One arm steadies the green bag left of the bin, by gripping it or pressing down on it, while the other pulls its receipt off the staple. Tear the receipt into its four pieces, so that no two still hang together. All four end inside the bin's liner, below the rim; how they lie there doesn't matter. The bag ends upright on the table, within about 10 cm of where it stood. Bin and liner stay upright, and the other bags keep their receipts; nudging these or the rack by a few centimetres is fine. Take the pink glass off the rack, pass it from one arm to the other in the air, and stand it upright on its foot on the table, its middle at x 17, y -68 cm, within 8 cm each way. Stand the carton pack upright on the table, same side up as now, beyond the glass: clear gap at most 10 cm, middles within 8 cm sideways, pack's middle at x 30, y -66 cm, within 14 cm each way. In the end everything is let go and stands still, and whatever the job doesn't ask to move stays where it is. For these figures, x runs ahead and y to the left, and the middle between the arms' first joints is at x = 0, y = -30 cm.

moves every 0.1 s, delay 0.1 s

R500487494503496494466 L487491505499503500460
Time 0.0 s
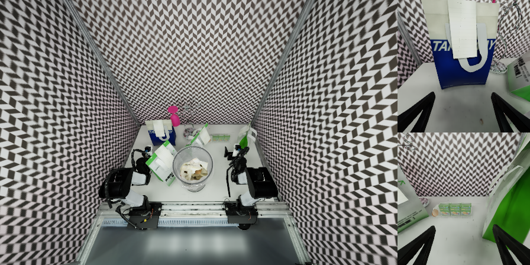C551 R560696371494510599600502506094 L416699368512513598599500488094

R500475488506493488466 L475482510498507501460
R500463483509490482482 L464471515497511501474
R499461482510488479500 L467466515497515501494
R493469483507487478528 L479474508492518499507
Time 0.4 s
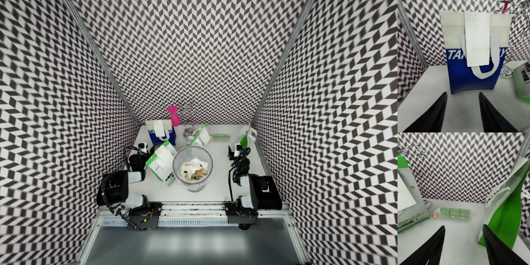C551 R562684367488499599599489511061 L402689373513511599599501487050

R487476484504487477528 L487482501489518496510
R479479486502486476515 L497484491487516492506
R477476488502487475500 L503482485486513489500
R473474492502488475500 L512481476485509485500
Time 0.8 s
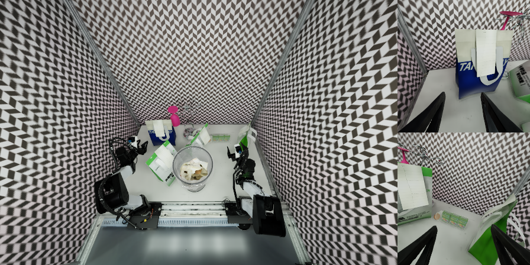C551 R558674362476496597592466521088 L396681374524518595597494476059

R469474494502489475500 L517480470484506482500
R466477494501489475500 L521482464482502479500
R466479494501490475500 L523484462481500477500
R478487496500494481500 L518492471484499481500
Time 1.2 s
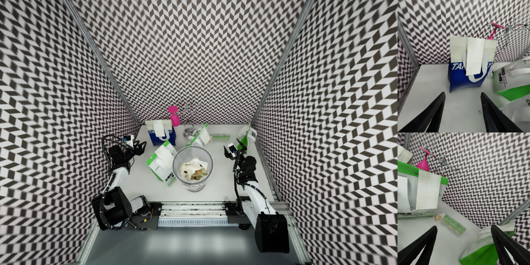C551 R549665359465496594580447528088 L400673366529524592595480475059

R479485496501494481500 L518493471485499483500
R478483495501494480500 L520493469484500483500
R481482496502496484500 L517491474488500487500
R480476495504495483500 L519484471490502490500
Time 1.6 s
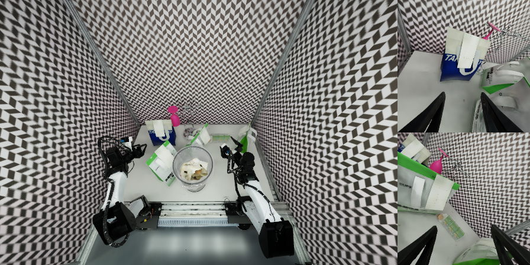C551 R539659357455502589564431534088 L405669356531532590591462482059

R480477494504496481500 L521485468489503491500
R484480496503497484500 L518489474490503493500
R482477495504496483500 L521486470491505495500
R480478495503496481500 L522487466491507497500
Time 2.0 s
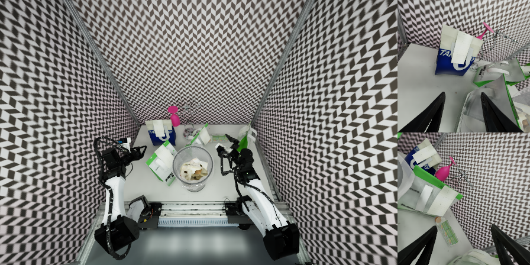C551 R533653356450505587551421534088 L409665350533536587589457484059

R483482496502497484500 L518490472493507498500
R481478496503496483500 L521487469495510502500
R480480495503496480500 L522488466495512505500
R483484496503497484500 L518490472496510504500
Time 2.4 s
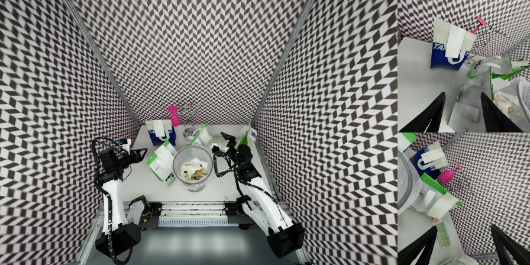C551 R525645353445511583533412534088 L414661341538543582588456482059

R479484493503497485500 L518489471498511505500
R476489491502498484500 L518491470497512506500
R472485491503497485500 L518489470498512506500
R471487489503499488500 L519486469498513507500
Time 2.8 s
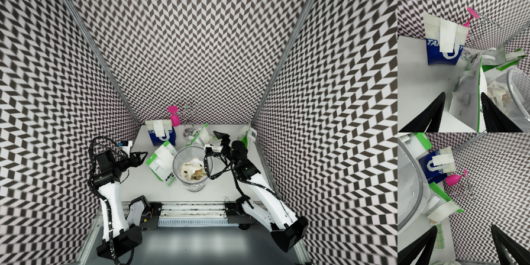C551 R516642350441517579519408534088 L417657334541546579589461476059

R472493489503502490500 L521488467498513507500
R470496489502503492500 L520489468498513507500
R470496490502504493500 L516494476498510504500
R472493491503505495500 L512498484498507501500
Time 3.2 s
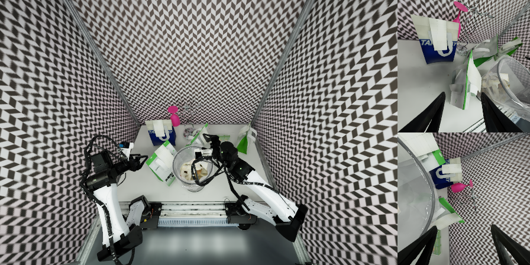C551 R502642344439523576506406533088 L422652326544551573590470467059

R473491491503505496500 L508500490498505499500
R472490491503505497500 L507498493499504499500
R470489491503505497500 L506496495500503499500
R470489491503505498500 L505496497501503498500
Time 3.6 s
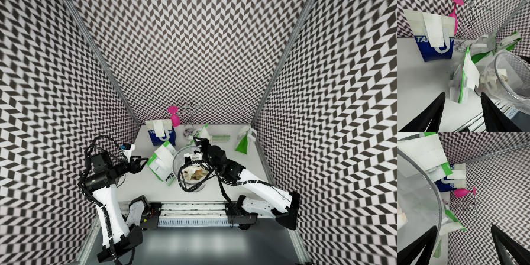C551 R492642339439525575500405532088 L423653324545553571589470466059

R469490491503505498500 L504497498501502498500
R470490491502505499500 L503498499
R471490491502505499500 L501498500
R482490495501505501500 L500499500
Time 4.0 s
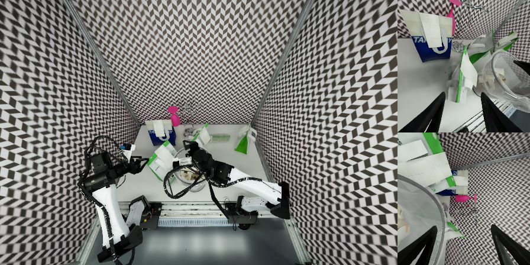C551 R478643334440527575494405530088 L424653323548552571588469464059

R486490497501505501500
R488490498501504501500
R485489496501503501500
R486491495
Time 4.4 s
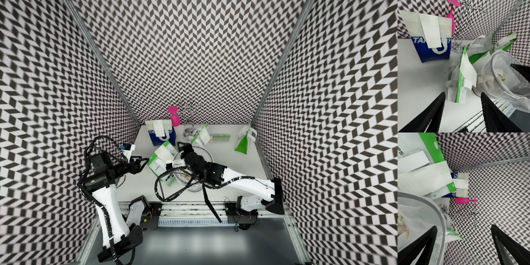C551 R472642332441528576493405529088 L424652323548552571588469464059

R490493497500503502500
R492492498500503502500
R493492498500503502500
R492491498500502502500
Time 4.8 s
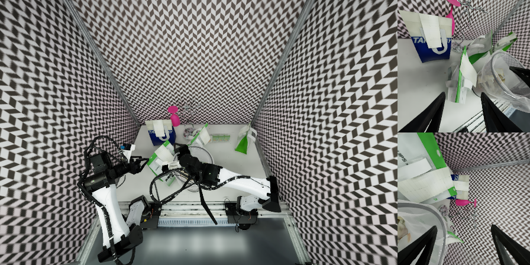C551 R469642331442528576491405529088 L424652323548552571588469464059

R491492497
R493492498
R495492499500502502500
R498492500500502502500
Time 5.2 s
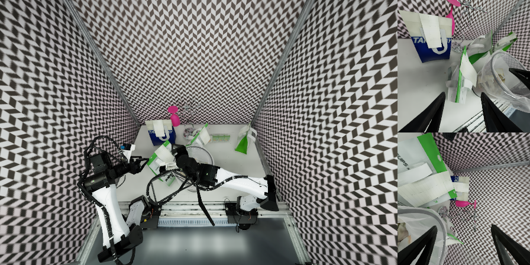C551 R467642329442529576491405529088 L424652323548552571588469464059

R499492501500502503500
R499492501500502503500
R499492501500502503500
R499493500500502503500
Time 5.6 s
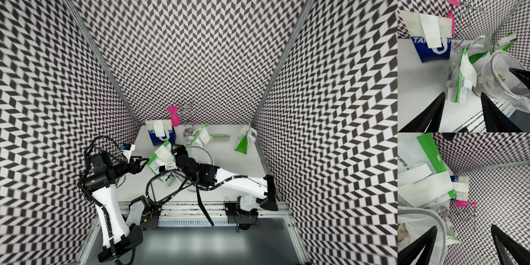C551 R467641330443528577492405529088 L424652323548552571588469464059

R499496500
hold
hold
hold
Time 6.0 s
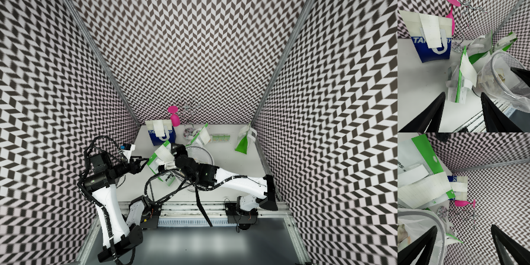C551 R466641330443528578493405529088 L424652323548552571588469464059

hold
hold
L503509506500506500486
L506517512500511500486
L509524516500514500476
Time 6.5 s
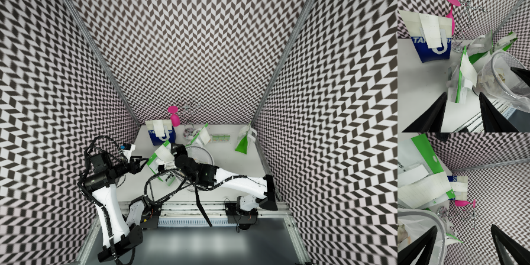C551 R466641330443528578493405529088 L424654325549552569587468462046

L511525518501515500484
L511521515503511501491
L511519513505507501500
L508511509505504501500
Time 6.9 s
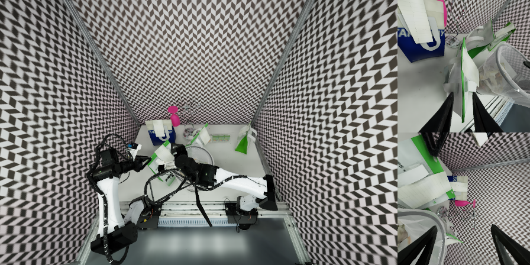C551 R466641330443528578493405529088 L427664329558554561581466452030

L503504507504501501500
L500496505504499502470
L500497502503499501470
L501498500501500501488
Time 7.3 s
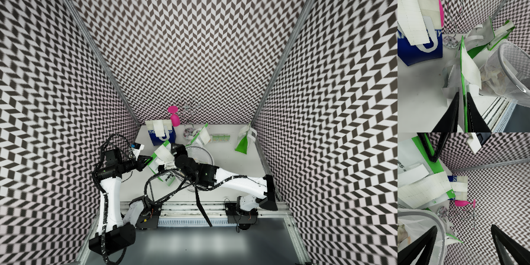C551 R466641330443528578494405529088 L427665331559553561581467451007

L501499500501500501493
L501499500501500501494
L501499500501500500494
hold
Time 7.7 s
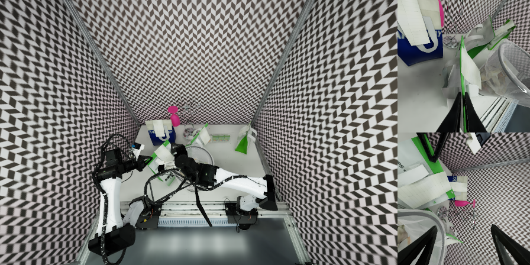C551 R466640330443527578494405529088 L428665331558553562581468451006

R488503507500497496500 L494486505499497497495
R475505514500494492500 L488472509498495495495
R475507514500493491500 L488469508498496495495
R473515517499492488500 L483467511497494491495
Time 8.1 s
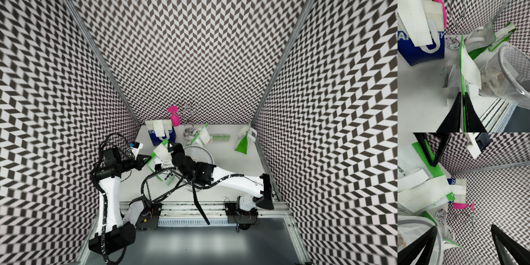C551 R461639331441527576493404528088 L425662332556553563582467454006

R473519518499491485500 L482470509494493486495
R476515515500492487500 L487474505495494486495
R476519514501492486500 L486472505497494485495
R479521513502492485500 L487474503497495483495
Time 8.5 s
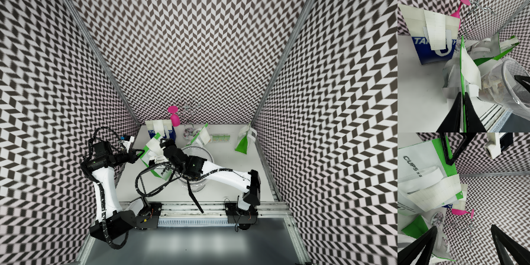C551 R452640337439531573484405527088 L417655337553553566585460465006

R478518514503493485500 L485474505496494483495
R486517511502495488500 L493480503498497486495
R490517509503496488500 L497483500499499487495
R492515508503496489500 L498483499499499487495
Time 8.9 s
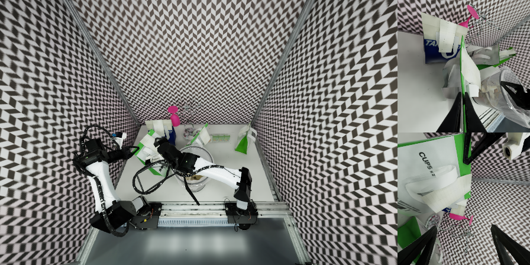C551 R445643340438534571474406522088 L410651340552551569583451474006

R491513509503497490500 L495482501500499488495
R492514510503498490500 L496484501500499489495
R494515509502498491500 L498485500501500490495
R495515508502498491500 L500485499501500490495
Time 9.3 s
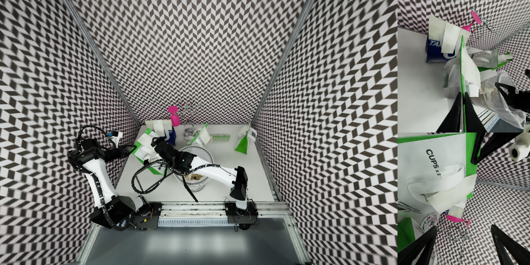C551 R440644342438534571468407517088 L406649341552549570581445479006

R496514508501498491500 L499485500501500491495
R496513508501498492500 L499485500502500491495
R497514508501499492500 L500485500502501491495
R499514506500499493500 L503487499502501492495
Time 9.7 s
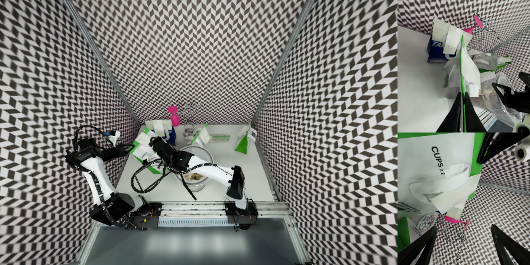C551 R438644343438534571466407515088 L404648341551549571580443481006

R501514505500499494500 L505488499502502493495
R502513504499500494500 L507488498503502493495
R503512504499500495500 L507488498503502493495
R503512504499500495500 L506488498503502493495
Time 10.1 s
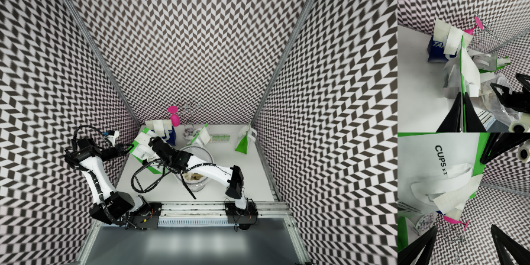C551 R438645344438535571464408514088 L403648341551549571580442482006

R503512504499500495500 L506489498503502493495
R502512504499500495500 L506490499502502494495
R501511502499500496500 L505493499502502496495
R500508500 L503496500501501498495
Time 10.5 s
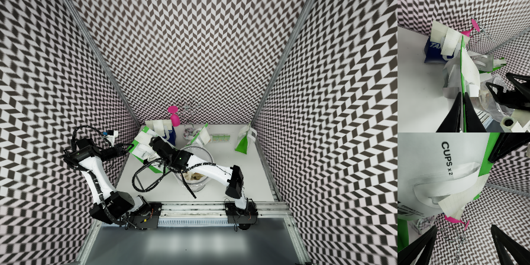C551 R439646345440536571462409514088 L404646341554545571577439480006

R500503499 L501498500
L500500500
hold
hold
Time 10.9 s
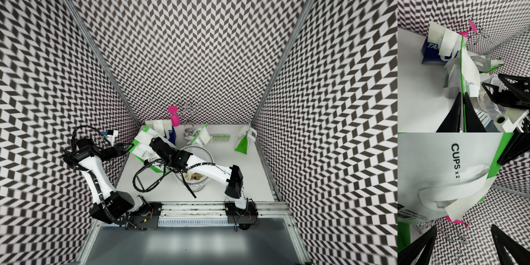C551 R438648345440538570460410515088 L405645341555544571576438479006

hold
R494504509
R488510519
R483507524
R482501524
R484491519
R486486514
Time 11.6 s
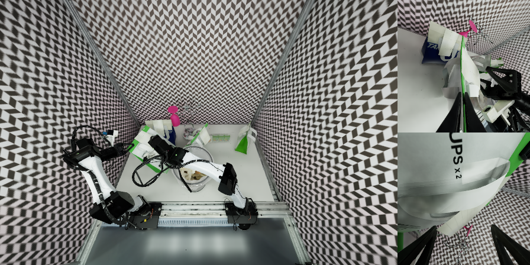C551 R433652352441539571459410515088 L405645341555544571576438479006

R493484508501499504500
R500486503501499505500
R507484498503499508500
R512476496505500512500
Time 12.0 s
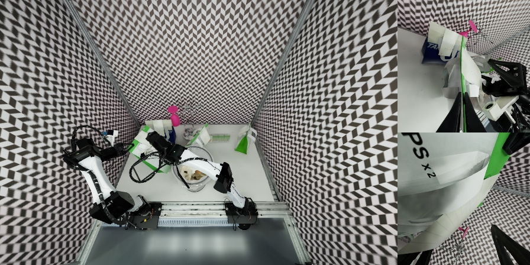C551 R431649355439537571461409514088 L405645341555544571576438479006

R516465495507500518474
R517451495509500523474
R514449496510500526460
R511455498509501525465
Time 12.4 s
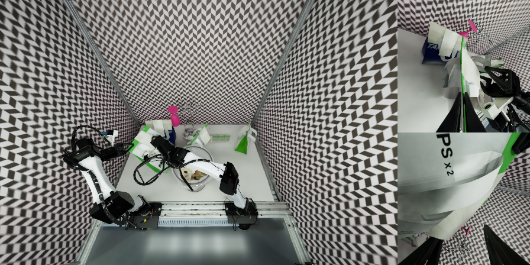C551 R434650353437531571467406512057 L405645341555543571576438479006

R506464499507501520460
R504470500505501516477
R505471499504500512490
R506474499503500510500
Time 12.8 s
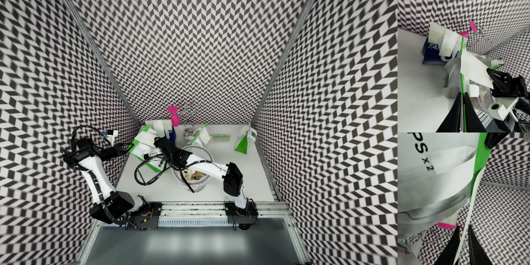C551 R435646353434520572479403507011 L405645341555544571576439479006

R506476498502500508500
R507477498502501508500
R507479498501501507490
R505485499501501505490
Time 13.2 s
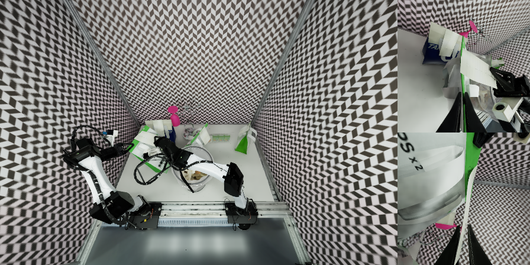C551 R436641353433514573485401505002 L405645341555544571576439479006

R502494500
R500506501
R499508501
R499508501
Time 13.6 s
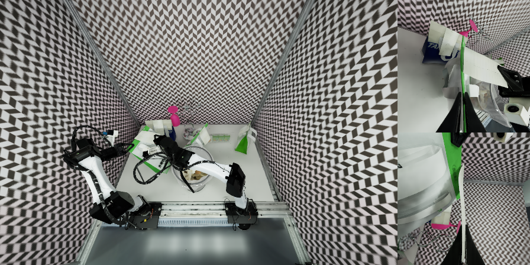C551 R436638353432511573489401504000 L405645341555544571576438480006

R510504497
R520499493
R530493489499499498500 L509504498503506506495
R537481487 L518508495505511511495
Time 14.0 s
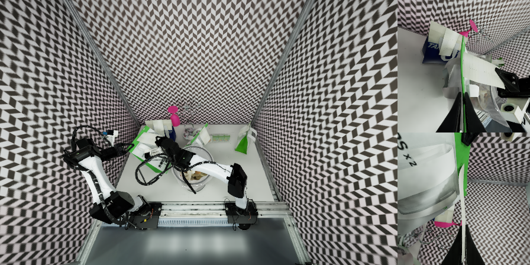C551 R439641352433514573486401506000 L405645341555544571576438479006

R540480484502494498500 L525512492507514516495
R540486480503489495500 L528514490508515519495
R528496483503488493500 L519511492507511516495
R525504480503484490500 L516513493507509515495
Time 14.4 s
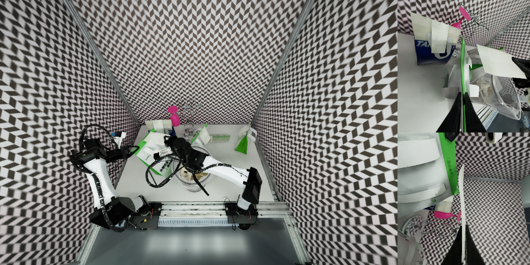C551 R455634347430513570485401504000 L415649338559548565579450464006

R525510477503481488500 L516517493507509514495
R519513480502483488500 L513516495506507512495
R523506478501484492500 L513513495506506511495
R524503475501483495500 L511511496506504510495
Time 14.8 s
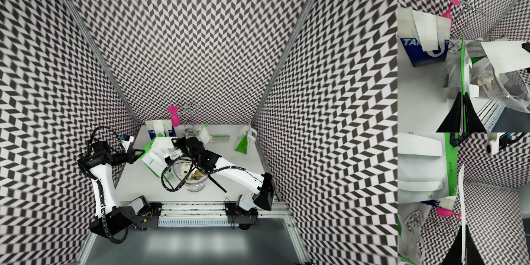C551 R463635344424518562478402500000 L420653335560550562580458456006

R527508475500484495500 L512512496505504509495
R531504474498486499500 L513510494504502507495
R531501473497487502500 L513508495503500505495
R529503474496488503500 L511507495502499504495
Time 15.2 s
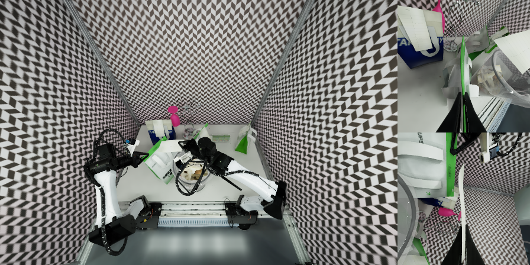C551 R474635338418518554477403498000 L426657332561551560579465450006

R529502474494489505500 L505503500502498503495
R528502475493489506500 L498501505501497503495
R526503476493490505500 L495500508501497503495
R516503482494491503500 L495500507501497503495
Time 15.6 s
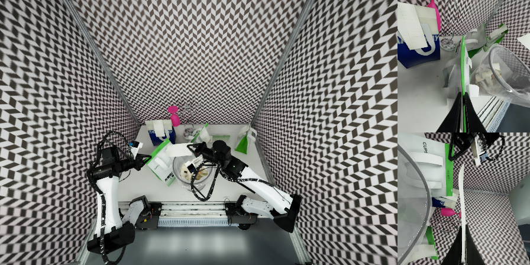C551 R488634331413514547485401500000 L429658329561552561579466450006

R512504484494491503500 L496500506501498502495
R510507486494492502500 L496500506501498502495
R511508487494493501500 L497500505
R509504487495494501500 L498500503
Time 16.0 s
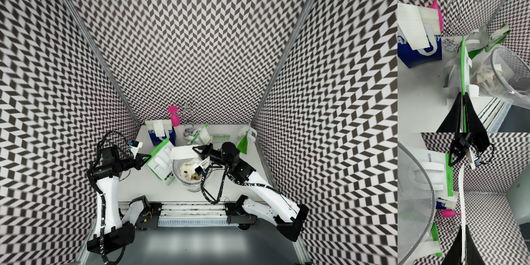C551 R493634329410512543489401503000 L428658330559552562580467451006

R507503488496494501500 L499500502
R506506490496495501500
R505508492496495500500
R505507493496495500500
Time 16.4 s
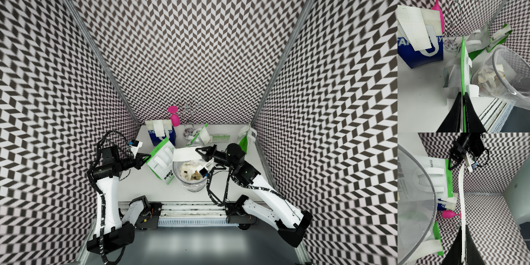C551 R496633326409509540492400504000 L428658331558552562581468451006

R505505493496495500500
R503506494496496500500
R500506494496496499500
R498507496497497498500
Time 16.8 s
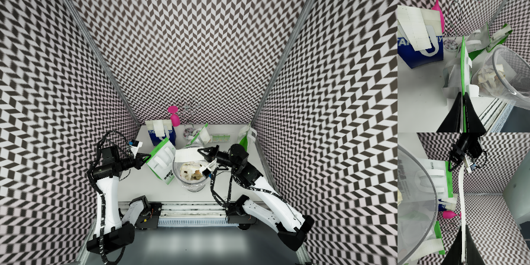C551 R499632325408508538494400505000 L428658331558552562581468451006

R497507498497497498500
R498507498497498498500
R498506498497498498500
R498506499498499499500
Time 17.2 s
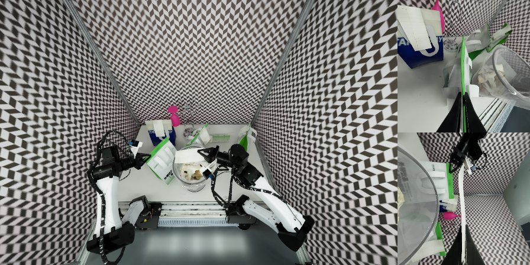C551 R499633324408509537493400506000 L428658331558552562581468451006

R498504500
R498502500
R499502500
hold
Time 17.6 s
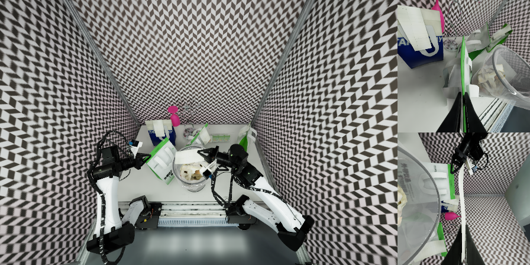C551 R498634324407510537492401507000 L428658331558552562581468451006

hold
hold
hold
hold
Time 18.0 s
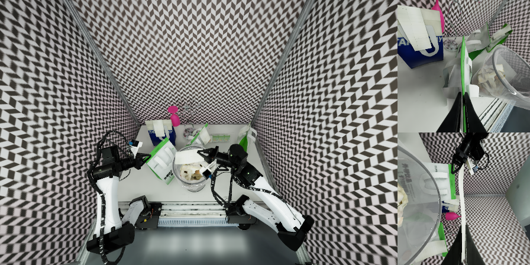C551 R498635324407511536492401508000 L428658331558552562581468451006

hold
L500505500
R500498500 L500511500
R500498500 L500518500
R500498500 L500520500
R500498500 L499511500503501501495
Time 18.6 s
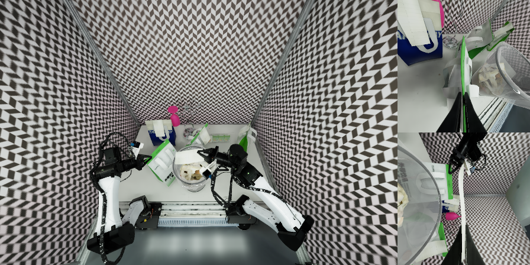C551 R498635324407511536492401508000 L428665331559554560581465452006

R500498500 L499503501504500502495
R500498501 L499500502503500501540
R500498501 L499499502503501501540
L499501502501500501528
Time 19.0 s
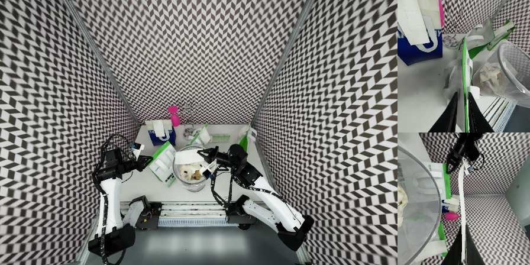C551 R498635324407510536492401508000 L428665331559552562581467451030

L499502500
L499502499
L499503499
L499503499
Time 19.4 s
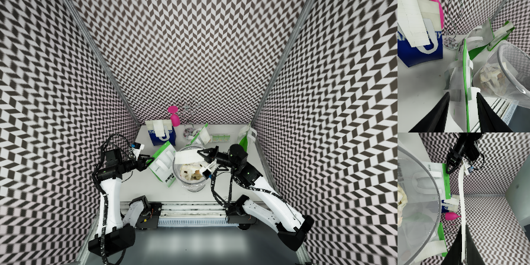C551 R498634324407510536492401508000 L428665331559552562581468450044

L493490496
L486476493
R500499498499494500500 L494460491497500495500
R500499496498488501500 L507455490494502489500
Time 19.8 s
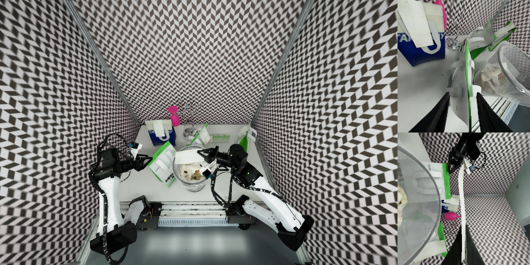C551 R498634324407510536492401508000 L425661331556552564582469452044

R499498495498487502500 L515467488493503488500
R498495490499483503500 L523470489489502484500
R497493486499479504500 L528469490486501481500
R498493488499482503500 L524473493488500484500
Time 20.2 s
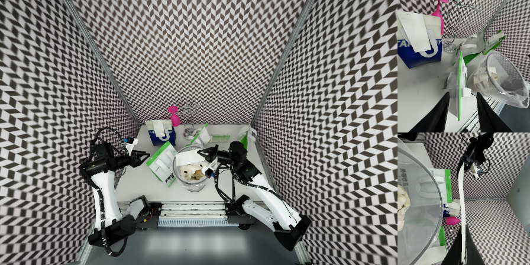C551 R498636324404510526492401510000 L427650330563550560578460452044

R499491485500480504500 L522471495488498482500
R499490483500478505500 L523470496486497481500
R500491486500482504500 L527467496485498479500
R500492489500488503500 L527465498486498479500
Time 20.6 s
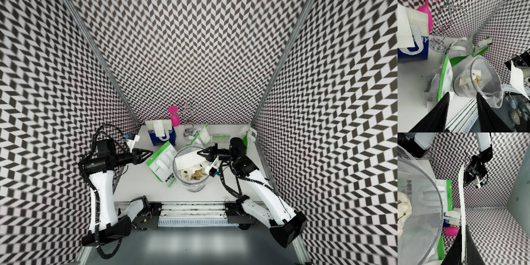C551 R498636323401508509493401511000 L435642328571546554570443456044

R500491490501492502500 L525472499485497480500
R501492493501496501500 L525476500485497481500
R501493496 L524481500486497482500
R501495497 L524484500487496482500
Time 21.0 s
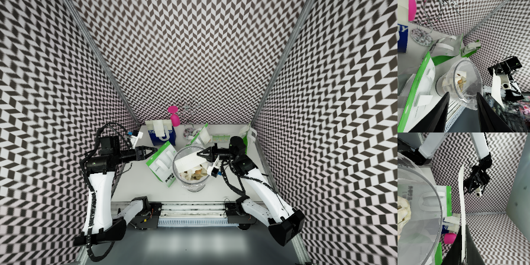C551 R498635320400506502494401510000 L445635327580538546556424466044

R501497498 L523491499486496483500
L523494501486496483500
L522496504486495484500
L523497505486495484500
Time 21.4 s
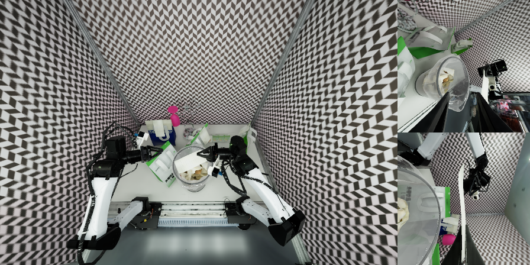C551 R498634320400505501495401510000 L454636324587531539542412478044

L523495505487495484500
L523494506487494484500
L524493506487494483500
L525493506486494482500
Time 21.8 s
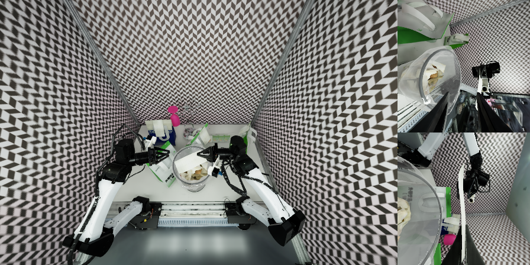C551 R498634320400506501494401511000 L462639323590526534530405491044

L526491503486495480500
L526488501487496479500
L521482494490501480500
L515477491494503482500
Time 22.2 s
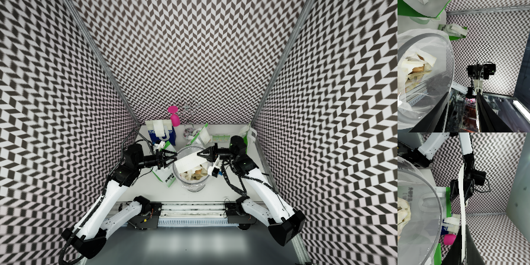C551 R498634320400506501494401511000 L471642320594517528516402508044

L509475489498505484500
L505478491500504488500
L504481490501505491500
L503483490501505492500
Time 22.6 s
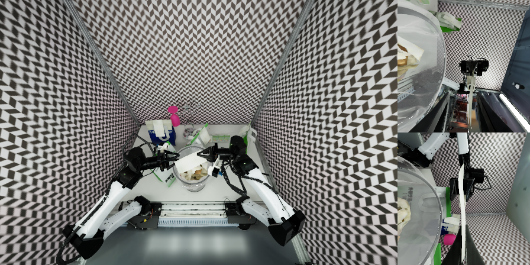C551 R498634320400506501494401511000 L475639318597507523504401512044

L503485488501506493500
L502487488501506494500
L502487489502506494500
L502488489502505495500
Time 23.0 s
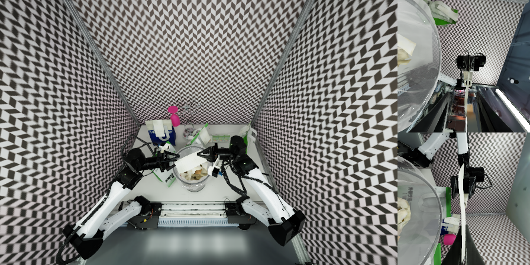C551 R498634320400506501494401511000 L476637315599502517500401512044

L502489489502505495500
L501490492502504496500
L500491495501502496500
L500492498501501497500
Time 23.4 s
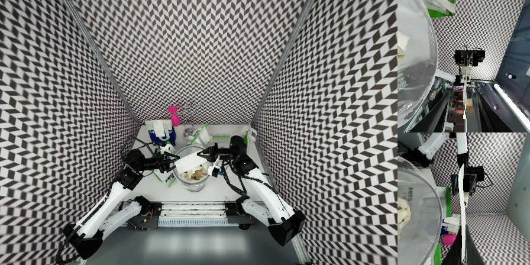C551 R498634320400506501494401511000 L476635312599499511498401512044

L499493499
L499493500
L499494500
L499495500
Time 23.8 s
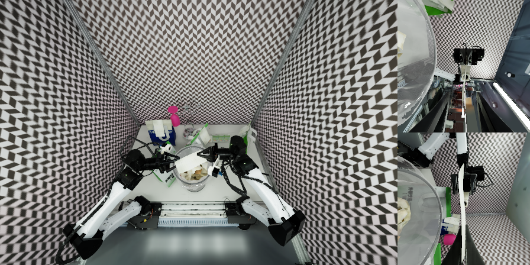C551 R498634320400506501494401511000 L476635311600498510497401512044

L499496501
L499498501
L500499502
hold
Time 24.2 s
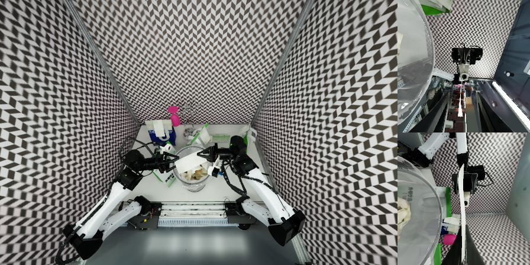C551 R498634320400506501494401511000 L476634311599497510496401511044

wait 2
L506500501
L512500501500499500500
L517499501
L517498503500497500500
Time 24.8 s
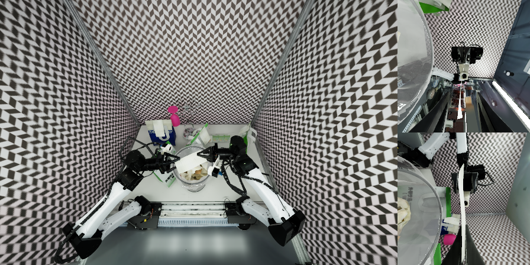C551 R498634320400506501494401511000 L478634310600497508496401511044

L515497506501495500500
L511494506502495499500
L506492506503496499500
L502491506503497499500
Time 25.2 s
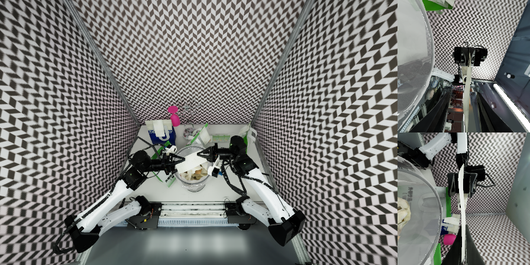C551 R498634320400506501494401511000 L483636310600499509497401514044

L500490504504498498479
L500490502504498498479
L500490502504499499488
L500491501503499499500
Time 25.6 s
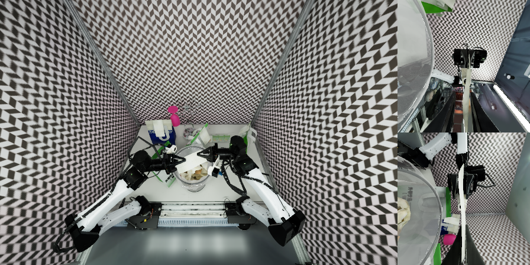C551 R498634320400506501494401511000 L483635311599498511497401514024

L500492501503499499500
L500497500
L500500500501500500475
L500500499501500500475
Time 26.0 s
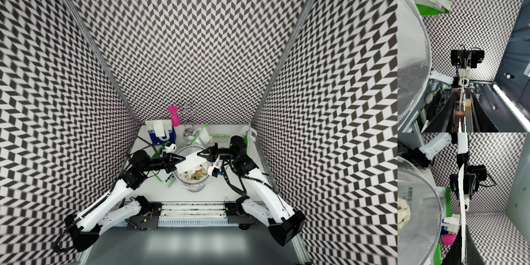C551 R498634320400506501494401511000 L483634312599497512496401511017

L500500499500500500491
hold
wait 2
R500500500500500500514
R500500500500500500512
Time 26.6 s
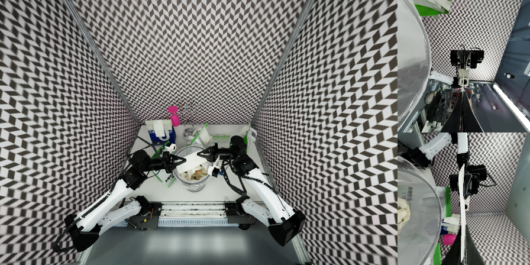C551 R498634320400506501494401510003 L483633312599497512495401511000

R500500500500500500509
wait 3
R499500503
R499501506
R498501509
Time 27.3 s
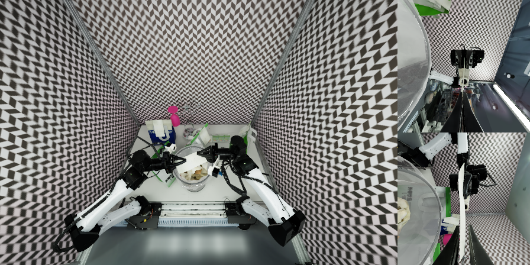C551 R498633320400506501495401510013 L483633311599497512495401511000

R498503511
R497504510
R498503506
R499502502
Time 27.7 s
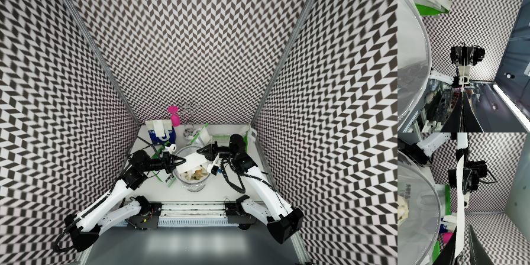C551 R497634323400506502494401511013 L483634311599497512496401511000

R499501501500498500488
R499501501500498500488
hold
hold
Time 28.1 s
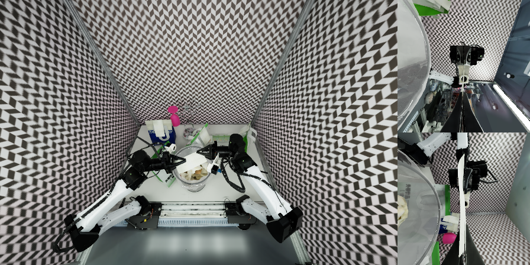C551 R497634323400506501494401510000 L483633311599497512495401511000

hold
hold
hold
hold
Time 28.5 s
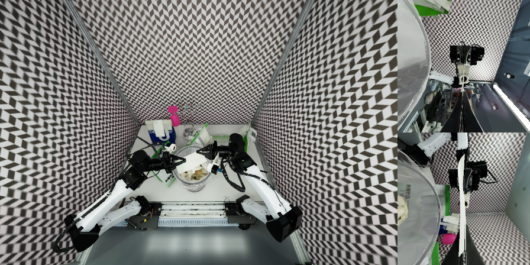C551 R497634323400506501494401510000 L483633312599497513495401511000

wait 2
R503504505498502498500 L496501498
R505507510495503496500 L491501495
R499515511490507492500 L485499493
R493523511485511487500 L481498492500500500500
R486531508481514484500 L480492499500496500500
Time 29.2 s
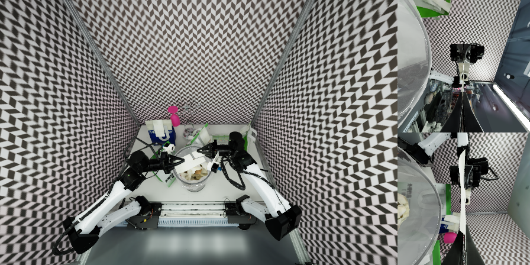C551 R497635326401510504491402515000 L480632310599496515494401509000

R482536506479515482500 L481488508498492501500
R483539507478516480500 L482482516498488501500
R485540509477518480500 L482474519499486500500
R486540509478518480500 L482474521499485500500
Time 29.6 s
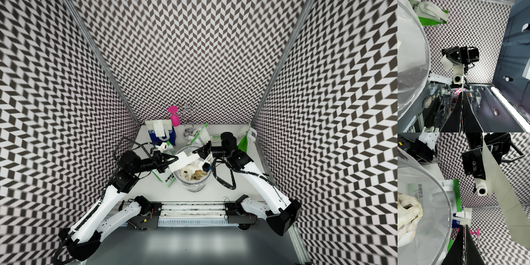C551 R491641327404525511479407530000 L474627312597496522494401508000

R487540507478518480500 L481476524498484501500
R489541507478519480500 L487487520498488501500
R491541506479519480500 L494496514497492501500
R494544505480520479500 L498504508497496501500
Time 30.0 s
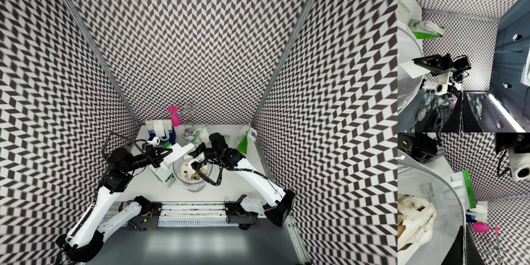C551 R485651328412544517469419549000 L469619317594495535492401507000

R497546505481520479500 L499503506498498501500
R502551504483521479500 L500501504
R506554503484522479500 L500500504
R509556502486521479500 L500499503
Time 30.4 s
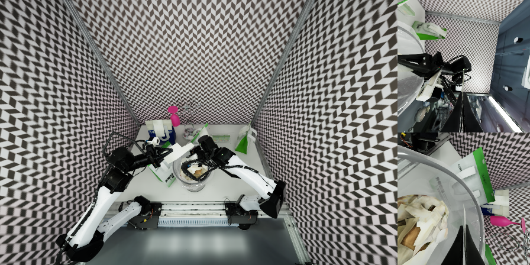C551 R482663330425563522465434567000 L469620318593497536493401509000

R510557502487521480500 L499498502
R510545501490516484500 L499497501
R510531499493511489500 L499497500
R509520496495507493500 L500498499
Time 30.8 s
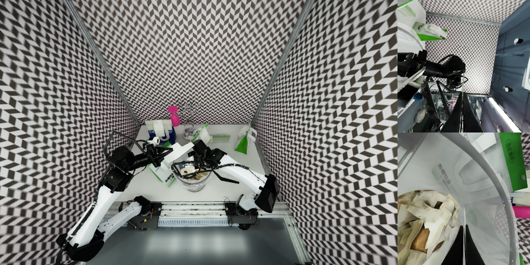C551 R482676332441576527468447579000 L469620319593497537493401509000

R509500494499500498540 L500499500
R509484493502494502540
R508478493504492504532
R507464492506488508507
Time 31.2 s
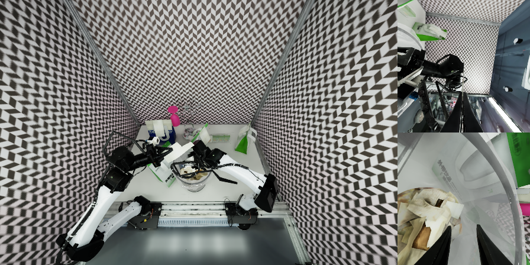C551 R484674332441576527467446578043 L469620319593497537493401509000

R507455493508486510500
R506460492507487509500
R506460490507485509500
R506461488507484509500
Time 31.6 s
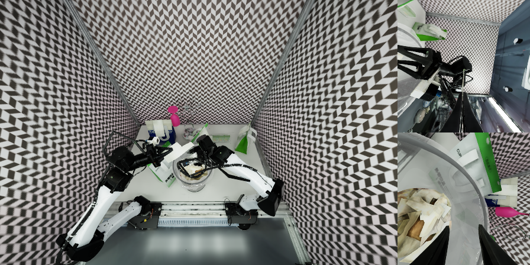C551 R485662333431567527466437570046 L469620319593497537493401509000

R506467489506486508500
R510464486508485510500
R513462484509484511500
R511470486507487509500
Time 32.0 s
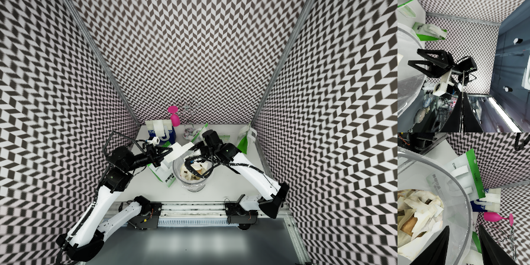C551 R487652332422558524465429561046 L469620319593497537493401509000

R513468484509487511500
R516469482510486512500
R522466482513485515500
R524465481514485517500
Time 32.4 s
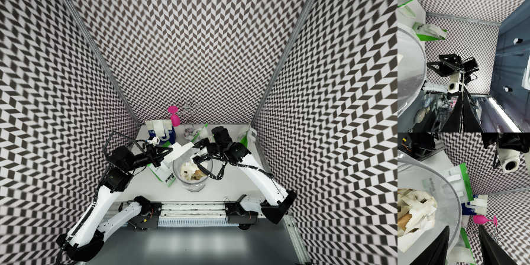C551 R492641331414547522469419550046 L469620319593497537493401509000

R522468479515483517500
R519470479514483516500
R511481483510486512500
R503482483511486511500
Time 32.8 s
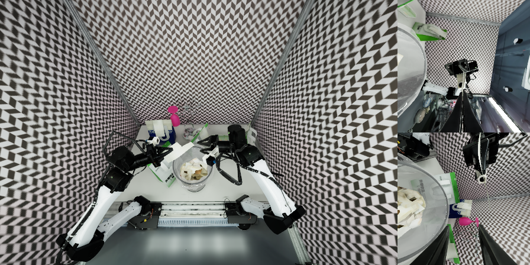C551 R501628328405526518480407532046 L469620319593497537493401509000

R497482485511486511500
R497486488509489509500
R493489491508491507500
R489494493507493505500
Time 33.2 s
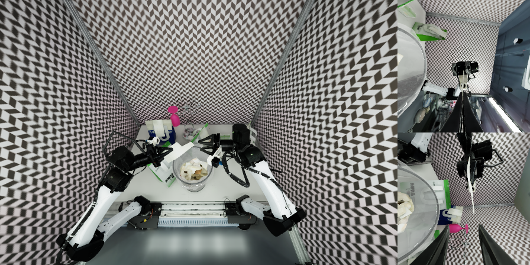C551 R500623326402516511486403521046 L469620319593497537493401509000

R487496494506494504500
R487500496504495503500
R488503498502496502500
R488504499500496501500
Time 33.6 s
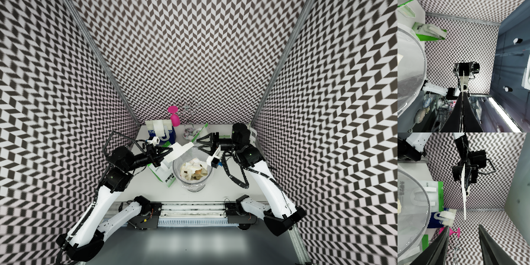C551 R498618325401510507491401510046 L469620319593497537493401509000

R488505499500497501500
R488504499500497501500
R491503499
R494505500
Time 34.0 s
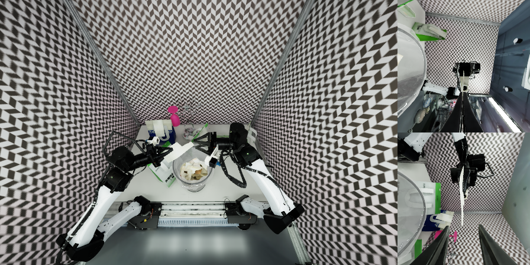C551 R495617324400508504492401507046 L469620319593497537493401509000

R496507501
R497507500
R497507500497500499500
R497508500497500499500
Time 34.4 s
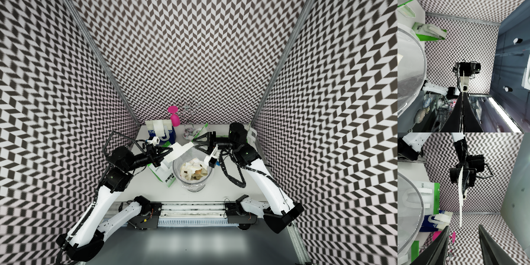C551 R494617325400508504493400506046 L469620319593497537493401509000

R497508500497500499500
R498507501
R499504501
hold
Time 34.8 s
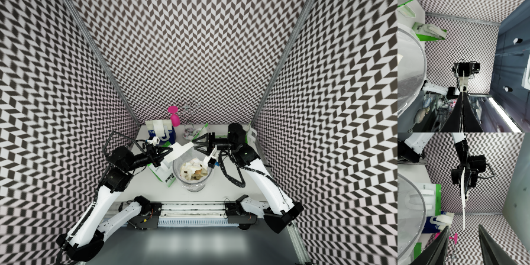C551 R494619324400508503492401509046 L469620319593497537493401509000

hold
hold
R494501498
R487501496
R480501495
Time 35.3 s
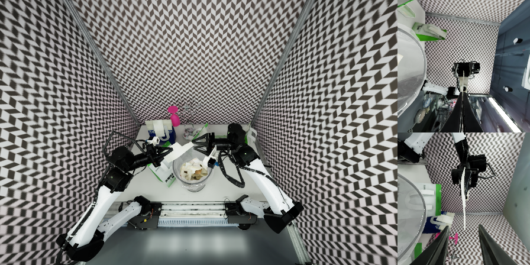C551 R493619324400509503492401509046 L469620319593497537493401509000

R477501497
R484501501
R492499504500503501500
R499497505500504501478
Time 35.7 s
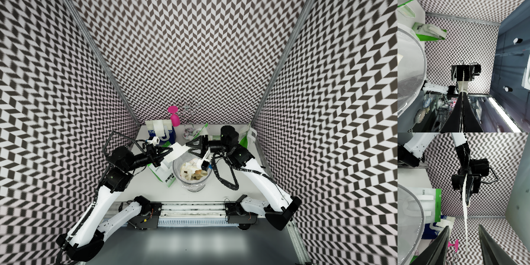C551 R486620321400509501491401509046 L469620319593497537493401509000

R501497503501502501478
R501498501501501500488
R501498500
R501498500
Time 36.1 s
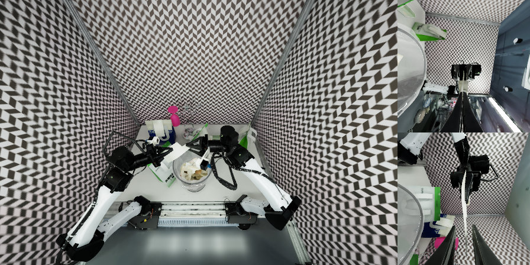C551 R486620322400509503491401510025 L469620319593497537493401509000

R501498500
R501498500501500500476
R501498500501500500476
R501498500501500500492
hold
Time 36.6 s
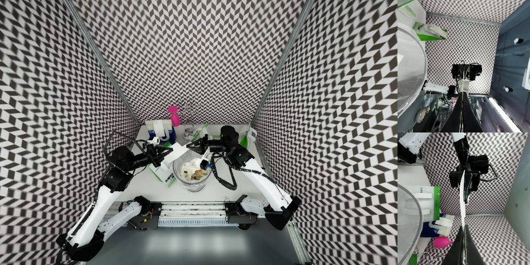C551 R486620323400509503492401509000 L469620319593497537493401509000

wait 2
R509499498
R518499497
R528501499498501499500
R536503502497503498500 L499498499
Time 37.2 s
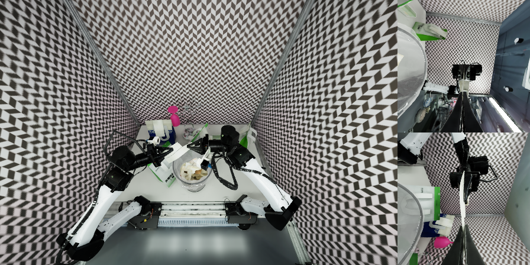C551 R489619323401509504491401509000 L469621320593497537493401509000

R521513506492507494500 L498499499
R500525506486508491500 L499500498
R486534510482511488500 L499500499
R482536515481514487500
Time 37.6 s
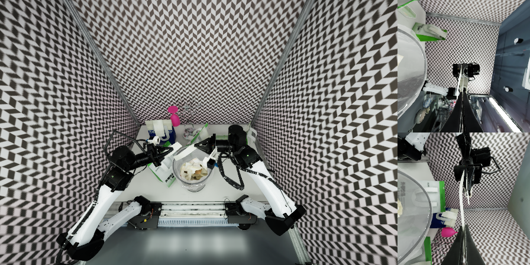C551 R494623325402515510487402516000 L469620319593497537493401509000

R483535519481517486500
R484533521481519486500
R485533521481520486500
R485534521481521487500
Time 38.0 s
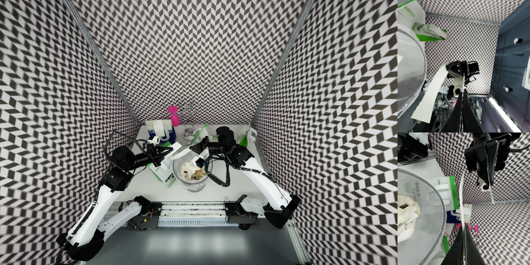C551 R487635329408535519474411537000 L469620319593497537493401509000

R488537519482521486500
R489540516482521486500
R494542511484520487500
R498545507486519487500
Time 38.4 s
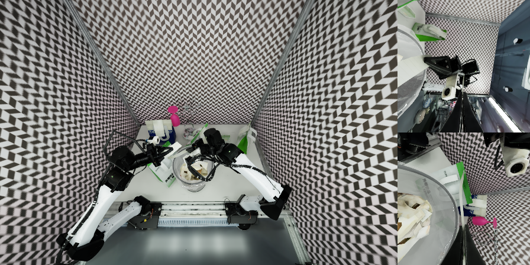C551 R482647333419553527468423556000 L469620319593497537493401509000

R501536505490516490500
R503542502490515490500
R504549500490514489500
R504547498491512490500
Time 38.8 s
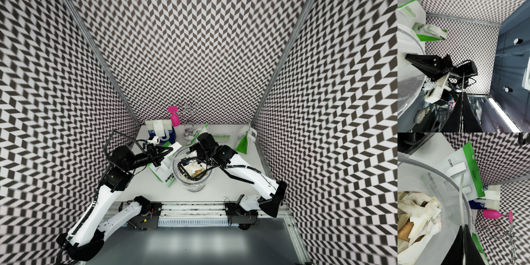C551 R483655333428562532469430564000 L469620319593497537493401509000

R505549497490512489500
R509563494488513485500
R513571492486513482500
R515568492487510481500
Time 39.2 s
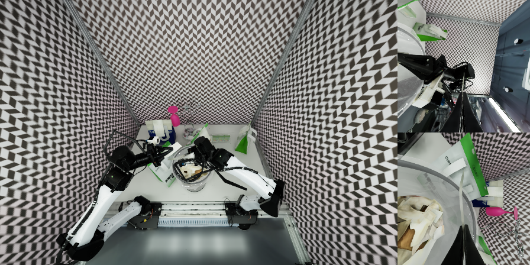C551 R479659333429560538477430568000 L469620319593497537493401510000

R519566491486507479500
R522549489491499481540
R522532487496492484540
R517506487503485491532
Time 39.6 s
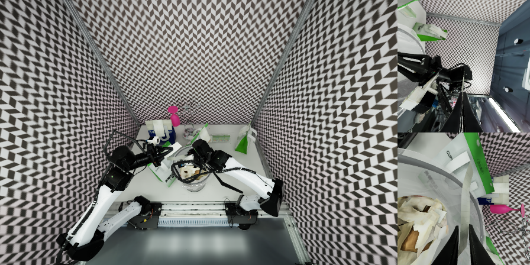C551 R483667331437570535470437571039 L469620319593497537493401510000

R507470491510480503507
R503450492513477510500
R500439491515476514500
R499439488516475515500
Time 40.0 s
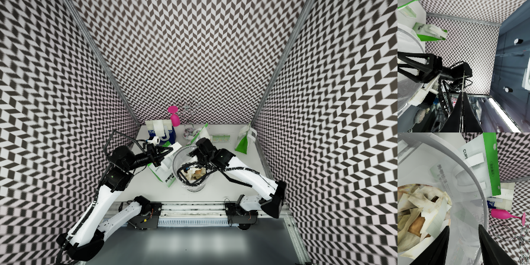C551 R485658330430564530460429558046 L469620319593497537493401510000

R499445486515475515500
R501449485515477517500
R502451485515478519500
R503450485515479522500
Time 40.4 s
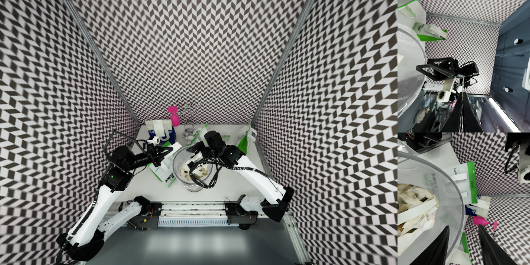C551 R486646328418553524460419542046 L469620319593497537493401510000

R502449485516480524500
R500453486515480525500
R498456485514480524500
R488456487513478524500
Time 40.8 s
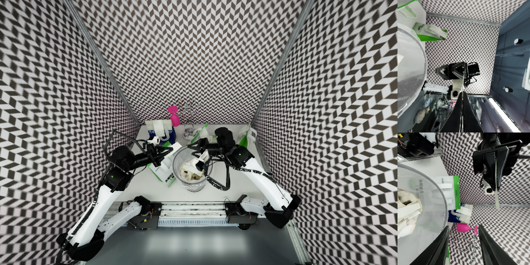C551 R488633326406532515473407524046 L469620319593497537493401510000

R479455487513477523500
R482467490509482517500
R488481494504489511500
R496486495502494507500
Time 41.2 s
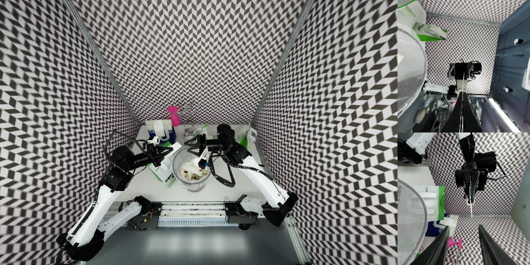C551 R484623324401513501487402511046 L469620319593497537493401510000

R499489495502496505500
R499493496501497503500
R499495497500498503500
R500496498
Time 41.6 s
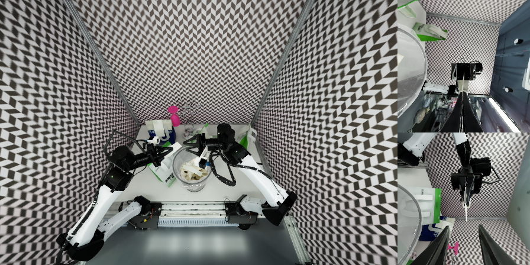C551 R483621323400510498490401509046 L469620319593497537493401510000

hold
hold
R500503500
R500504500
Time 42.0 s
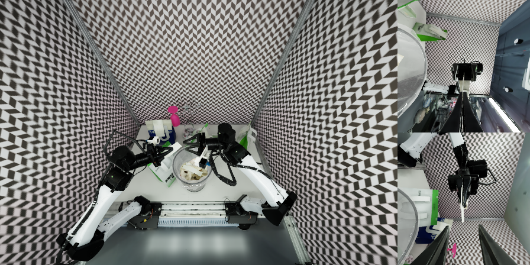C551 R483619323400507497492401509046 L469620319593497537493401510000

R500502500
hold
hold
hold
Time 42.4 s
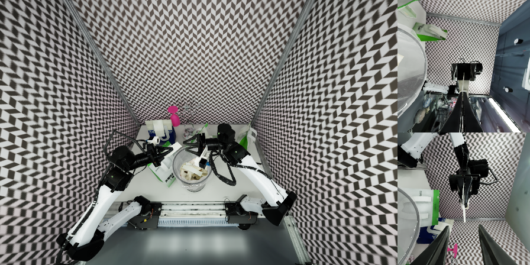C551 R483620323400508496492401510046 L469620319593497537493401510000

R492500501
R483500501500502499500
R472500502
R464500505500503500500
R473498509501504500500
R485495509502505501500
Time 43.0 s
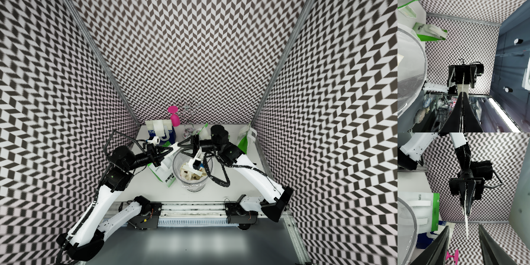C551 R475622321401510495490401511046 L469620319593497537493401510000

R495491508502504502478
R498489505503503502478
R498490503502501502488
R498490502502501502500
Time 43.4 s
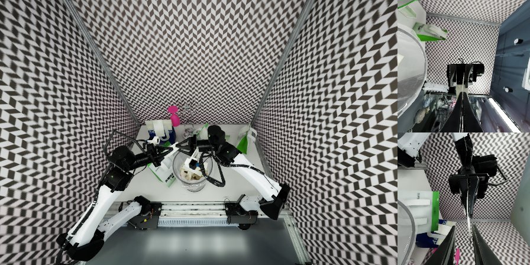C551 R474622323400510498490401511025 L469620319593497537493401510000

R497493501
R497498501
R497502501500500500476
R499502501500500500476
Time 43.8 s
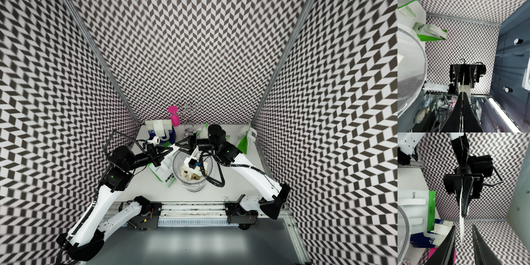C551 R473620323400508499491401509009 L469620319593497537493401510000

R500501500500500500492
hold
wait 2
L500501500500500500514
L500502500500500500512
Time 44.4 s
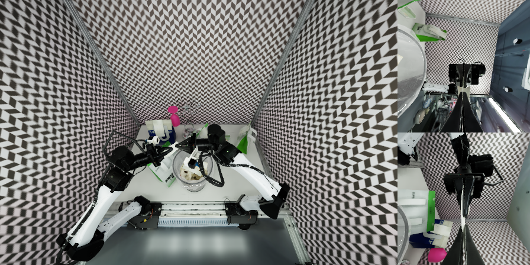C551 R473620323400508499492401509000 L469620319593497538493401509003

L501502500500500500509
L501502501
L501502501
hold
R512501510
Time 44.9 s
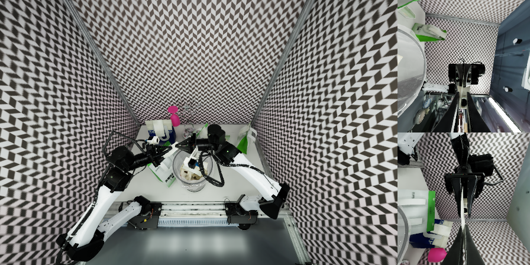C551 R473620323400508499492401509000 L469620319593496538492401509012

R523501519
R521501516 L501502500
R512501506 L501502501
R502501494500496499500 L500502501
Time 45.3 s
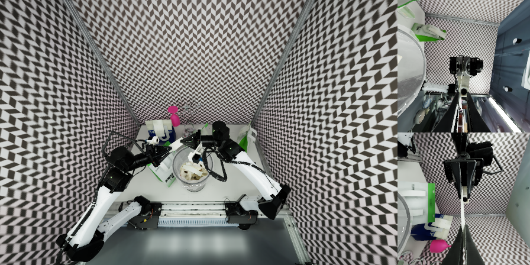C551 R478620330400508503493401510000 L468620319593496538492401508012

R500501493500496499500
R500501494500497499500 L500500500500500500488
R500501495500497499500 L500500500500500500488
R500500496
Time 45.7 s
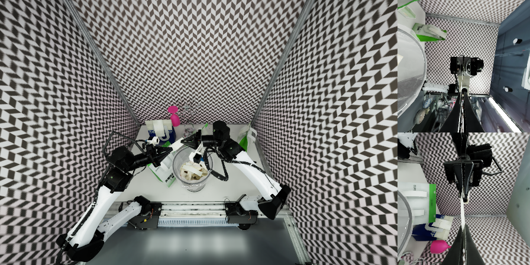C551 R479620329400508502492401509000 L469620319593496538493401509000

R500500496
R500500496
R500500496
R506500503
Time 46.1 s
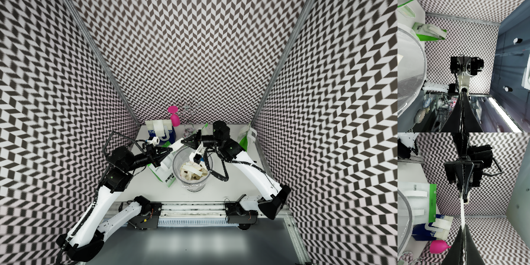C551 R479620329400509501492401509000 L469620319593496537493401509000

R513500509
R514512510495503497500
R513523511491508493500 L499499503
R507534507487513490500 L499499503
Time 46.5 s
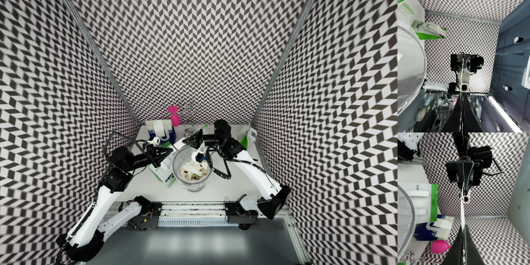C551 R481622330401511500489401512000 L469620318593496536493401509000

R504541505485517488500
R502545507484520486500 L500508505501500507500
R501546507484521486500 L500517508502501513500
R502547510484522485500 L500525511503502519500
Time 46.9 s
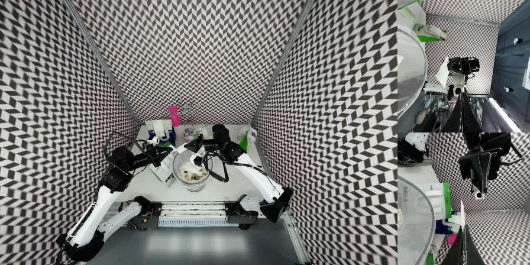C551 R481633329403524508479406528000 L468621321592499539496400508000

R504549511484523484500 L501530510502504521500
R506548512485523483500 L502532507502505523500
R508549511485523483500 L502533505502506523500
R509550511486523483500 L501532504503506523500
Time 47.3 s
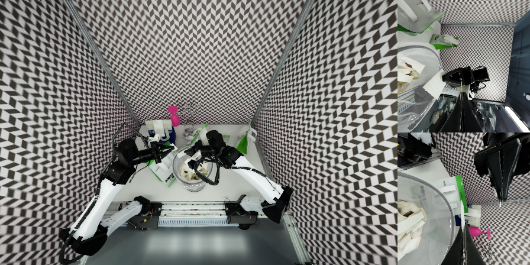C551 R481646328410541518471416545000 L469630327590518539517402506000

R509552511486523482500 L499533504503506523500
R509553511485523482500 L498525502502504517500
R509554512485522482500 L498514497501503511500
R509553512486521482500 L498505494501502506500
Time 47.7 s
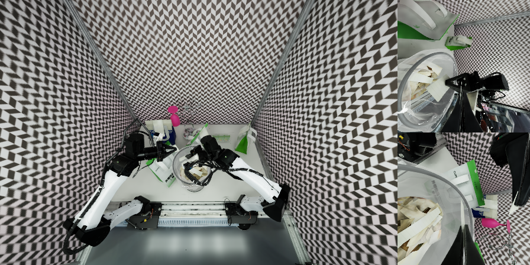C551 R482658328422558524466429561000 L469638329587534536535406504000

R509549510488519484500 L499500494501502503500
R509541509490517486500 L500499495
R508529508494514490500 L500498495
R507525508495512492500 L501498495
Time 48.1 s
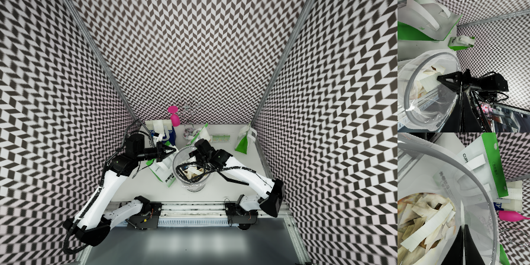C551 R483669329434571526466441573000 L468639329586536537537407503000

R506521507496510493500 L501498497
R505521507496509493500 L501500498
R504521507497509493500
R503518507498508494500
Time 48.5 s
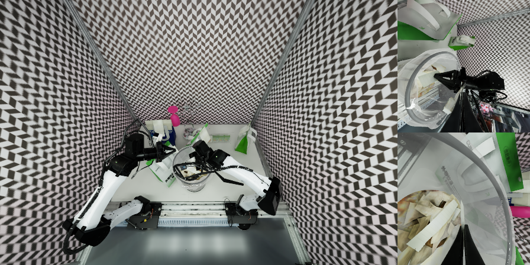C551 R484674329440576525467447578000 L468639329586536536538407503000

R503516506498508495500
R503515507498508495500
R503514507499507495500
R502511507500506496500
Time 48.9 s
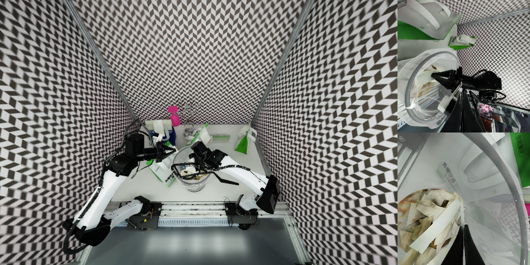C551 R484677329444579525468451581000 L468639328586536536537407503000

R502507507501505497500
R502504507502504498526
R501503507502504499526
R501503507502504499518
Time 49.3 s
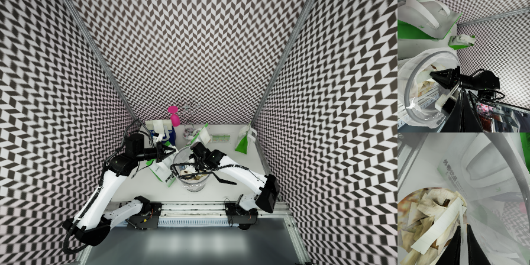C551 R485678329445580525468453582026 L468639328586536536537407503000

R501503507502504499500
R500503506502503499500
R499502505
R499501503
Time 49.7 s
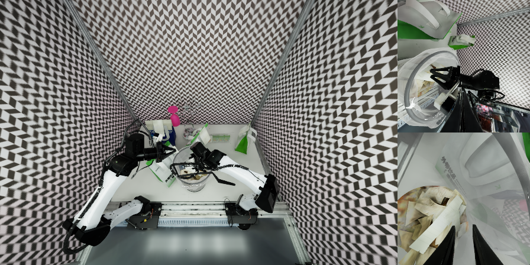C551 R485679330447580527470452582026 L468639328586536536537407503000

R499500502
hold
hold
hold
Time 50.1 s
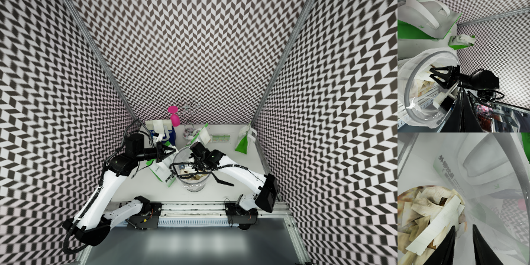C551 R485678331447580528470451582026 L468639328586536536537407503000

hold
R501502499
R501502499
hold
hold
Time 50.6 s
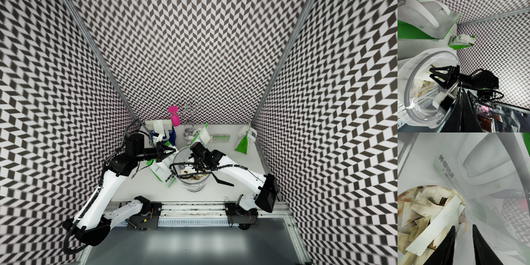C551 R485679330447580528470451582026 L468639328586536536537407503000

hold
hold
R504485504505497501514
R508472509510495503514
R510463512513494503508
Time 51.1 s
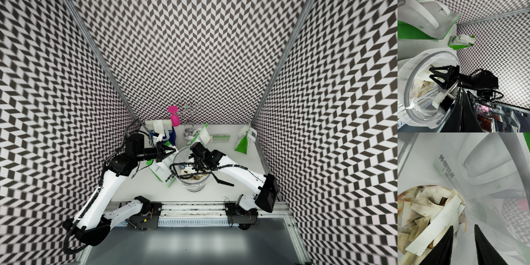C551 R485679331447580528469451581036 L468638328586536536537407503000

R513451514517492505500
R514444515519491505500
R514448513518491504500
R515449513517492504524
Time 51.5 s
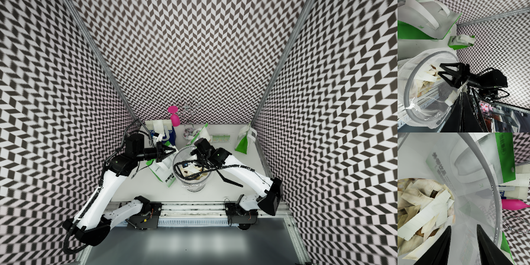C551 R488666336441572537467436569040 L468638328586536536537407503000

R516452513516492503524
R517455513514493502513
R524461516509497501500 L510505500499501505500
R530467518504502500500 L520510500498502511500
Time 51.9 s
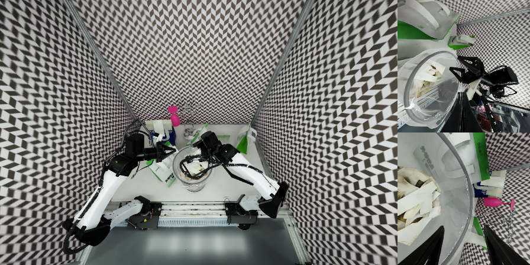C551 R493655341437565544466427559064 L469638328586536535537407502000

R531476518500504499500 L523513500497503514500
R533487518494507497500 L523521502496501518500
R534498519489510496500 L522526503496500522500
R527504515489509496500 L516524502497500519500
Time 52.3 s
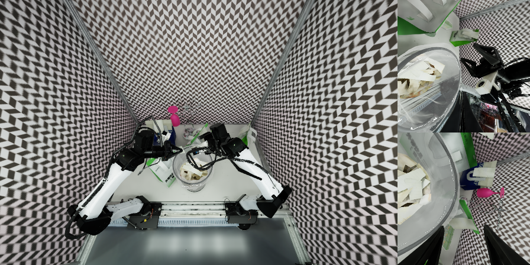C551 R503648350442565549471428563064 L480640328584547528548412502000

R529509514488510495500 L516526502498500520500
R531509515487511496500 L514529501498499521500
R531507516488511497500 L514525501498499520500
R532512518488511497500 L515531498499500520500
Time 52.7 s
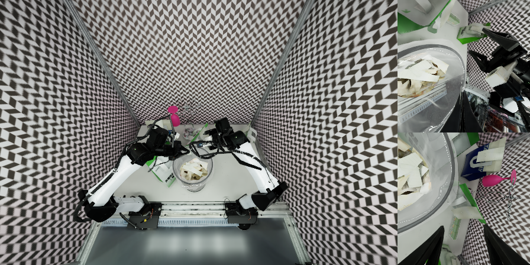C551 R512651357451573548476436573064 L489644328577560524561421502000

R530516517488509496500 L512537498500499521500
R529517518489509496500 L511538496502500520500
R529520519490508496500 L509539496504499518500
R528523518491506495500 L505540496506498516500
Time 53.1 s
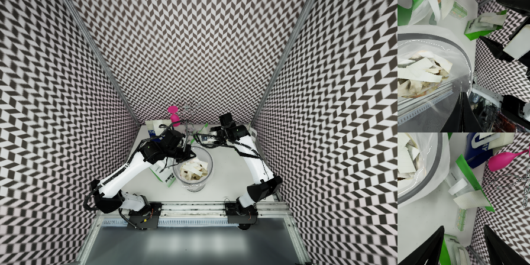C551 R521657364460580545482445582064 L496653326567570523572431501000

R527522518492505495500 L502540496507498514500
R526523520493504495500 L503544497507498514500
R526523521494504495500 L503542498508497512500
R526522520495504495500 L504539498509497511500
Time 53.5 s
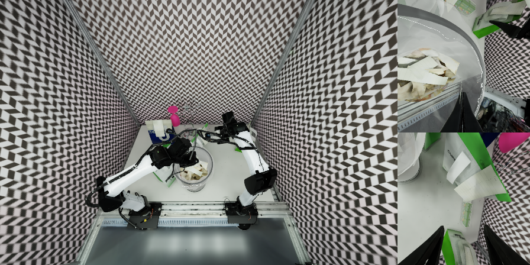C551 R528665370466584541485452586064 L498662323560576525579438497000

R527523521496504495500 L505542498509497511500
R527523523496504494500 L506542498510496511500
R527523524497503494500 L506543499509496510500
R528524526496504494500 L502533502507496509500
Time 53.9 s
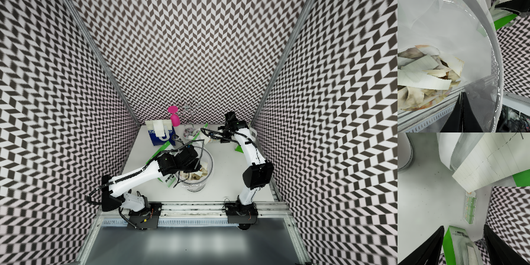C551 R536675377472589537488459590064 L503674319554578531584446491000

R529524526497504494500 L497521505505496506500
R528521526497504494500 L494511507504496504500
R528522525497504493500 L488497510503497503540
R528523526497504493500 L481485514503499503540
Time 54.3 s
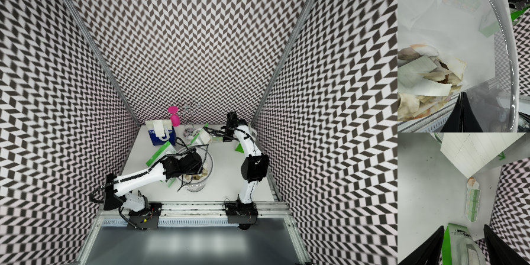C551 R543682384478591534490463593064 L504676320553578534584447490007

R528523524496504493500 L478476517503499502536
R529525525497505493500 L476466518503501501511
R529526526497506492500 L474464514502503501506
R528526524497506492500 L474466511502504502500
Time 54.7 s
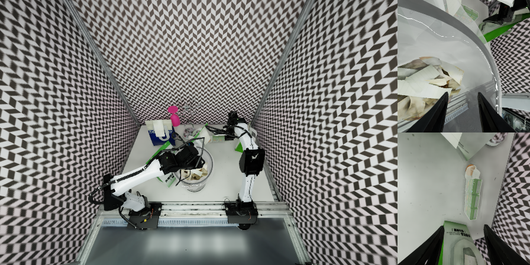C551 R551692393485594531493468594064 L501666327555575538583445490049

R524527527500508491500 L473467510501505503500
R522528528502511491500 L473469508501505503500
R520527528504512490500 L474472508501505504500
R515518521503510493500 L474479511503505505540
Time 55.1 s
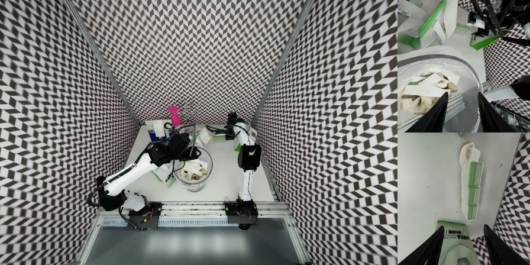C551 R555700400494595532497468595064 L496653333558571540580442487049

R511509512502506495500 L474484515504505507540
R508502506501504497500 L475489518505505508525
R506500503500503498500 L475495524509504510505
R504501501 L474500528513504511500
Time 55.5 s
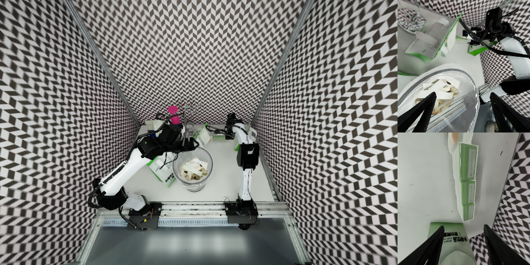C551 R558703404500594535501465594064 L489643340559567545580442482091

R504501500 L479505524512504511500
R503501500 L479503528516504511500
R502502500 L479501532519503511500
R501502499 L482502527516502509500
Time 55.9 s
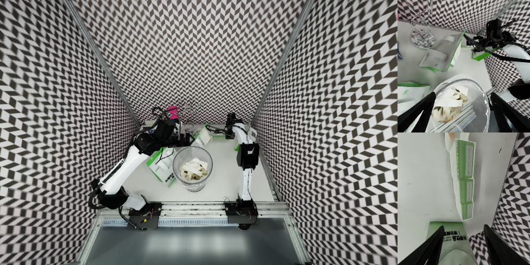C551 R558703405501594535502465594064 L482641348556565551583450473092

R500502498 L480499530518502509500
R500501497 L478494532521502509500
L480495527519501507500
L478493529520501507500
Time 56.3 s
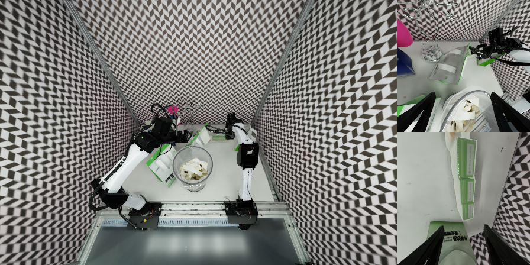C551 R559704404501594534502466594064 L476642359552559561585462465092

L477491531522502507500
L478491528519501507500
L477491530520502507500
L478491530521504507500
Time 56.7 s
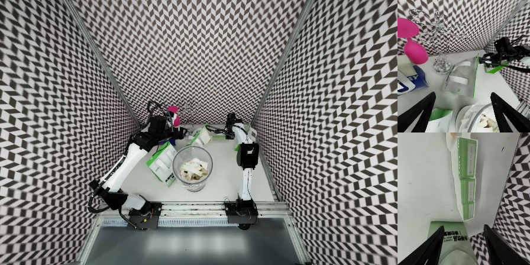C551 R559704404501594534502466594064 L470640368549551571587473460092

L478494529519504506500
L476495530519506506500
L478493530519508505500
L478496531518508505500
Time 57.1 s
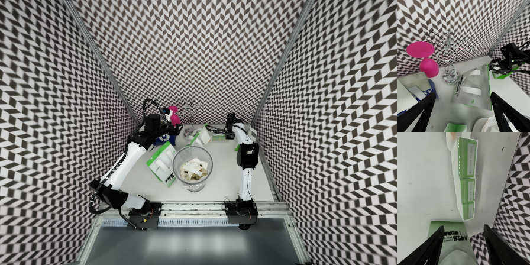C551 R559704404501594534502466594064 L461639379548540578587484454092

L478501532516509505500
L479508533514511506500
L480512532512511506500
L479513531511512506500
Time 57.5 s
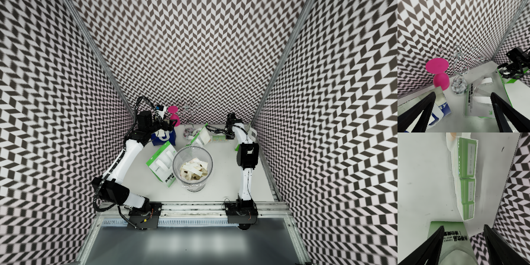C551 R559704404501594534502466594064 L451638390551530581585494448092

L480511529511512505500
L481509527511512505500
L488503518510510504500
L491497514510509503500
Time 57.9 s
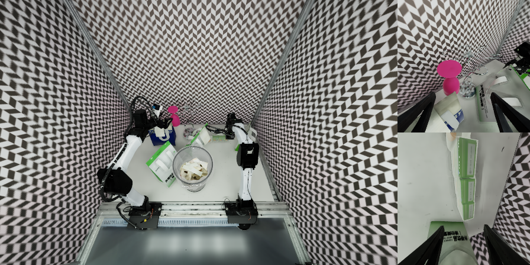C551 R559704404501594534502466594064 L443643399556527578581501442092

L493494512510508503500
L491495513509507502500
L490500513507505502500
L492504511505505502500
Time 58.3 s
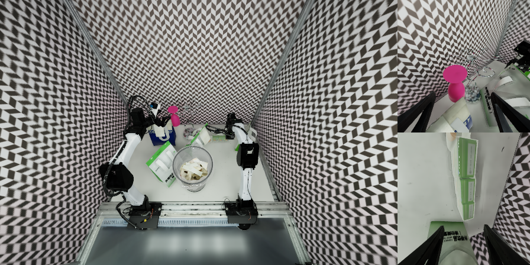C551 R559704404501594534502466594064 L441641402560522577578506438092

L494503509504504502500
L494502508504504502500
L493502507503503502500
L493503508503503502500
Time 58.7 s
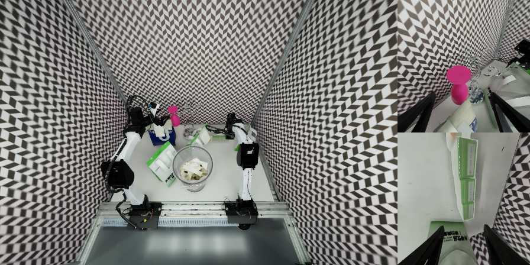C551 R559704404501594534502466594064 L439641405562519576576509435092

L493504507502502502500
L496505505502502502500
L497505503
L498504503
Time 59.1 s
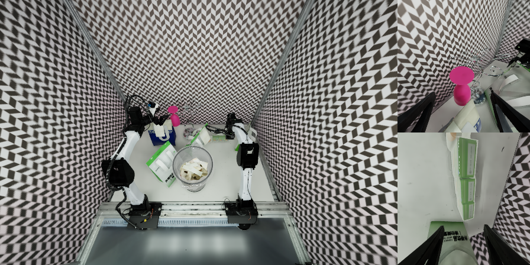C551 R559704404501594534502466594064 L437641406563518575575511434092

L498505503
L497505503
L497505503
L497505502
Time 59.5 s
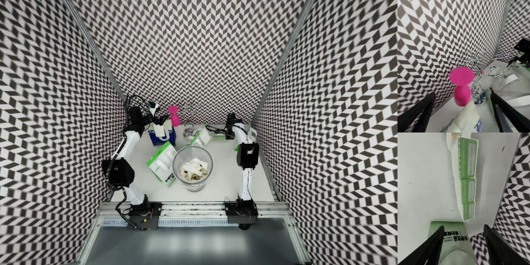C551 R559704404501594534502466594064 L437641407564518575574512434092

L499503501
hold
hold
hold
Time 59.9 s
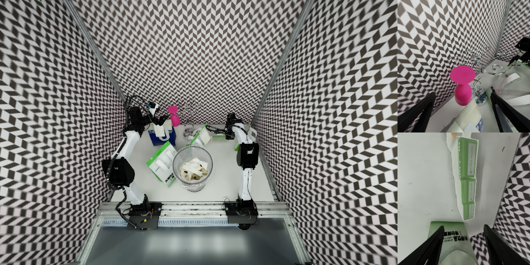C551 R559704404501594533502466594064 L437642407564518575574512434092

R496510508497498500500 L505502505499498499500
R491520515493497500500 L509504510499496499500
R489530519491497500500 L513505516499494499500
R490542514487497500500 L515506518498492498500
R492550502484497500500 L515505519498492498500
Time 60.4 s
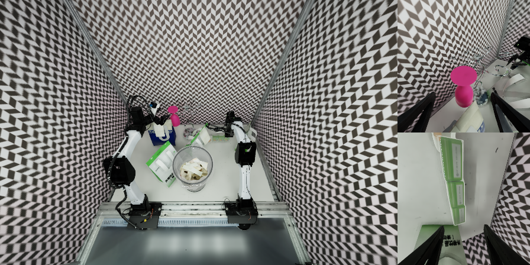C551 R558708411501595532501468595064 L440644410562519576576512436092

R493548500485498500500 L512503519499491498500
R495534495489498500500 L509502518499491498500
R496522493492499500500 L508502517499492498500
R497511492494499500500 L507502516499494498500
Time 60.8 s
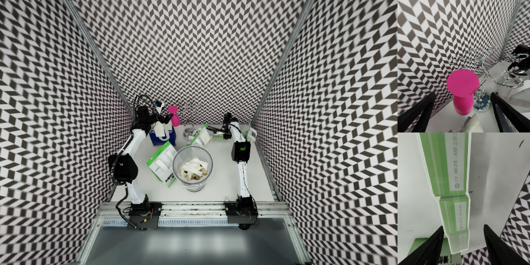C551 R557718413501597523500477597064 L444646415558519579579512440092

R497509495496499500500 L507502515499495498500
R497508496496499500460 L507502514499496498500
R497509497497499500460 L508502513499497498500
R497502496498499500460 L506501509
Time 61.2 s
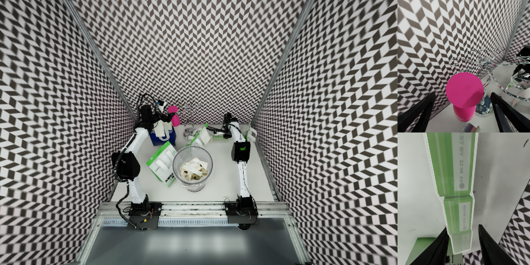C551 R557717412501598522500478598027 L446647419556519580580511441092

R497496494500499500474 L504501505
R500487484500501500477 L502500502
R503480475500502501477 L502499502
R503479477500502501477 L502499502
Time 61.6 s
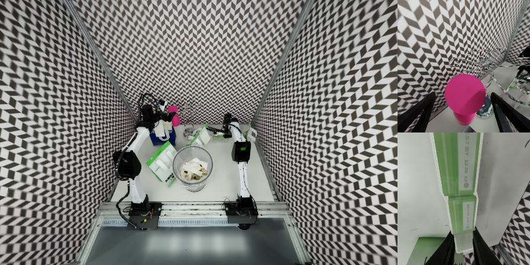C551 R557717409501598521500479598024 L446647420556519580580511441092

R505477479501503501490 L502499502
R507476484502504501490 L502499501
R508474485502505501490
R508473487503505501490
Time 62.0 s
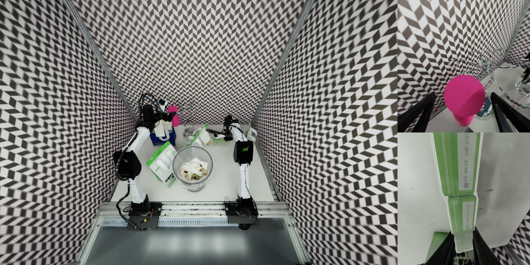C551 R557717402501599516500484599024 L447647420556519581581510442092

R507473490504505501490
R507473491504505501490
R508472494505505501490
R509473494505505501490
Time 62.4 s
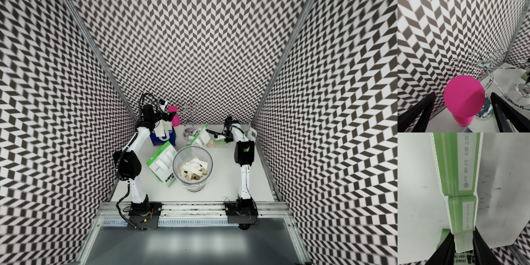C551 R558716398501599513502487599024 L447647420555519581581510442092

R509474493505505501490
R509474494505505501490
R508475498505505501490
R507476501506504501490
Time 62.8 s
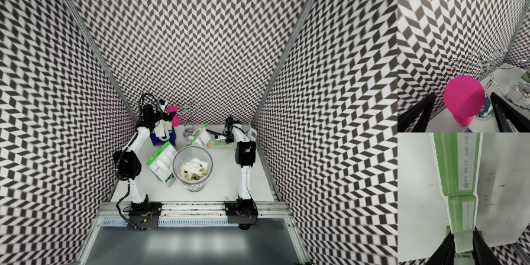C551 R558715395501599512503488599024 L447647420555519581581510442092

R506477501506504501490
R506478501506503501490
R506478502506503501490
R506477502506503501490
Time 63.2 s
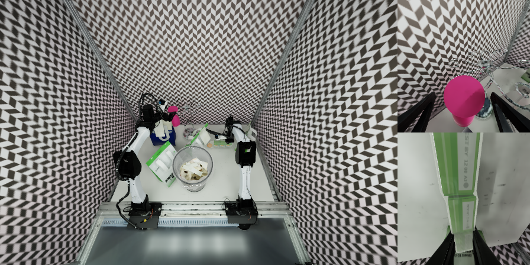C551 R559715394501599512504488599024 L447647420555519581581510442092

R505479503505503501490
R503485502504502500490
R500495501
R498502500
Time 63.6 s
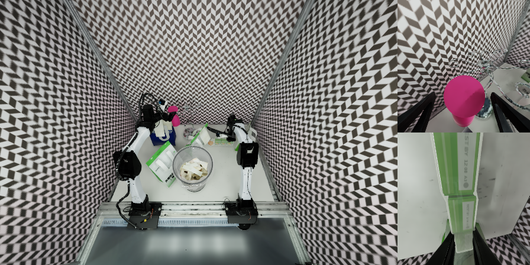C551 R561709395501599517507483598024 L447647420555519581581510442092

R499504499
R499504499
R499503500
R499502500
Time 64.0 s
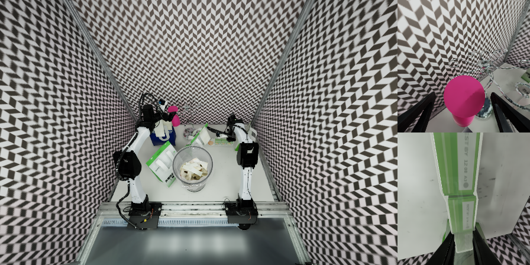C551 R561709395502599516507484598024 L447647420555519581581510442092

R499502500
R499502500
R500502500
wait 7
R498500486498499500490 L498500503500497500500
R496499471496498499490 L497499505500493499500
R495495462495498499490 L496499506500491498500
R493485461497497499490 L499499506500491498500
R492481461499497499490 L501501506499492498500
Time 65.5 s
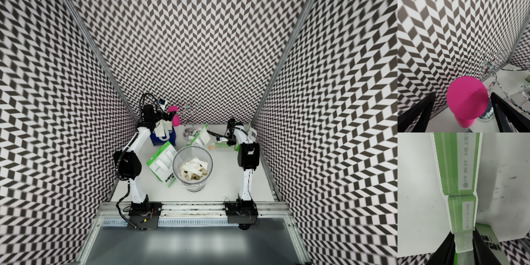C551 R561712384503600509506491599023 L446646422550518585585510448092

R492484461498497499490 L501504506499493498500
R500490460498499499490 L503506506499494498500
R506494460497500499490 L504507507498495499500
R511496461497501499490 L506509507498496499500
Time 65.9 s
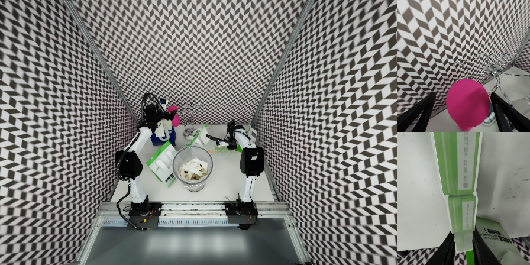C551 R560709371503600506504494600023 L447646423546518587588509453092

R518497465499503500490 L505507505498498499495
R526499469500505501490 L505503504499500500495
R530500472501507501490 L504498502
R531501475501506501490 L503496501
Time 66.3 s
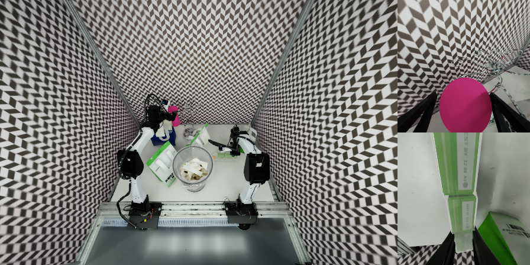C551 R565710360504600504509496600023 L449649425545520587588508453088

R530502475501506502490 L503496500
R529503476501505502490 L502497500
R530505475501505503490 L502497501
R529507475501504503490 L501497501
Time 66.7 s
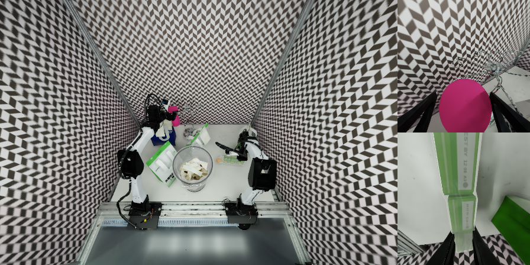C551 R576711352504600503519496598023 L449649425545519587588508453088

R522507480501503503490 L501498500
R515512486500500503490 L501501499499500500470
R509517492500498503490 L501503499499500500470
R503514496500498503490 L500502500499500500483
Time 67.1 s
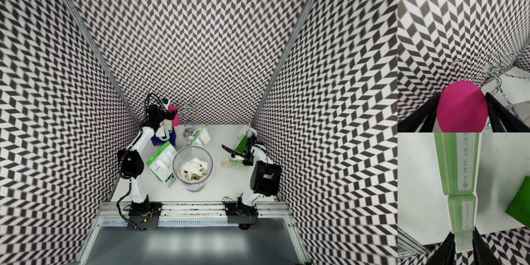C551 R585715345504600503525496597023 L449648425545518587588509453074

R501508498500498503490 L499502500499500500484
R499504500500498502536 L500496499499500500484
R499503499499498502536 L500491498
R498488498500498501529 L500487498
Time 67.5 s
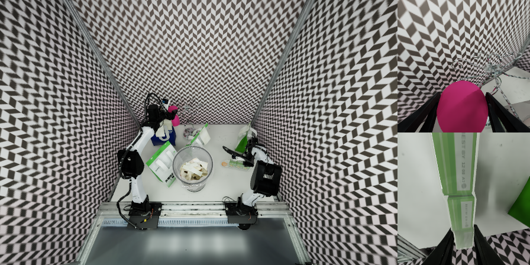C551 R586717345503600505524495597043 L449648425545519587588508453074

R498473496502499501500 L500483498
R499466496503499500500 L501483498
R500471498503499500500 L495486500
R500485496 L489489501
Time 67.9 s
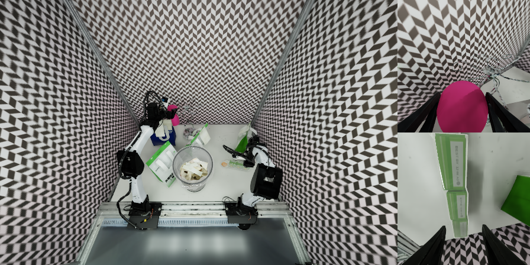C551 R585710346503600509523490597058 L449645424545521587588508453074

R499497494497500502500 L484492502
R499499495497500502500 L482493503
R500499496497500501500 L484493508
R500499497 L487492513503501499490
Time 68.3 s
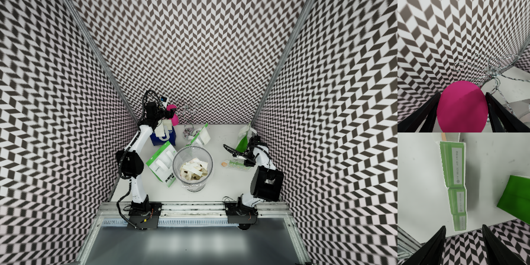C551 R585708345503599510523490597058 L447644425545522587588507453074

R500499498 L494492516503501499490
L498492516
L503493514
R500502499 L506492513
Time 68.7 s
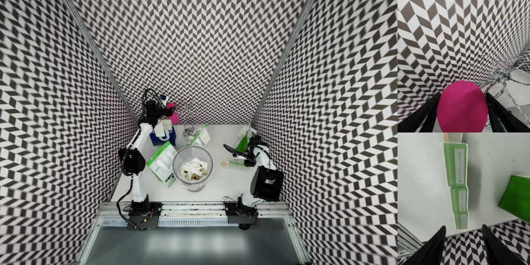C551 R585708345503600509523491597058 L446645430545521587588507453074

L510492510
L511492509
L515492504
L517491502
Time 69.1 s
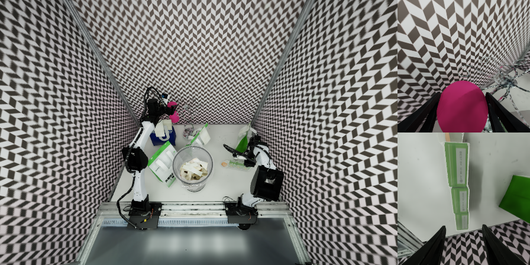C551 R585708344502600508523492597058 L449644434546521587587507452074

L516489498
L514487497
L512486495
L513484492
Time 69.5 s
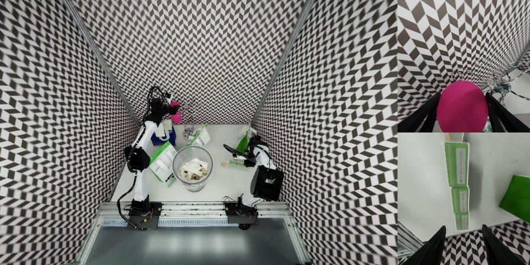C551 R585708344502600508523492597058 L453644433544522587588508453074

L514482488503500499490
L514480483503501499490
L513479478503501499490
L511477474503502499490
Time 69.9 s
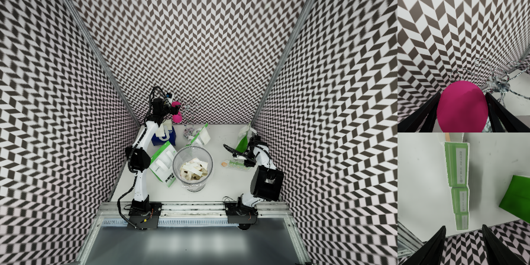C551 R585708344502600508523492597058 L455644432543523587589508455074

L510475473504502498490
L508473475505502498490
L506471477506501498490
L502469483508501498490
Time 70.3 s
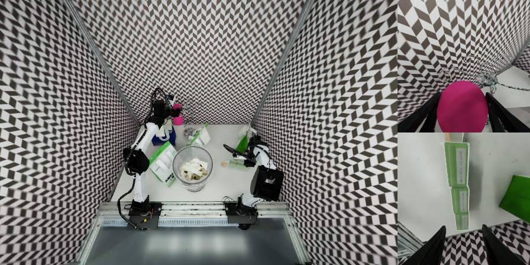C551 R585708344502600508523492597058 L458646427544527586588507453074

L501468484508500497490
L501467484509501497490
L502467482509501497490
L502467481508501497490
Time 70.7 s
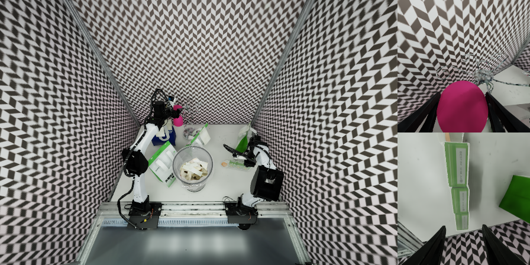C551 R585708344502600508523492597058 L458646425543527586588507453074

L503467484508501497490
L502467487509501497490
L502467488509501497490
L501468489508501497490
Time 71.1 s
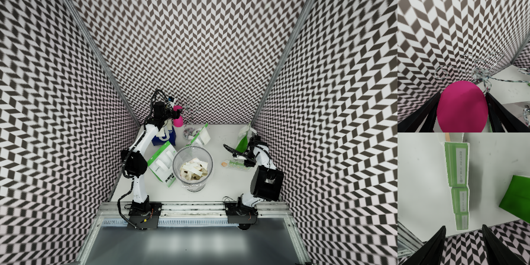C551 R585708344502600508523492597058 L459646423543527586588507453074

L501467489508501497490
L501467489508501497490
L501469490508501497490
L501476493507501498490
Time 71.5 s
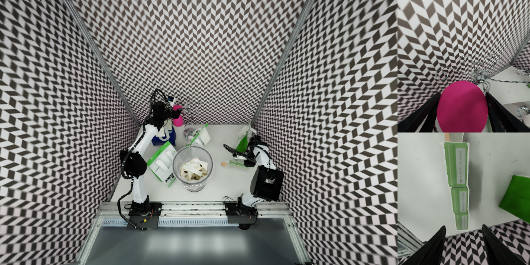C551 R585708345502600508523492597058 L459642422544524587588508454074

L500490498503501499490
L499505503
L498508504
L499508504
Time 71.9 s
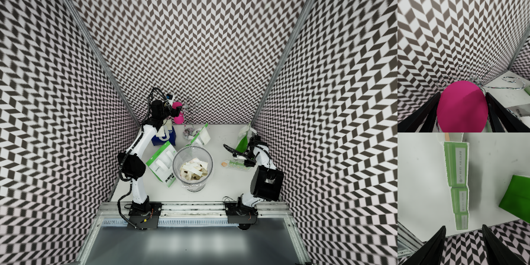C551 R585708345502600508523492597058 L460636420545518587588509453074

L500508503
L500508503
L500508503
L500508503
L500508503
L500507503
L499507503
L499505502
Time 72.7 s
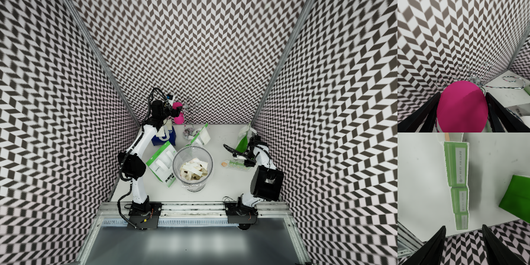C551 R585708345502600508523492597058 L460637420546519587588508452074

hold
L499497500
L499496500
L499496500
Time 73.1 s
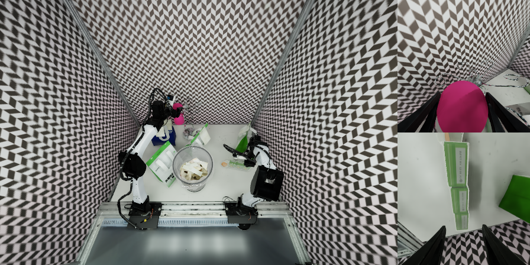C551 R585708345502600508523492597058 L460638420545520587588508452074

L499498500
hold
hold
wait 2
R492488499506503499536 L503499493
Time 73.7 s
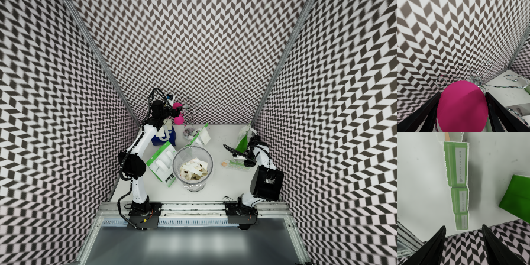C551 R585708345502600508523492597058 L460637420545520587588508453074

R484475498513507498536 L505499487
R485476498513507498519 L505499487
R481469498515509499500 L503494481
R479469498515512500500 L503486475503499500490
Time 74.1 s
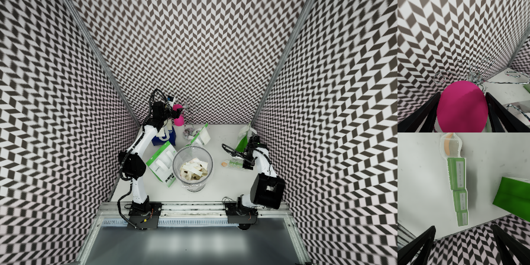C551 R581701344505598519527480594094 L460641420545522586588507452074

R481477496512511501500 L504486475503499500490
R478473495512511504500 L504484473502500495490
R477471495511512507500 L502485471501500490490
R476472494510511508500 L499485471500500488490
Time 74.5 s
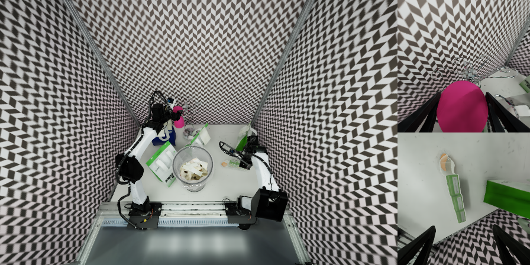C551 R576694343506595530534470589094 L461641414546523586587506452074

R472468494510510513500 L503483464499500484490
R470463496511509516500 L509481459499501481490
R472466498510508516500 L512481461499502482490
R470466498509506517500 L519474460501501484490
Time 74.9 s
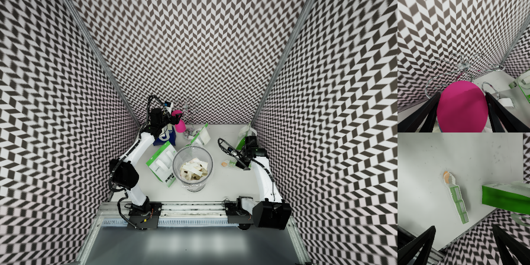C551 R567685342498592539545466582094 L462643404548522585588490453074

R470468497508506519500 L523470461502500485490
R470468497508505519500 L523473461502499487490
R465463496509505521500 L517460470501495483490
R461458496510505524500 L508447480500490479490
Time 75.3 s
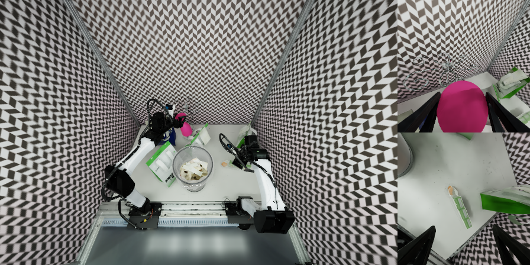C551 R561678341489589544553468579094 L470638394553517583584480450074

R457453496511505526500 L503437488498486475490
R457451495512506528500 L501429489498485473490
R457450495512505528500 L501439488494488473490
R459448496513505528500 L502459489488491474490
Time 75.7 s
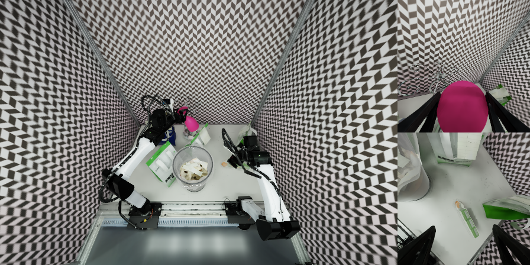C551 R548667338470580552563476573094 L474615389548503588581459457074

R461446499515505528500 L504487491482496478490
R464444500516504527500 L508507493478501481490
R473453502513504522500 L507517495480502487490
R475452503514503522500 L509519493481505488490
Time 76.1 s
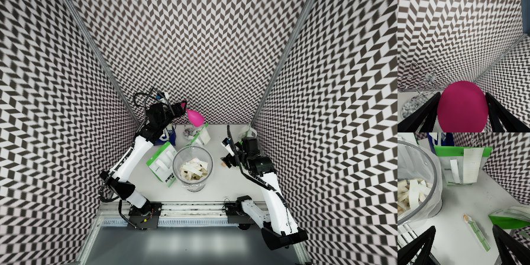C551 R539657336458568559569482570094 L475608387546504589572440465074

R474449502515503522500 L512516489481508487490
R477453502515502519500 L511510489485507489490
R477450500516502520500 L511508487485509488490
R478449502516504521500 L512510487484510488490
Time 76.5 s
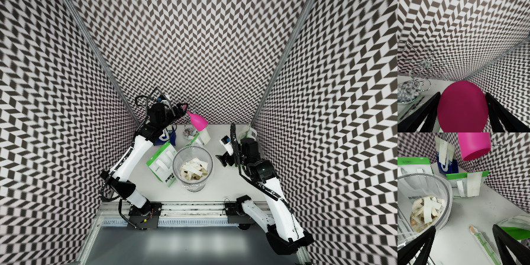C551 R531648335448556565572488568094 L477613385552512585563428472074

R482456502514503518500 L511510488486509490490
R482453502515504520500 L511510488485509489490
R482452502515505521500 L510510488484510488490
R484458502514504519500 L508508490487508489490
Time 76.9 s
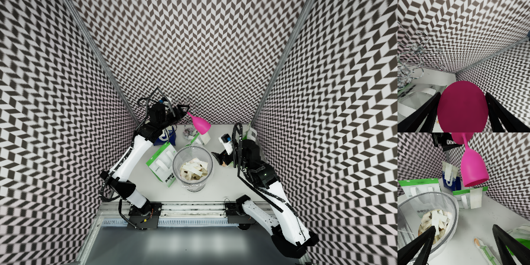C551 R525638334441541570574493567094 L481615382561517577553418477074

R483453502515504520500 L509508489486509489490
R485450503516505522500 L510510488485510488490
R487453502514505520500 L509511489486509490490
R494462501511505516500 L510514488484510489490
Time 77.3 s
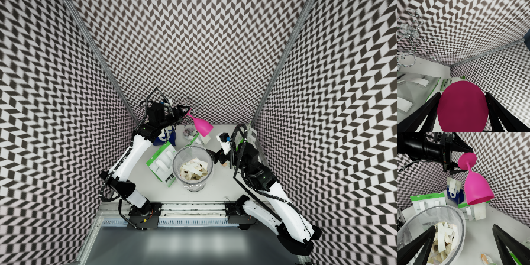C551 R518630333436525572574497567094 L483616379569519570541411483074

R502471503508505512500 L512518486481511488490
R505477502507504509500 L513521485479513486490
R504481501506503507500 L513519484479514485490
R503483501506502506500 L510511487485510488490
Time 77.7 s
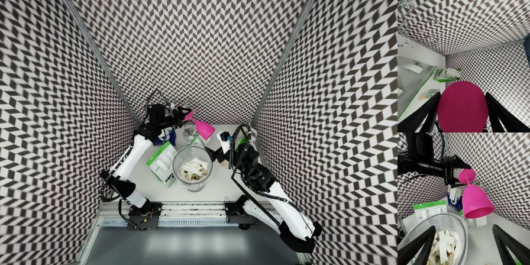C551 R516626333436518575576499565094 L486621376578521559530405495074

R503484500505502506500 L509505487487510488490
R502486500504501505500 L509502487489509488490
R501490500503501504500 L507504488489508489490
R500494499502500503500 L505503490491506491490
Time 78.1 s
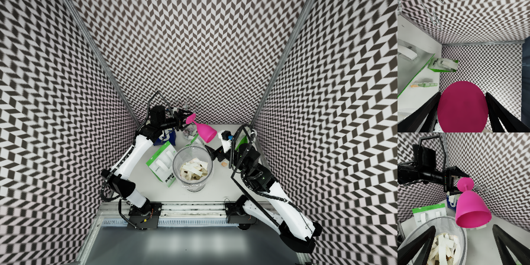C551 R517623334437513577577500564094 L488625374586520548518402509074

R500498500 L503501491493506491490
L502501492493506490490
L501503492493506489490
L501501492493505489490
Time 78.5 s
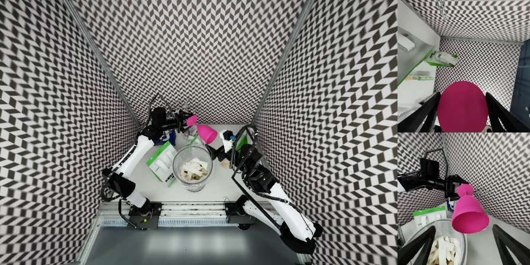C551 R518621333437510577577501563094 L489628373589518542512402517074

L500495492497504491490
L499489491500503494490
L498487491502502495490
L498490492502501497490
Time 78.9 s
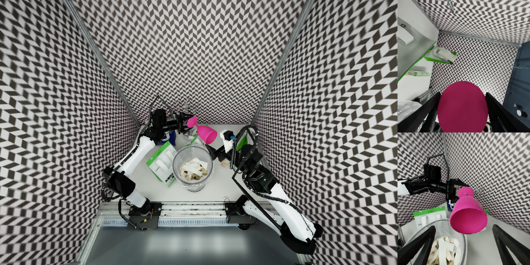C551 R518621333437510577577501563094 L490629373591514539507402521074

L498491492
L498492492
L498493493
L498493495
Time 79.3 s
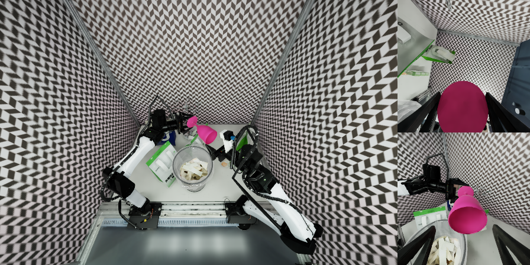C551 R517621333437510577577501563094 L490628372591513539505402520074

L499496497
hold
L501503501
L501503501
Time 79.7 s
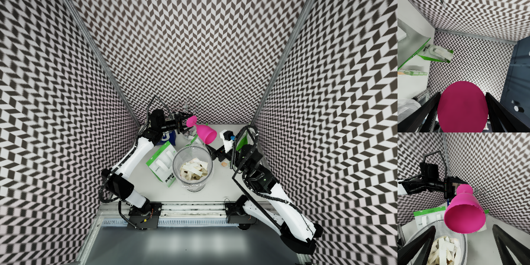C551 R517621333437510577577501564094 L489626371592511538504402518074

L501502501
L501502501
L501502501
L500502501
L500502501
L501502501
L501502501
L500502501
L500502501
L500502501
L500502501
L500502501
L500502501
R498496503 L500502501
R497491506500501499500 L500502501
R493492510 L500502501
R491490512
R490490514503501501500 L501502501
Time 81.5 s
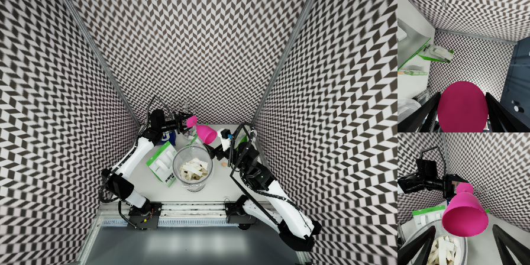C551 R515623335437514576577501564094 L489626371592511538504402519074

R490487515504501503500
R493482512505501504500
R494480511506501504500
R494480509506501504500
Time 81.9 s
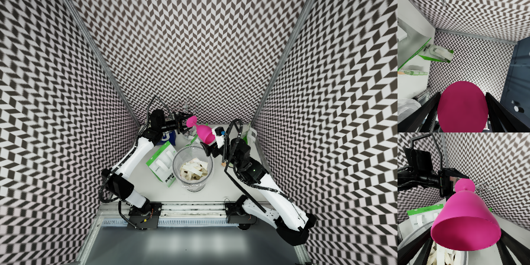C551 R511627341438519576577501564094 L489627371592511538504402519074

R496476507507501505500
R496476508507501505500
R497477508506501505500
R497478508506501504500
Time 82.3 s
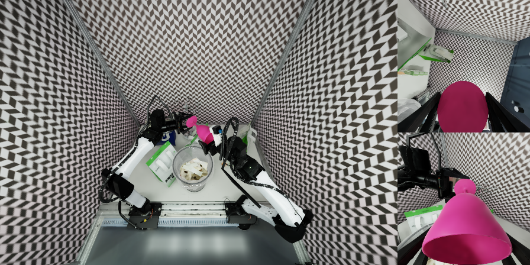C551 R509627343437518576577501564094 L489627371592512538504402519074

R496478507506500504500
R497478505506500504500
R499478502506500504500
R501478501506501504500
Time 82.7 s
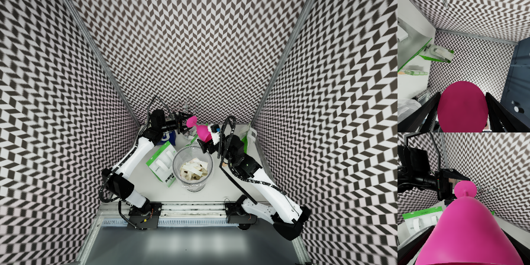C551 R507627345437518576577501564094 L489627371592512538505402519074

R502477500506501504500
R502478500506501504500
R502478500505500504473
R501481500505500504473
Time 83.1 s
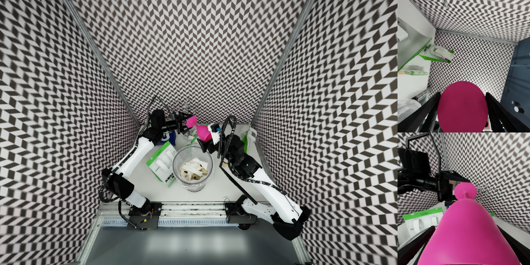C551 R507625345438516577578500563082 L489627371592512538505402519074

R500488500503500502485
R499489499503499502488
R499489499503499502488
R500490499503500503488
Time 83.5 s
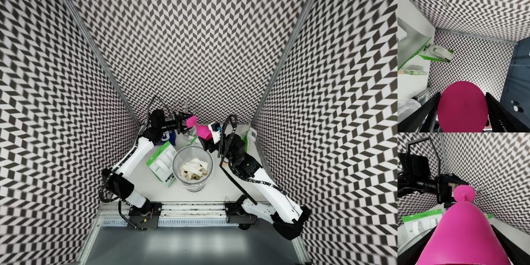C551 R507624346438516577578500563080 L489627371592511538504402519074

R500490499503500503490
R500490499503500503490
R501491499503500502490
R501491499503500502490
R501491499502500502490
R500491499502500502490
R500492499502500502490
R501492499502500502490 L499502500
R501493500 L500503500
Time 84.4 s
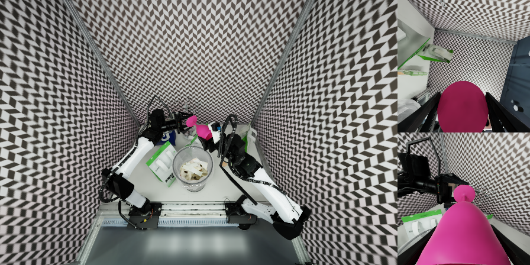C551 R507624346438515577578499563080 L489626371592511538504402518074

R501493500 L500503499
R500493499 L500503499
R501493499 L499503500
R501493499 L499503500
R501494500 L500503499
R500494499 L500503499
R500496499 L500503500499500500520
R500498499 L500503500499500500520
L489502495499500500516
R501504499 L479501491
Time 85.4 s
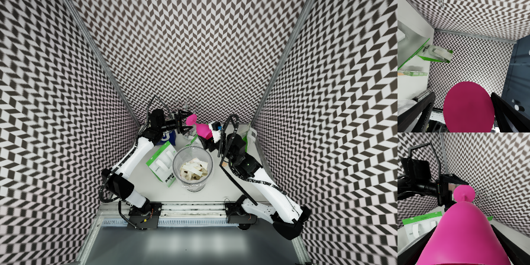C551 R507622346437512577578500563080 L489626371592510539504401517093

R511501488 L470500487497500500500
R523499479 L465499487497500500500
R538507480495508499490 L465499487496500500500
R544530485486510495490 L470493485
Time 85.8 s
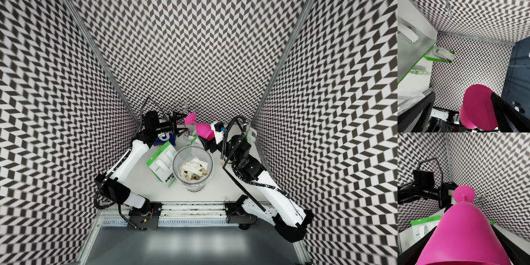C551 R510614340434502575575501566080 L480628369590513541505402520093

R534559500477510490490 L479483481502504497500
R515575510473507485490 L488478482505505497500
R498582514472503483490 L496479485505505497500
R493578513474501483490 L500482489505505497500
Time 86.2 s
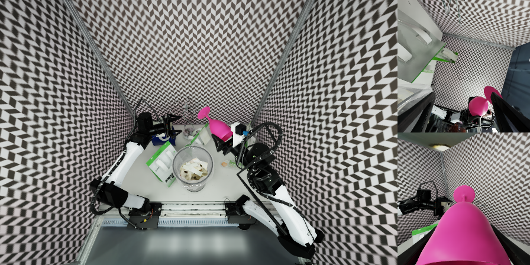C551 R523605334441492581580505559080 L473629367590516541506403524093

R493574512476501484490 L500482491504504497500
R493572511477500484490 L500482492505503497500
R506579512473504485490 L500481492505503497500
R506576511474504485490 L500482493505502497500
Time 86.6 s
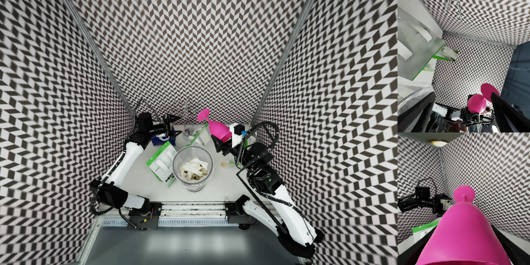C551 R523610336442498581581506558080 L474629366591516539506403524093

R519574507473506488490 L499482495505501497500
R523563501475506491490 L499485497504501497500
R532566499472508492490 L499489499503500498500
R533569495470508492490 L500494501
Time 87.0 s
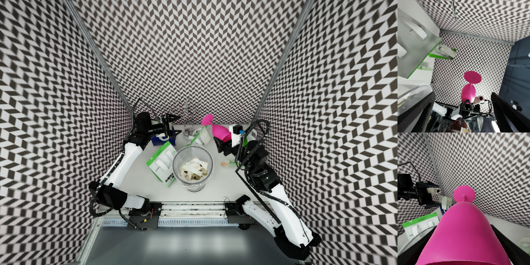C551 R528619340449510585586510551080 L473626364592512538505402520093

R530567491471506493490 L500497501
R528570487469505492490
R527573483467505492490
R522570482468503492490
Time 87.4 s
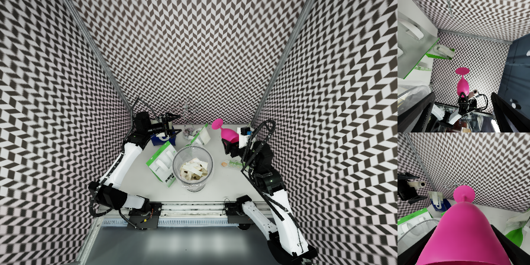C551 R540626340459522588591514539080 L473625364592511538504402519093

R520572477467502491490
R519572472466502489490
R515565472469501490490
R515566468468500489490
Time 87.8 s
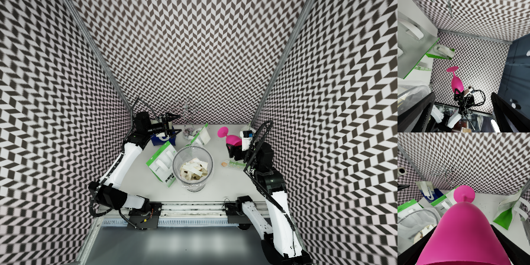C551 R547638338466540585594515530080 L473625364592511538504402519093

R516567464467500487490
R512559466470499489490
R512561462469499488490
R514564459467500486490
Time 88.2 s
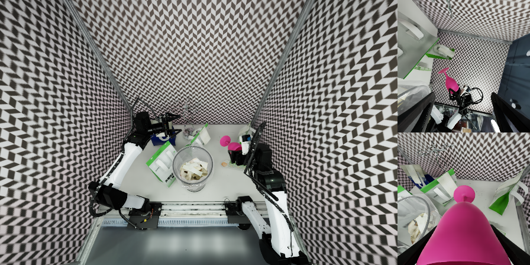C551 R550648333471556578596512527080 L473625364592511538504402519093

R513558463470500488490
R514562459468501486490
R516566456466501485490
R513560459469500487490
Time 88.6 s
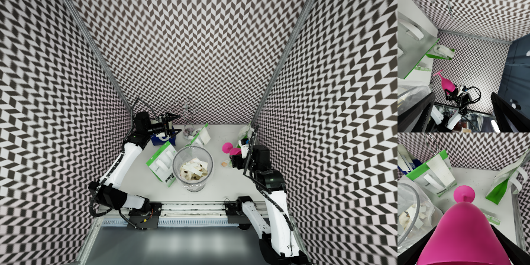C551 R553655329478567571597507524080 L473625364592511539504402519093

R511549463473500490490
R513550460471500489490
R516558456467499486490
R514556457468499488490
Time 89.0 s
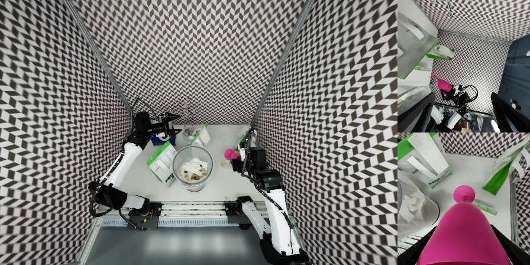C551 R556664325486577562598502520080 L473625364592511539504402519093

R518559458465499488490
R522559459463499488490
R528562464460498490490
R532561467458498491490
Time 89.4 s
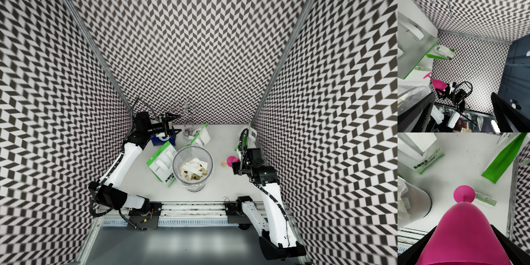C551 R560674324493587549598497519080 L473625364592511539504402519093

R521546467465496495490
R514539468468494498490
R511534468470494500490
R513532469471495501490
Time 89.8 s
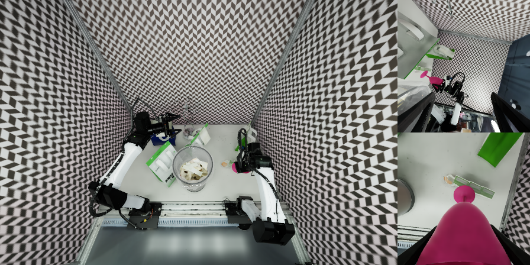C551 R569685326500595530598494518080 L473625364592511539504402519093

R507527467474496502490
R503523466476496502490
R502524465474497502490
R504526466473497502490
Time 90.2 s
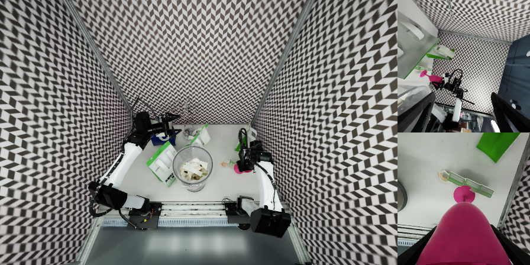C551 R572688328500597524598495520080 L473625364591511539504402519093

R505526466473498502490
R504528463472499502490
R504531461471499502490
R504532459470500502490
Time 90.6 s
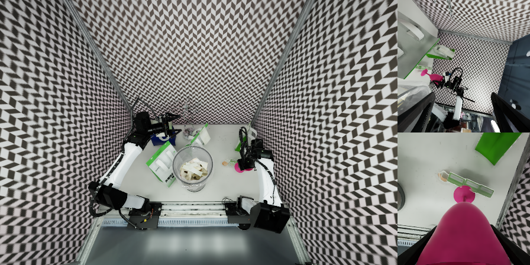C551 R574688331500597523597495522080 L473625364591511539504402519093

R504534458469500503490
R502534456469500503490
R500533454469500503490
R498533452469500503490
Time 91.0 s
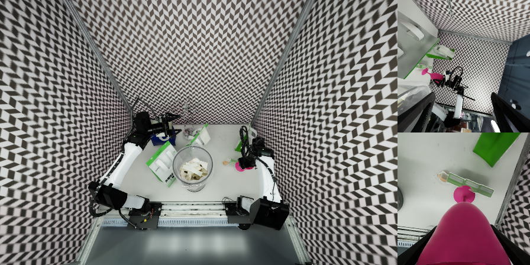C551 R576688332500597523597495522080 L473625364591511539504402519093

R498533451469500503490
R498533451469500503490
R498533451469500503490
R498533451469500503490
R498534451469500503490
R498524463477500502490
R499515476484500501490
R499506487492500501490
R499497498499500500490
R498492493497500501490
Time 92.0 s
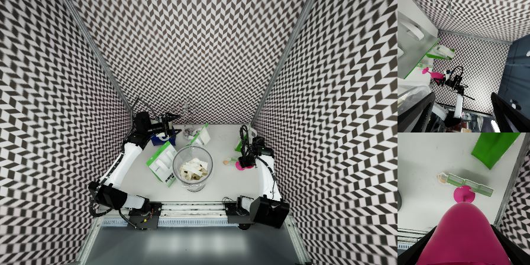C551 R577688336501596527597492522080 L473625364591511539504402519093

R496486485494500502490
R494495466483500503490
R492510448473500504490
R490526433464500505490
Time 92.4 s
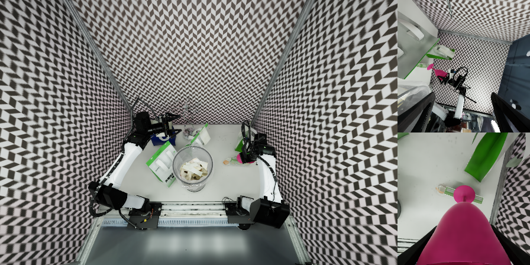C551 R578681340503594535597489521080 L473625364591511539504402519093

R490530427461500506490
R490526433465500505490
R490528439468500505490
R490529445471500505490
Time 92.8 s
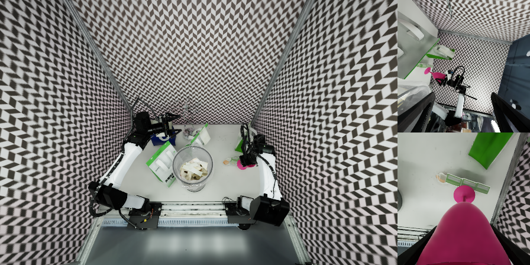C551 R578685334503598522597493521080 L473625364591511539504402519093

R491530449473500505490
R491524452475500505490
R491521457478500504490
R492519460479500504490
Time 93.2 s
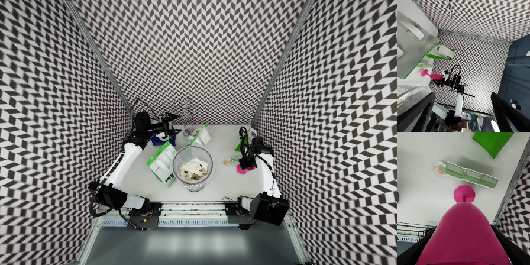C551 R577690330502599515598495522080 L473625364591511539504402519093

R492520460479500504490
R491520460480499504490
R491520460480499504490
R491519460480499504490
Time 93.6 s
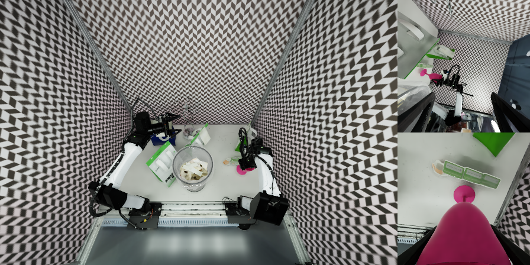C551 R577693330502599514598495521080 L473625364591511539504402519093

R491515461480499504490
R491513460480499504490
R491512459480500504490
R491512458480500504490
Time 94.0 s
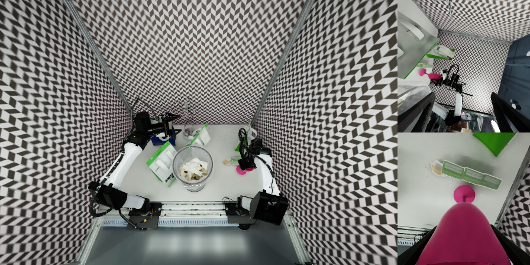C551 R578694331502599515598494521080 L473625364591511539504402519093

R491512458479500504490
R491512458479499505490
R491510459480500504490
R491507462482499504490
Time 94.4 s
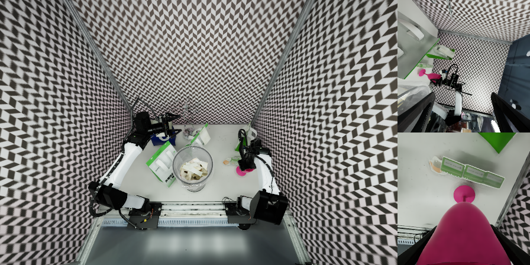C551 R577696329502599510598496521080 L473625364591511539504402519093

R492503467485499504490
R494501472488500503490
R494501477490500503490
R495500482492499502490
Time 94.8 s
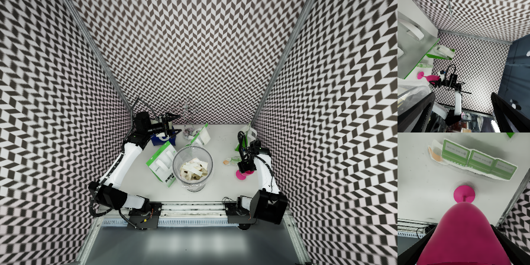C551 R577697325501600504598499521080 L473625364591511539504402519093

R496500486494499502490
R497500491496499501490
R499500495
R499499498
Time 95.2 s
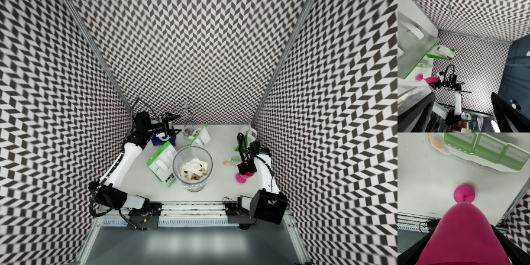C551 R576697321499600498598501522080 L473625364591511539504402519093

R500500499
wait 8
R500502502
R500506502
R501511501500501501490
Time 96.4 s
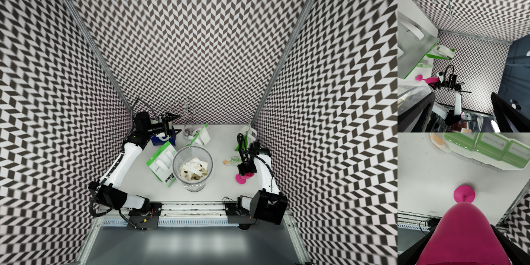C551 R576698321499600497597502522080 L473625364591511539504402519093

R501515501
R501511503
R501506504
R501502504501500500515
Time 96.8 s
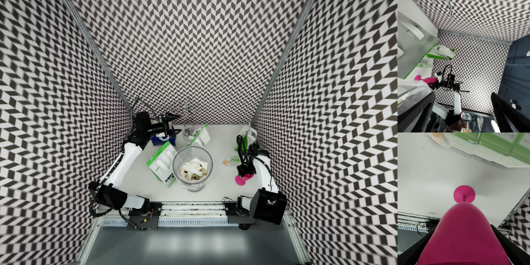C551 R575701320499600496597502522080 L473625364591511539504402519093

R501502503500500500515
R501502503500500500512
R501502502
R501502501
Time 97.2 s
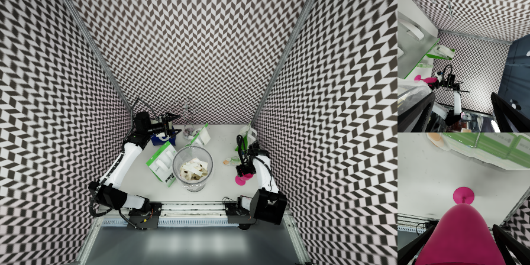C551 R576701321499600497597501522094 L473625364591511539504402519093

R501502501
R500489500503501501500
R500476500506501502500
R500462499514501503500
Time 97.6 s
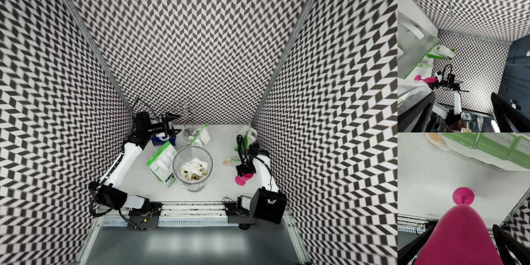C551 R576701321499600497597502522094 L473625364591511539504402519093

R499451500520500505500
R497449497523499506500
R495451496524498507500
R494454496523497507500
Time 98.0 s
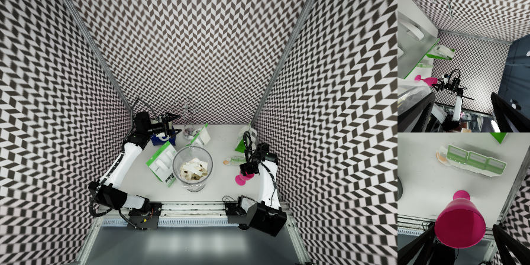C551 R578688321497599517598500519094 L473625364591511539504402519093

R493454497524497507500
R492466500518496506500
R490479502511495504500
R490489503506495504500
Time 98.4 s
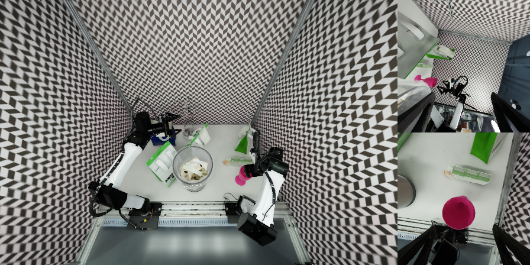C551 R578678318493593536598501518094 L473625364591511539504402519093

R492491503504496502500
R494492503504498502500
R496492503503498501500
R497493502503499501500
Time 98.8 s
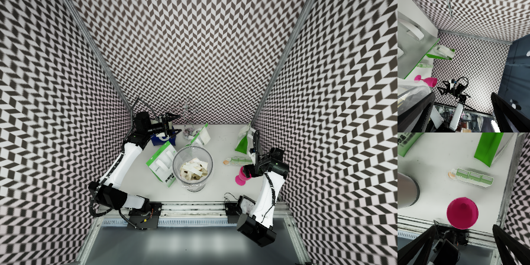C551 R577677319490592538598502521094 L473625364591511539504402519093

R498495502
R499498501
R499499500
hold
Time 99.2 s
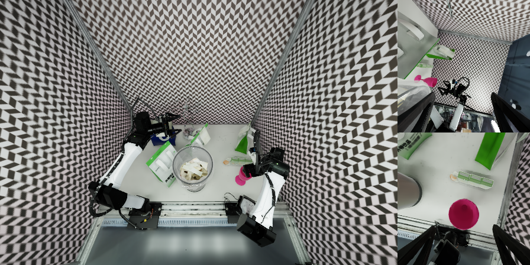C551 R576675319489591539598503522094 L473625364591511539504402519093

hold
hold
hold
hold
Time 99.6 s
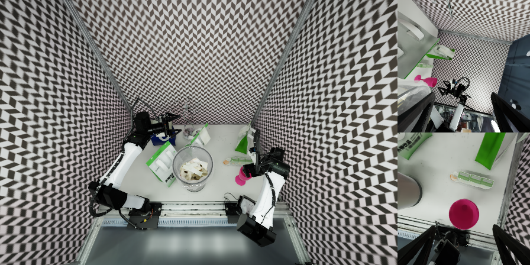C551 R576675319489591539598503522094 L473625364591511539504402519093

hold
hold
hold
hold
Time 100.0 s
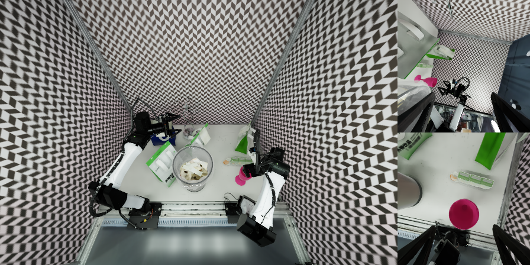C551 R576675319489591539598503522094 L473625364591511539504402519093

hold
hold
hold
hold
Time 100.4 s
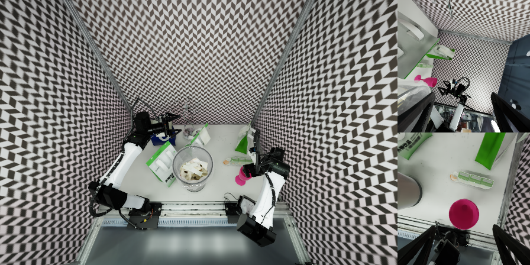C551 R576675319489591539598503522094 L473625364591511539504402519093

done
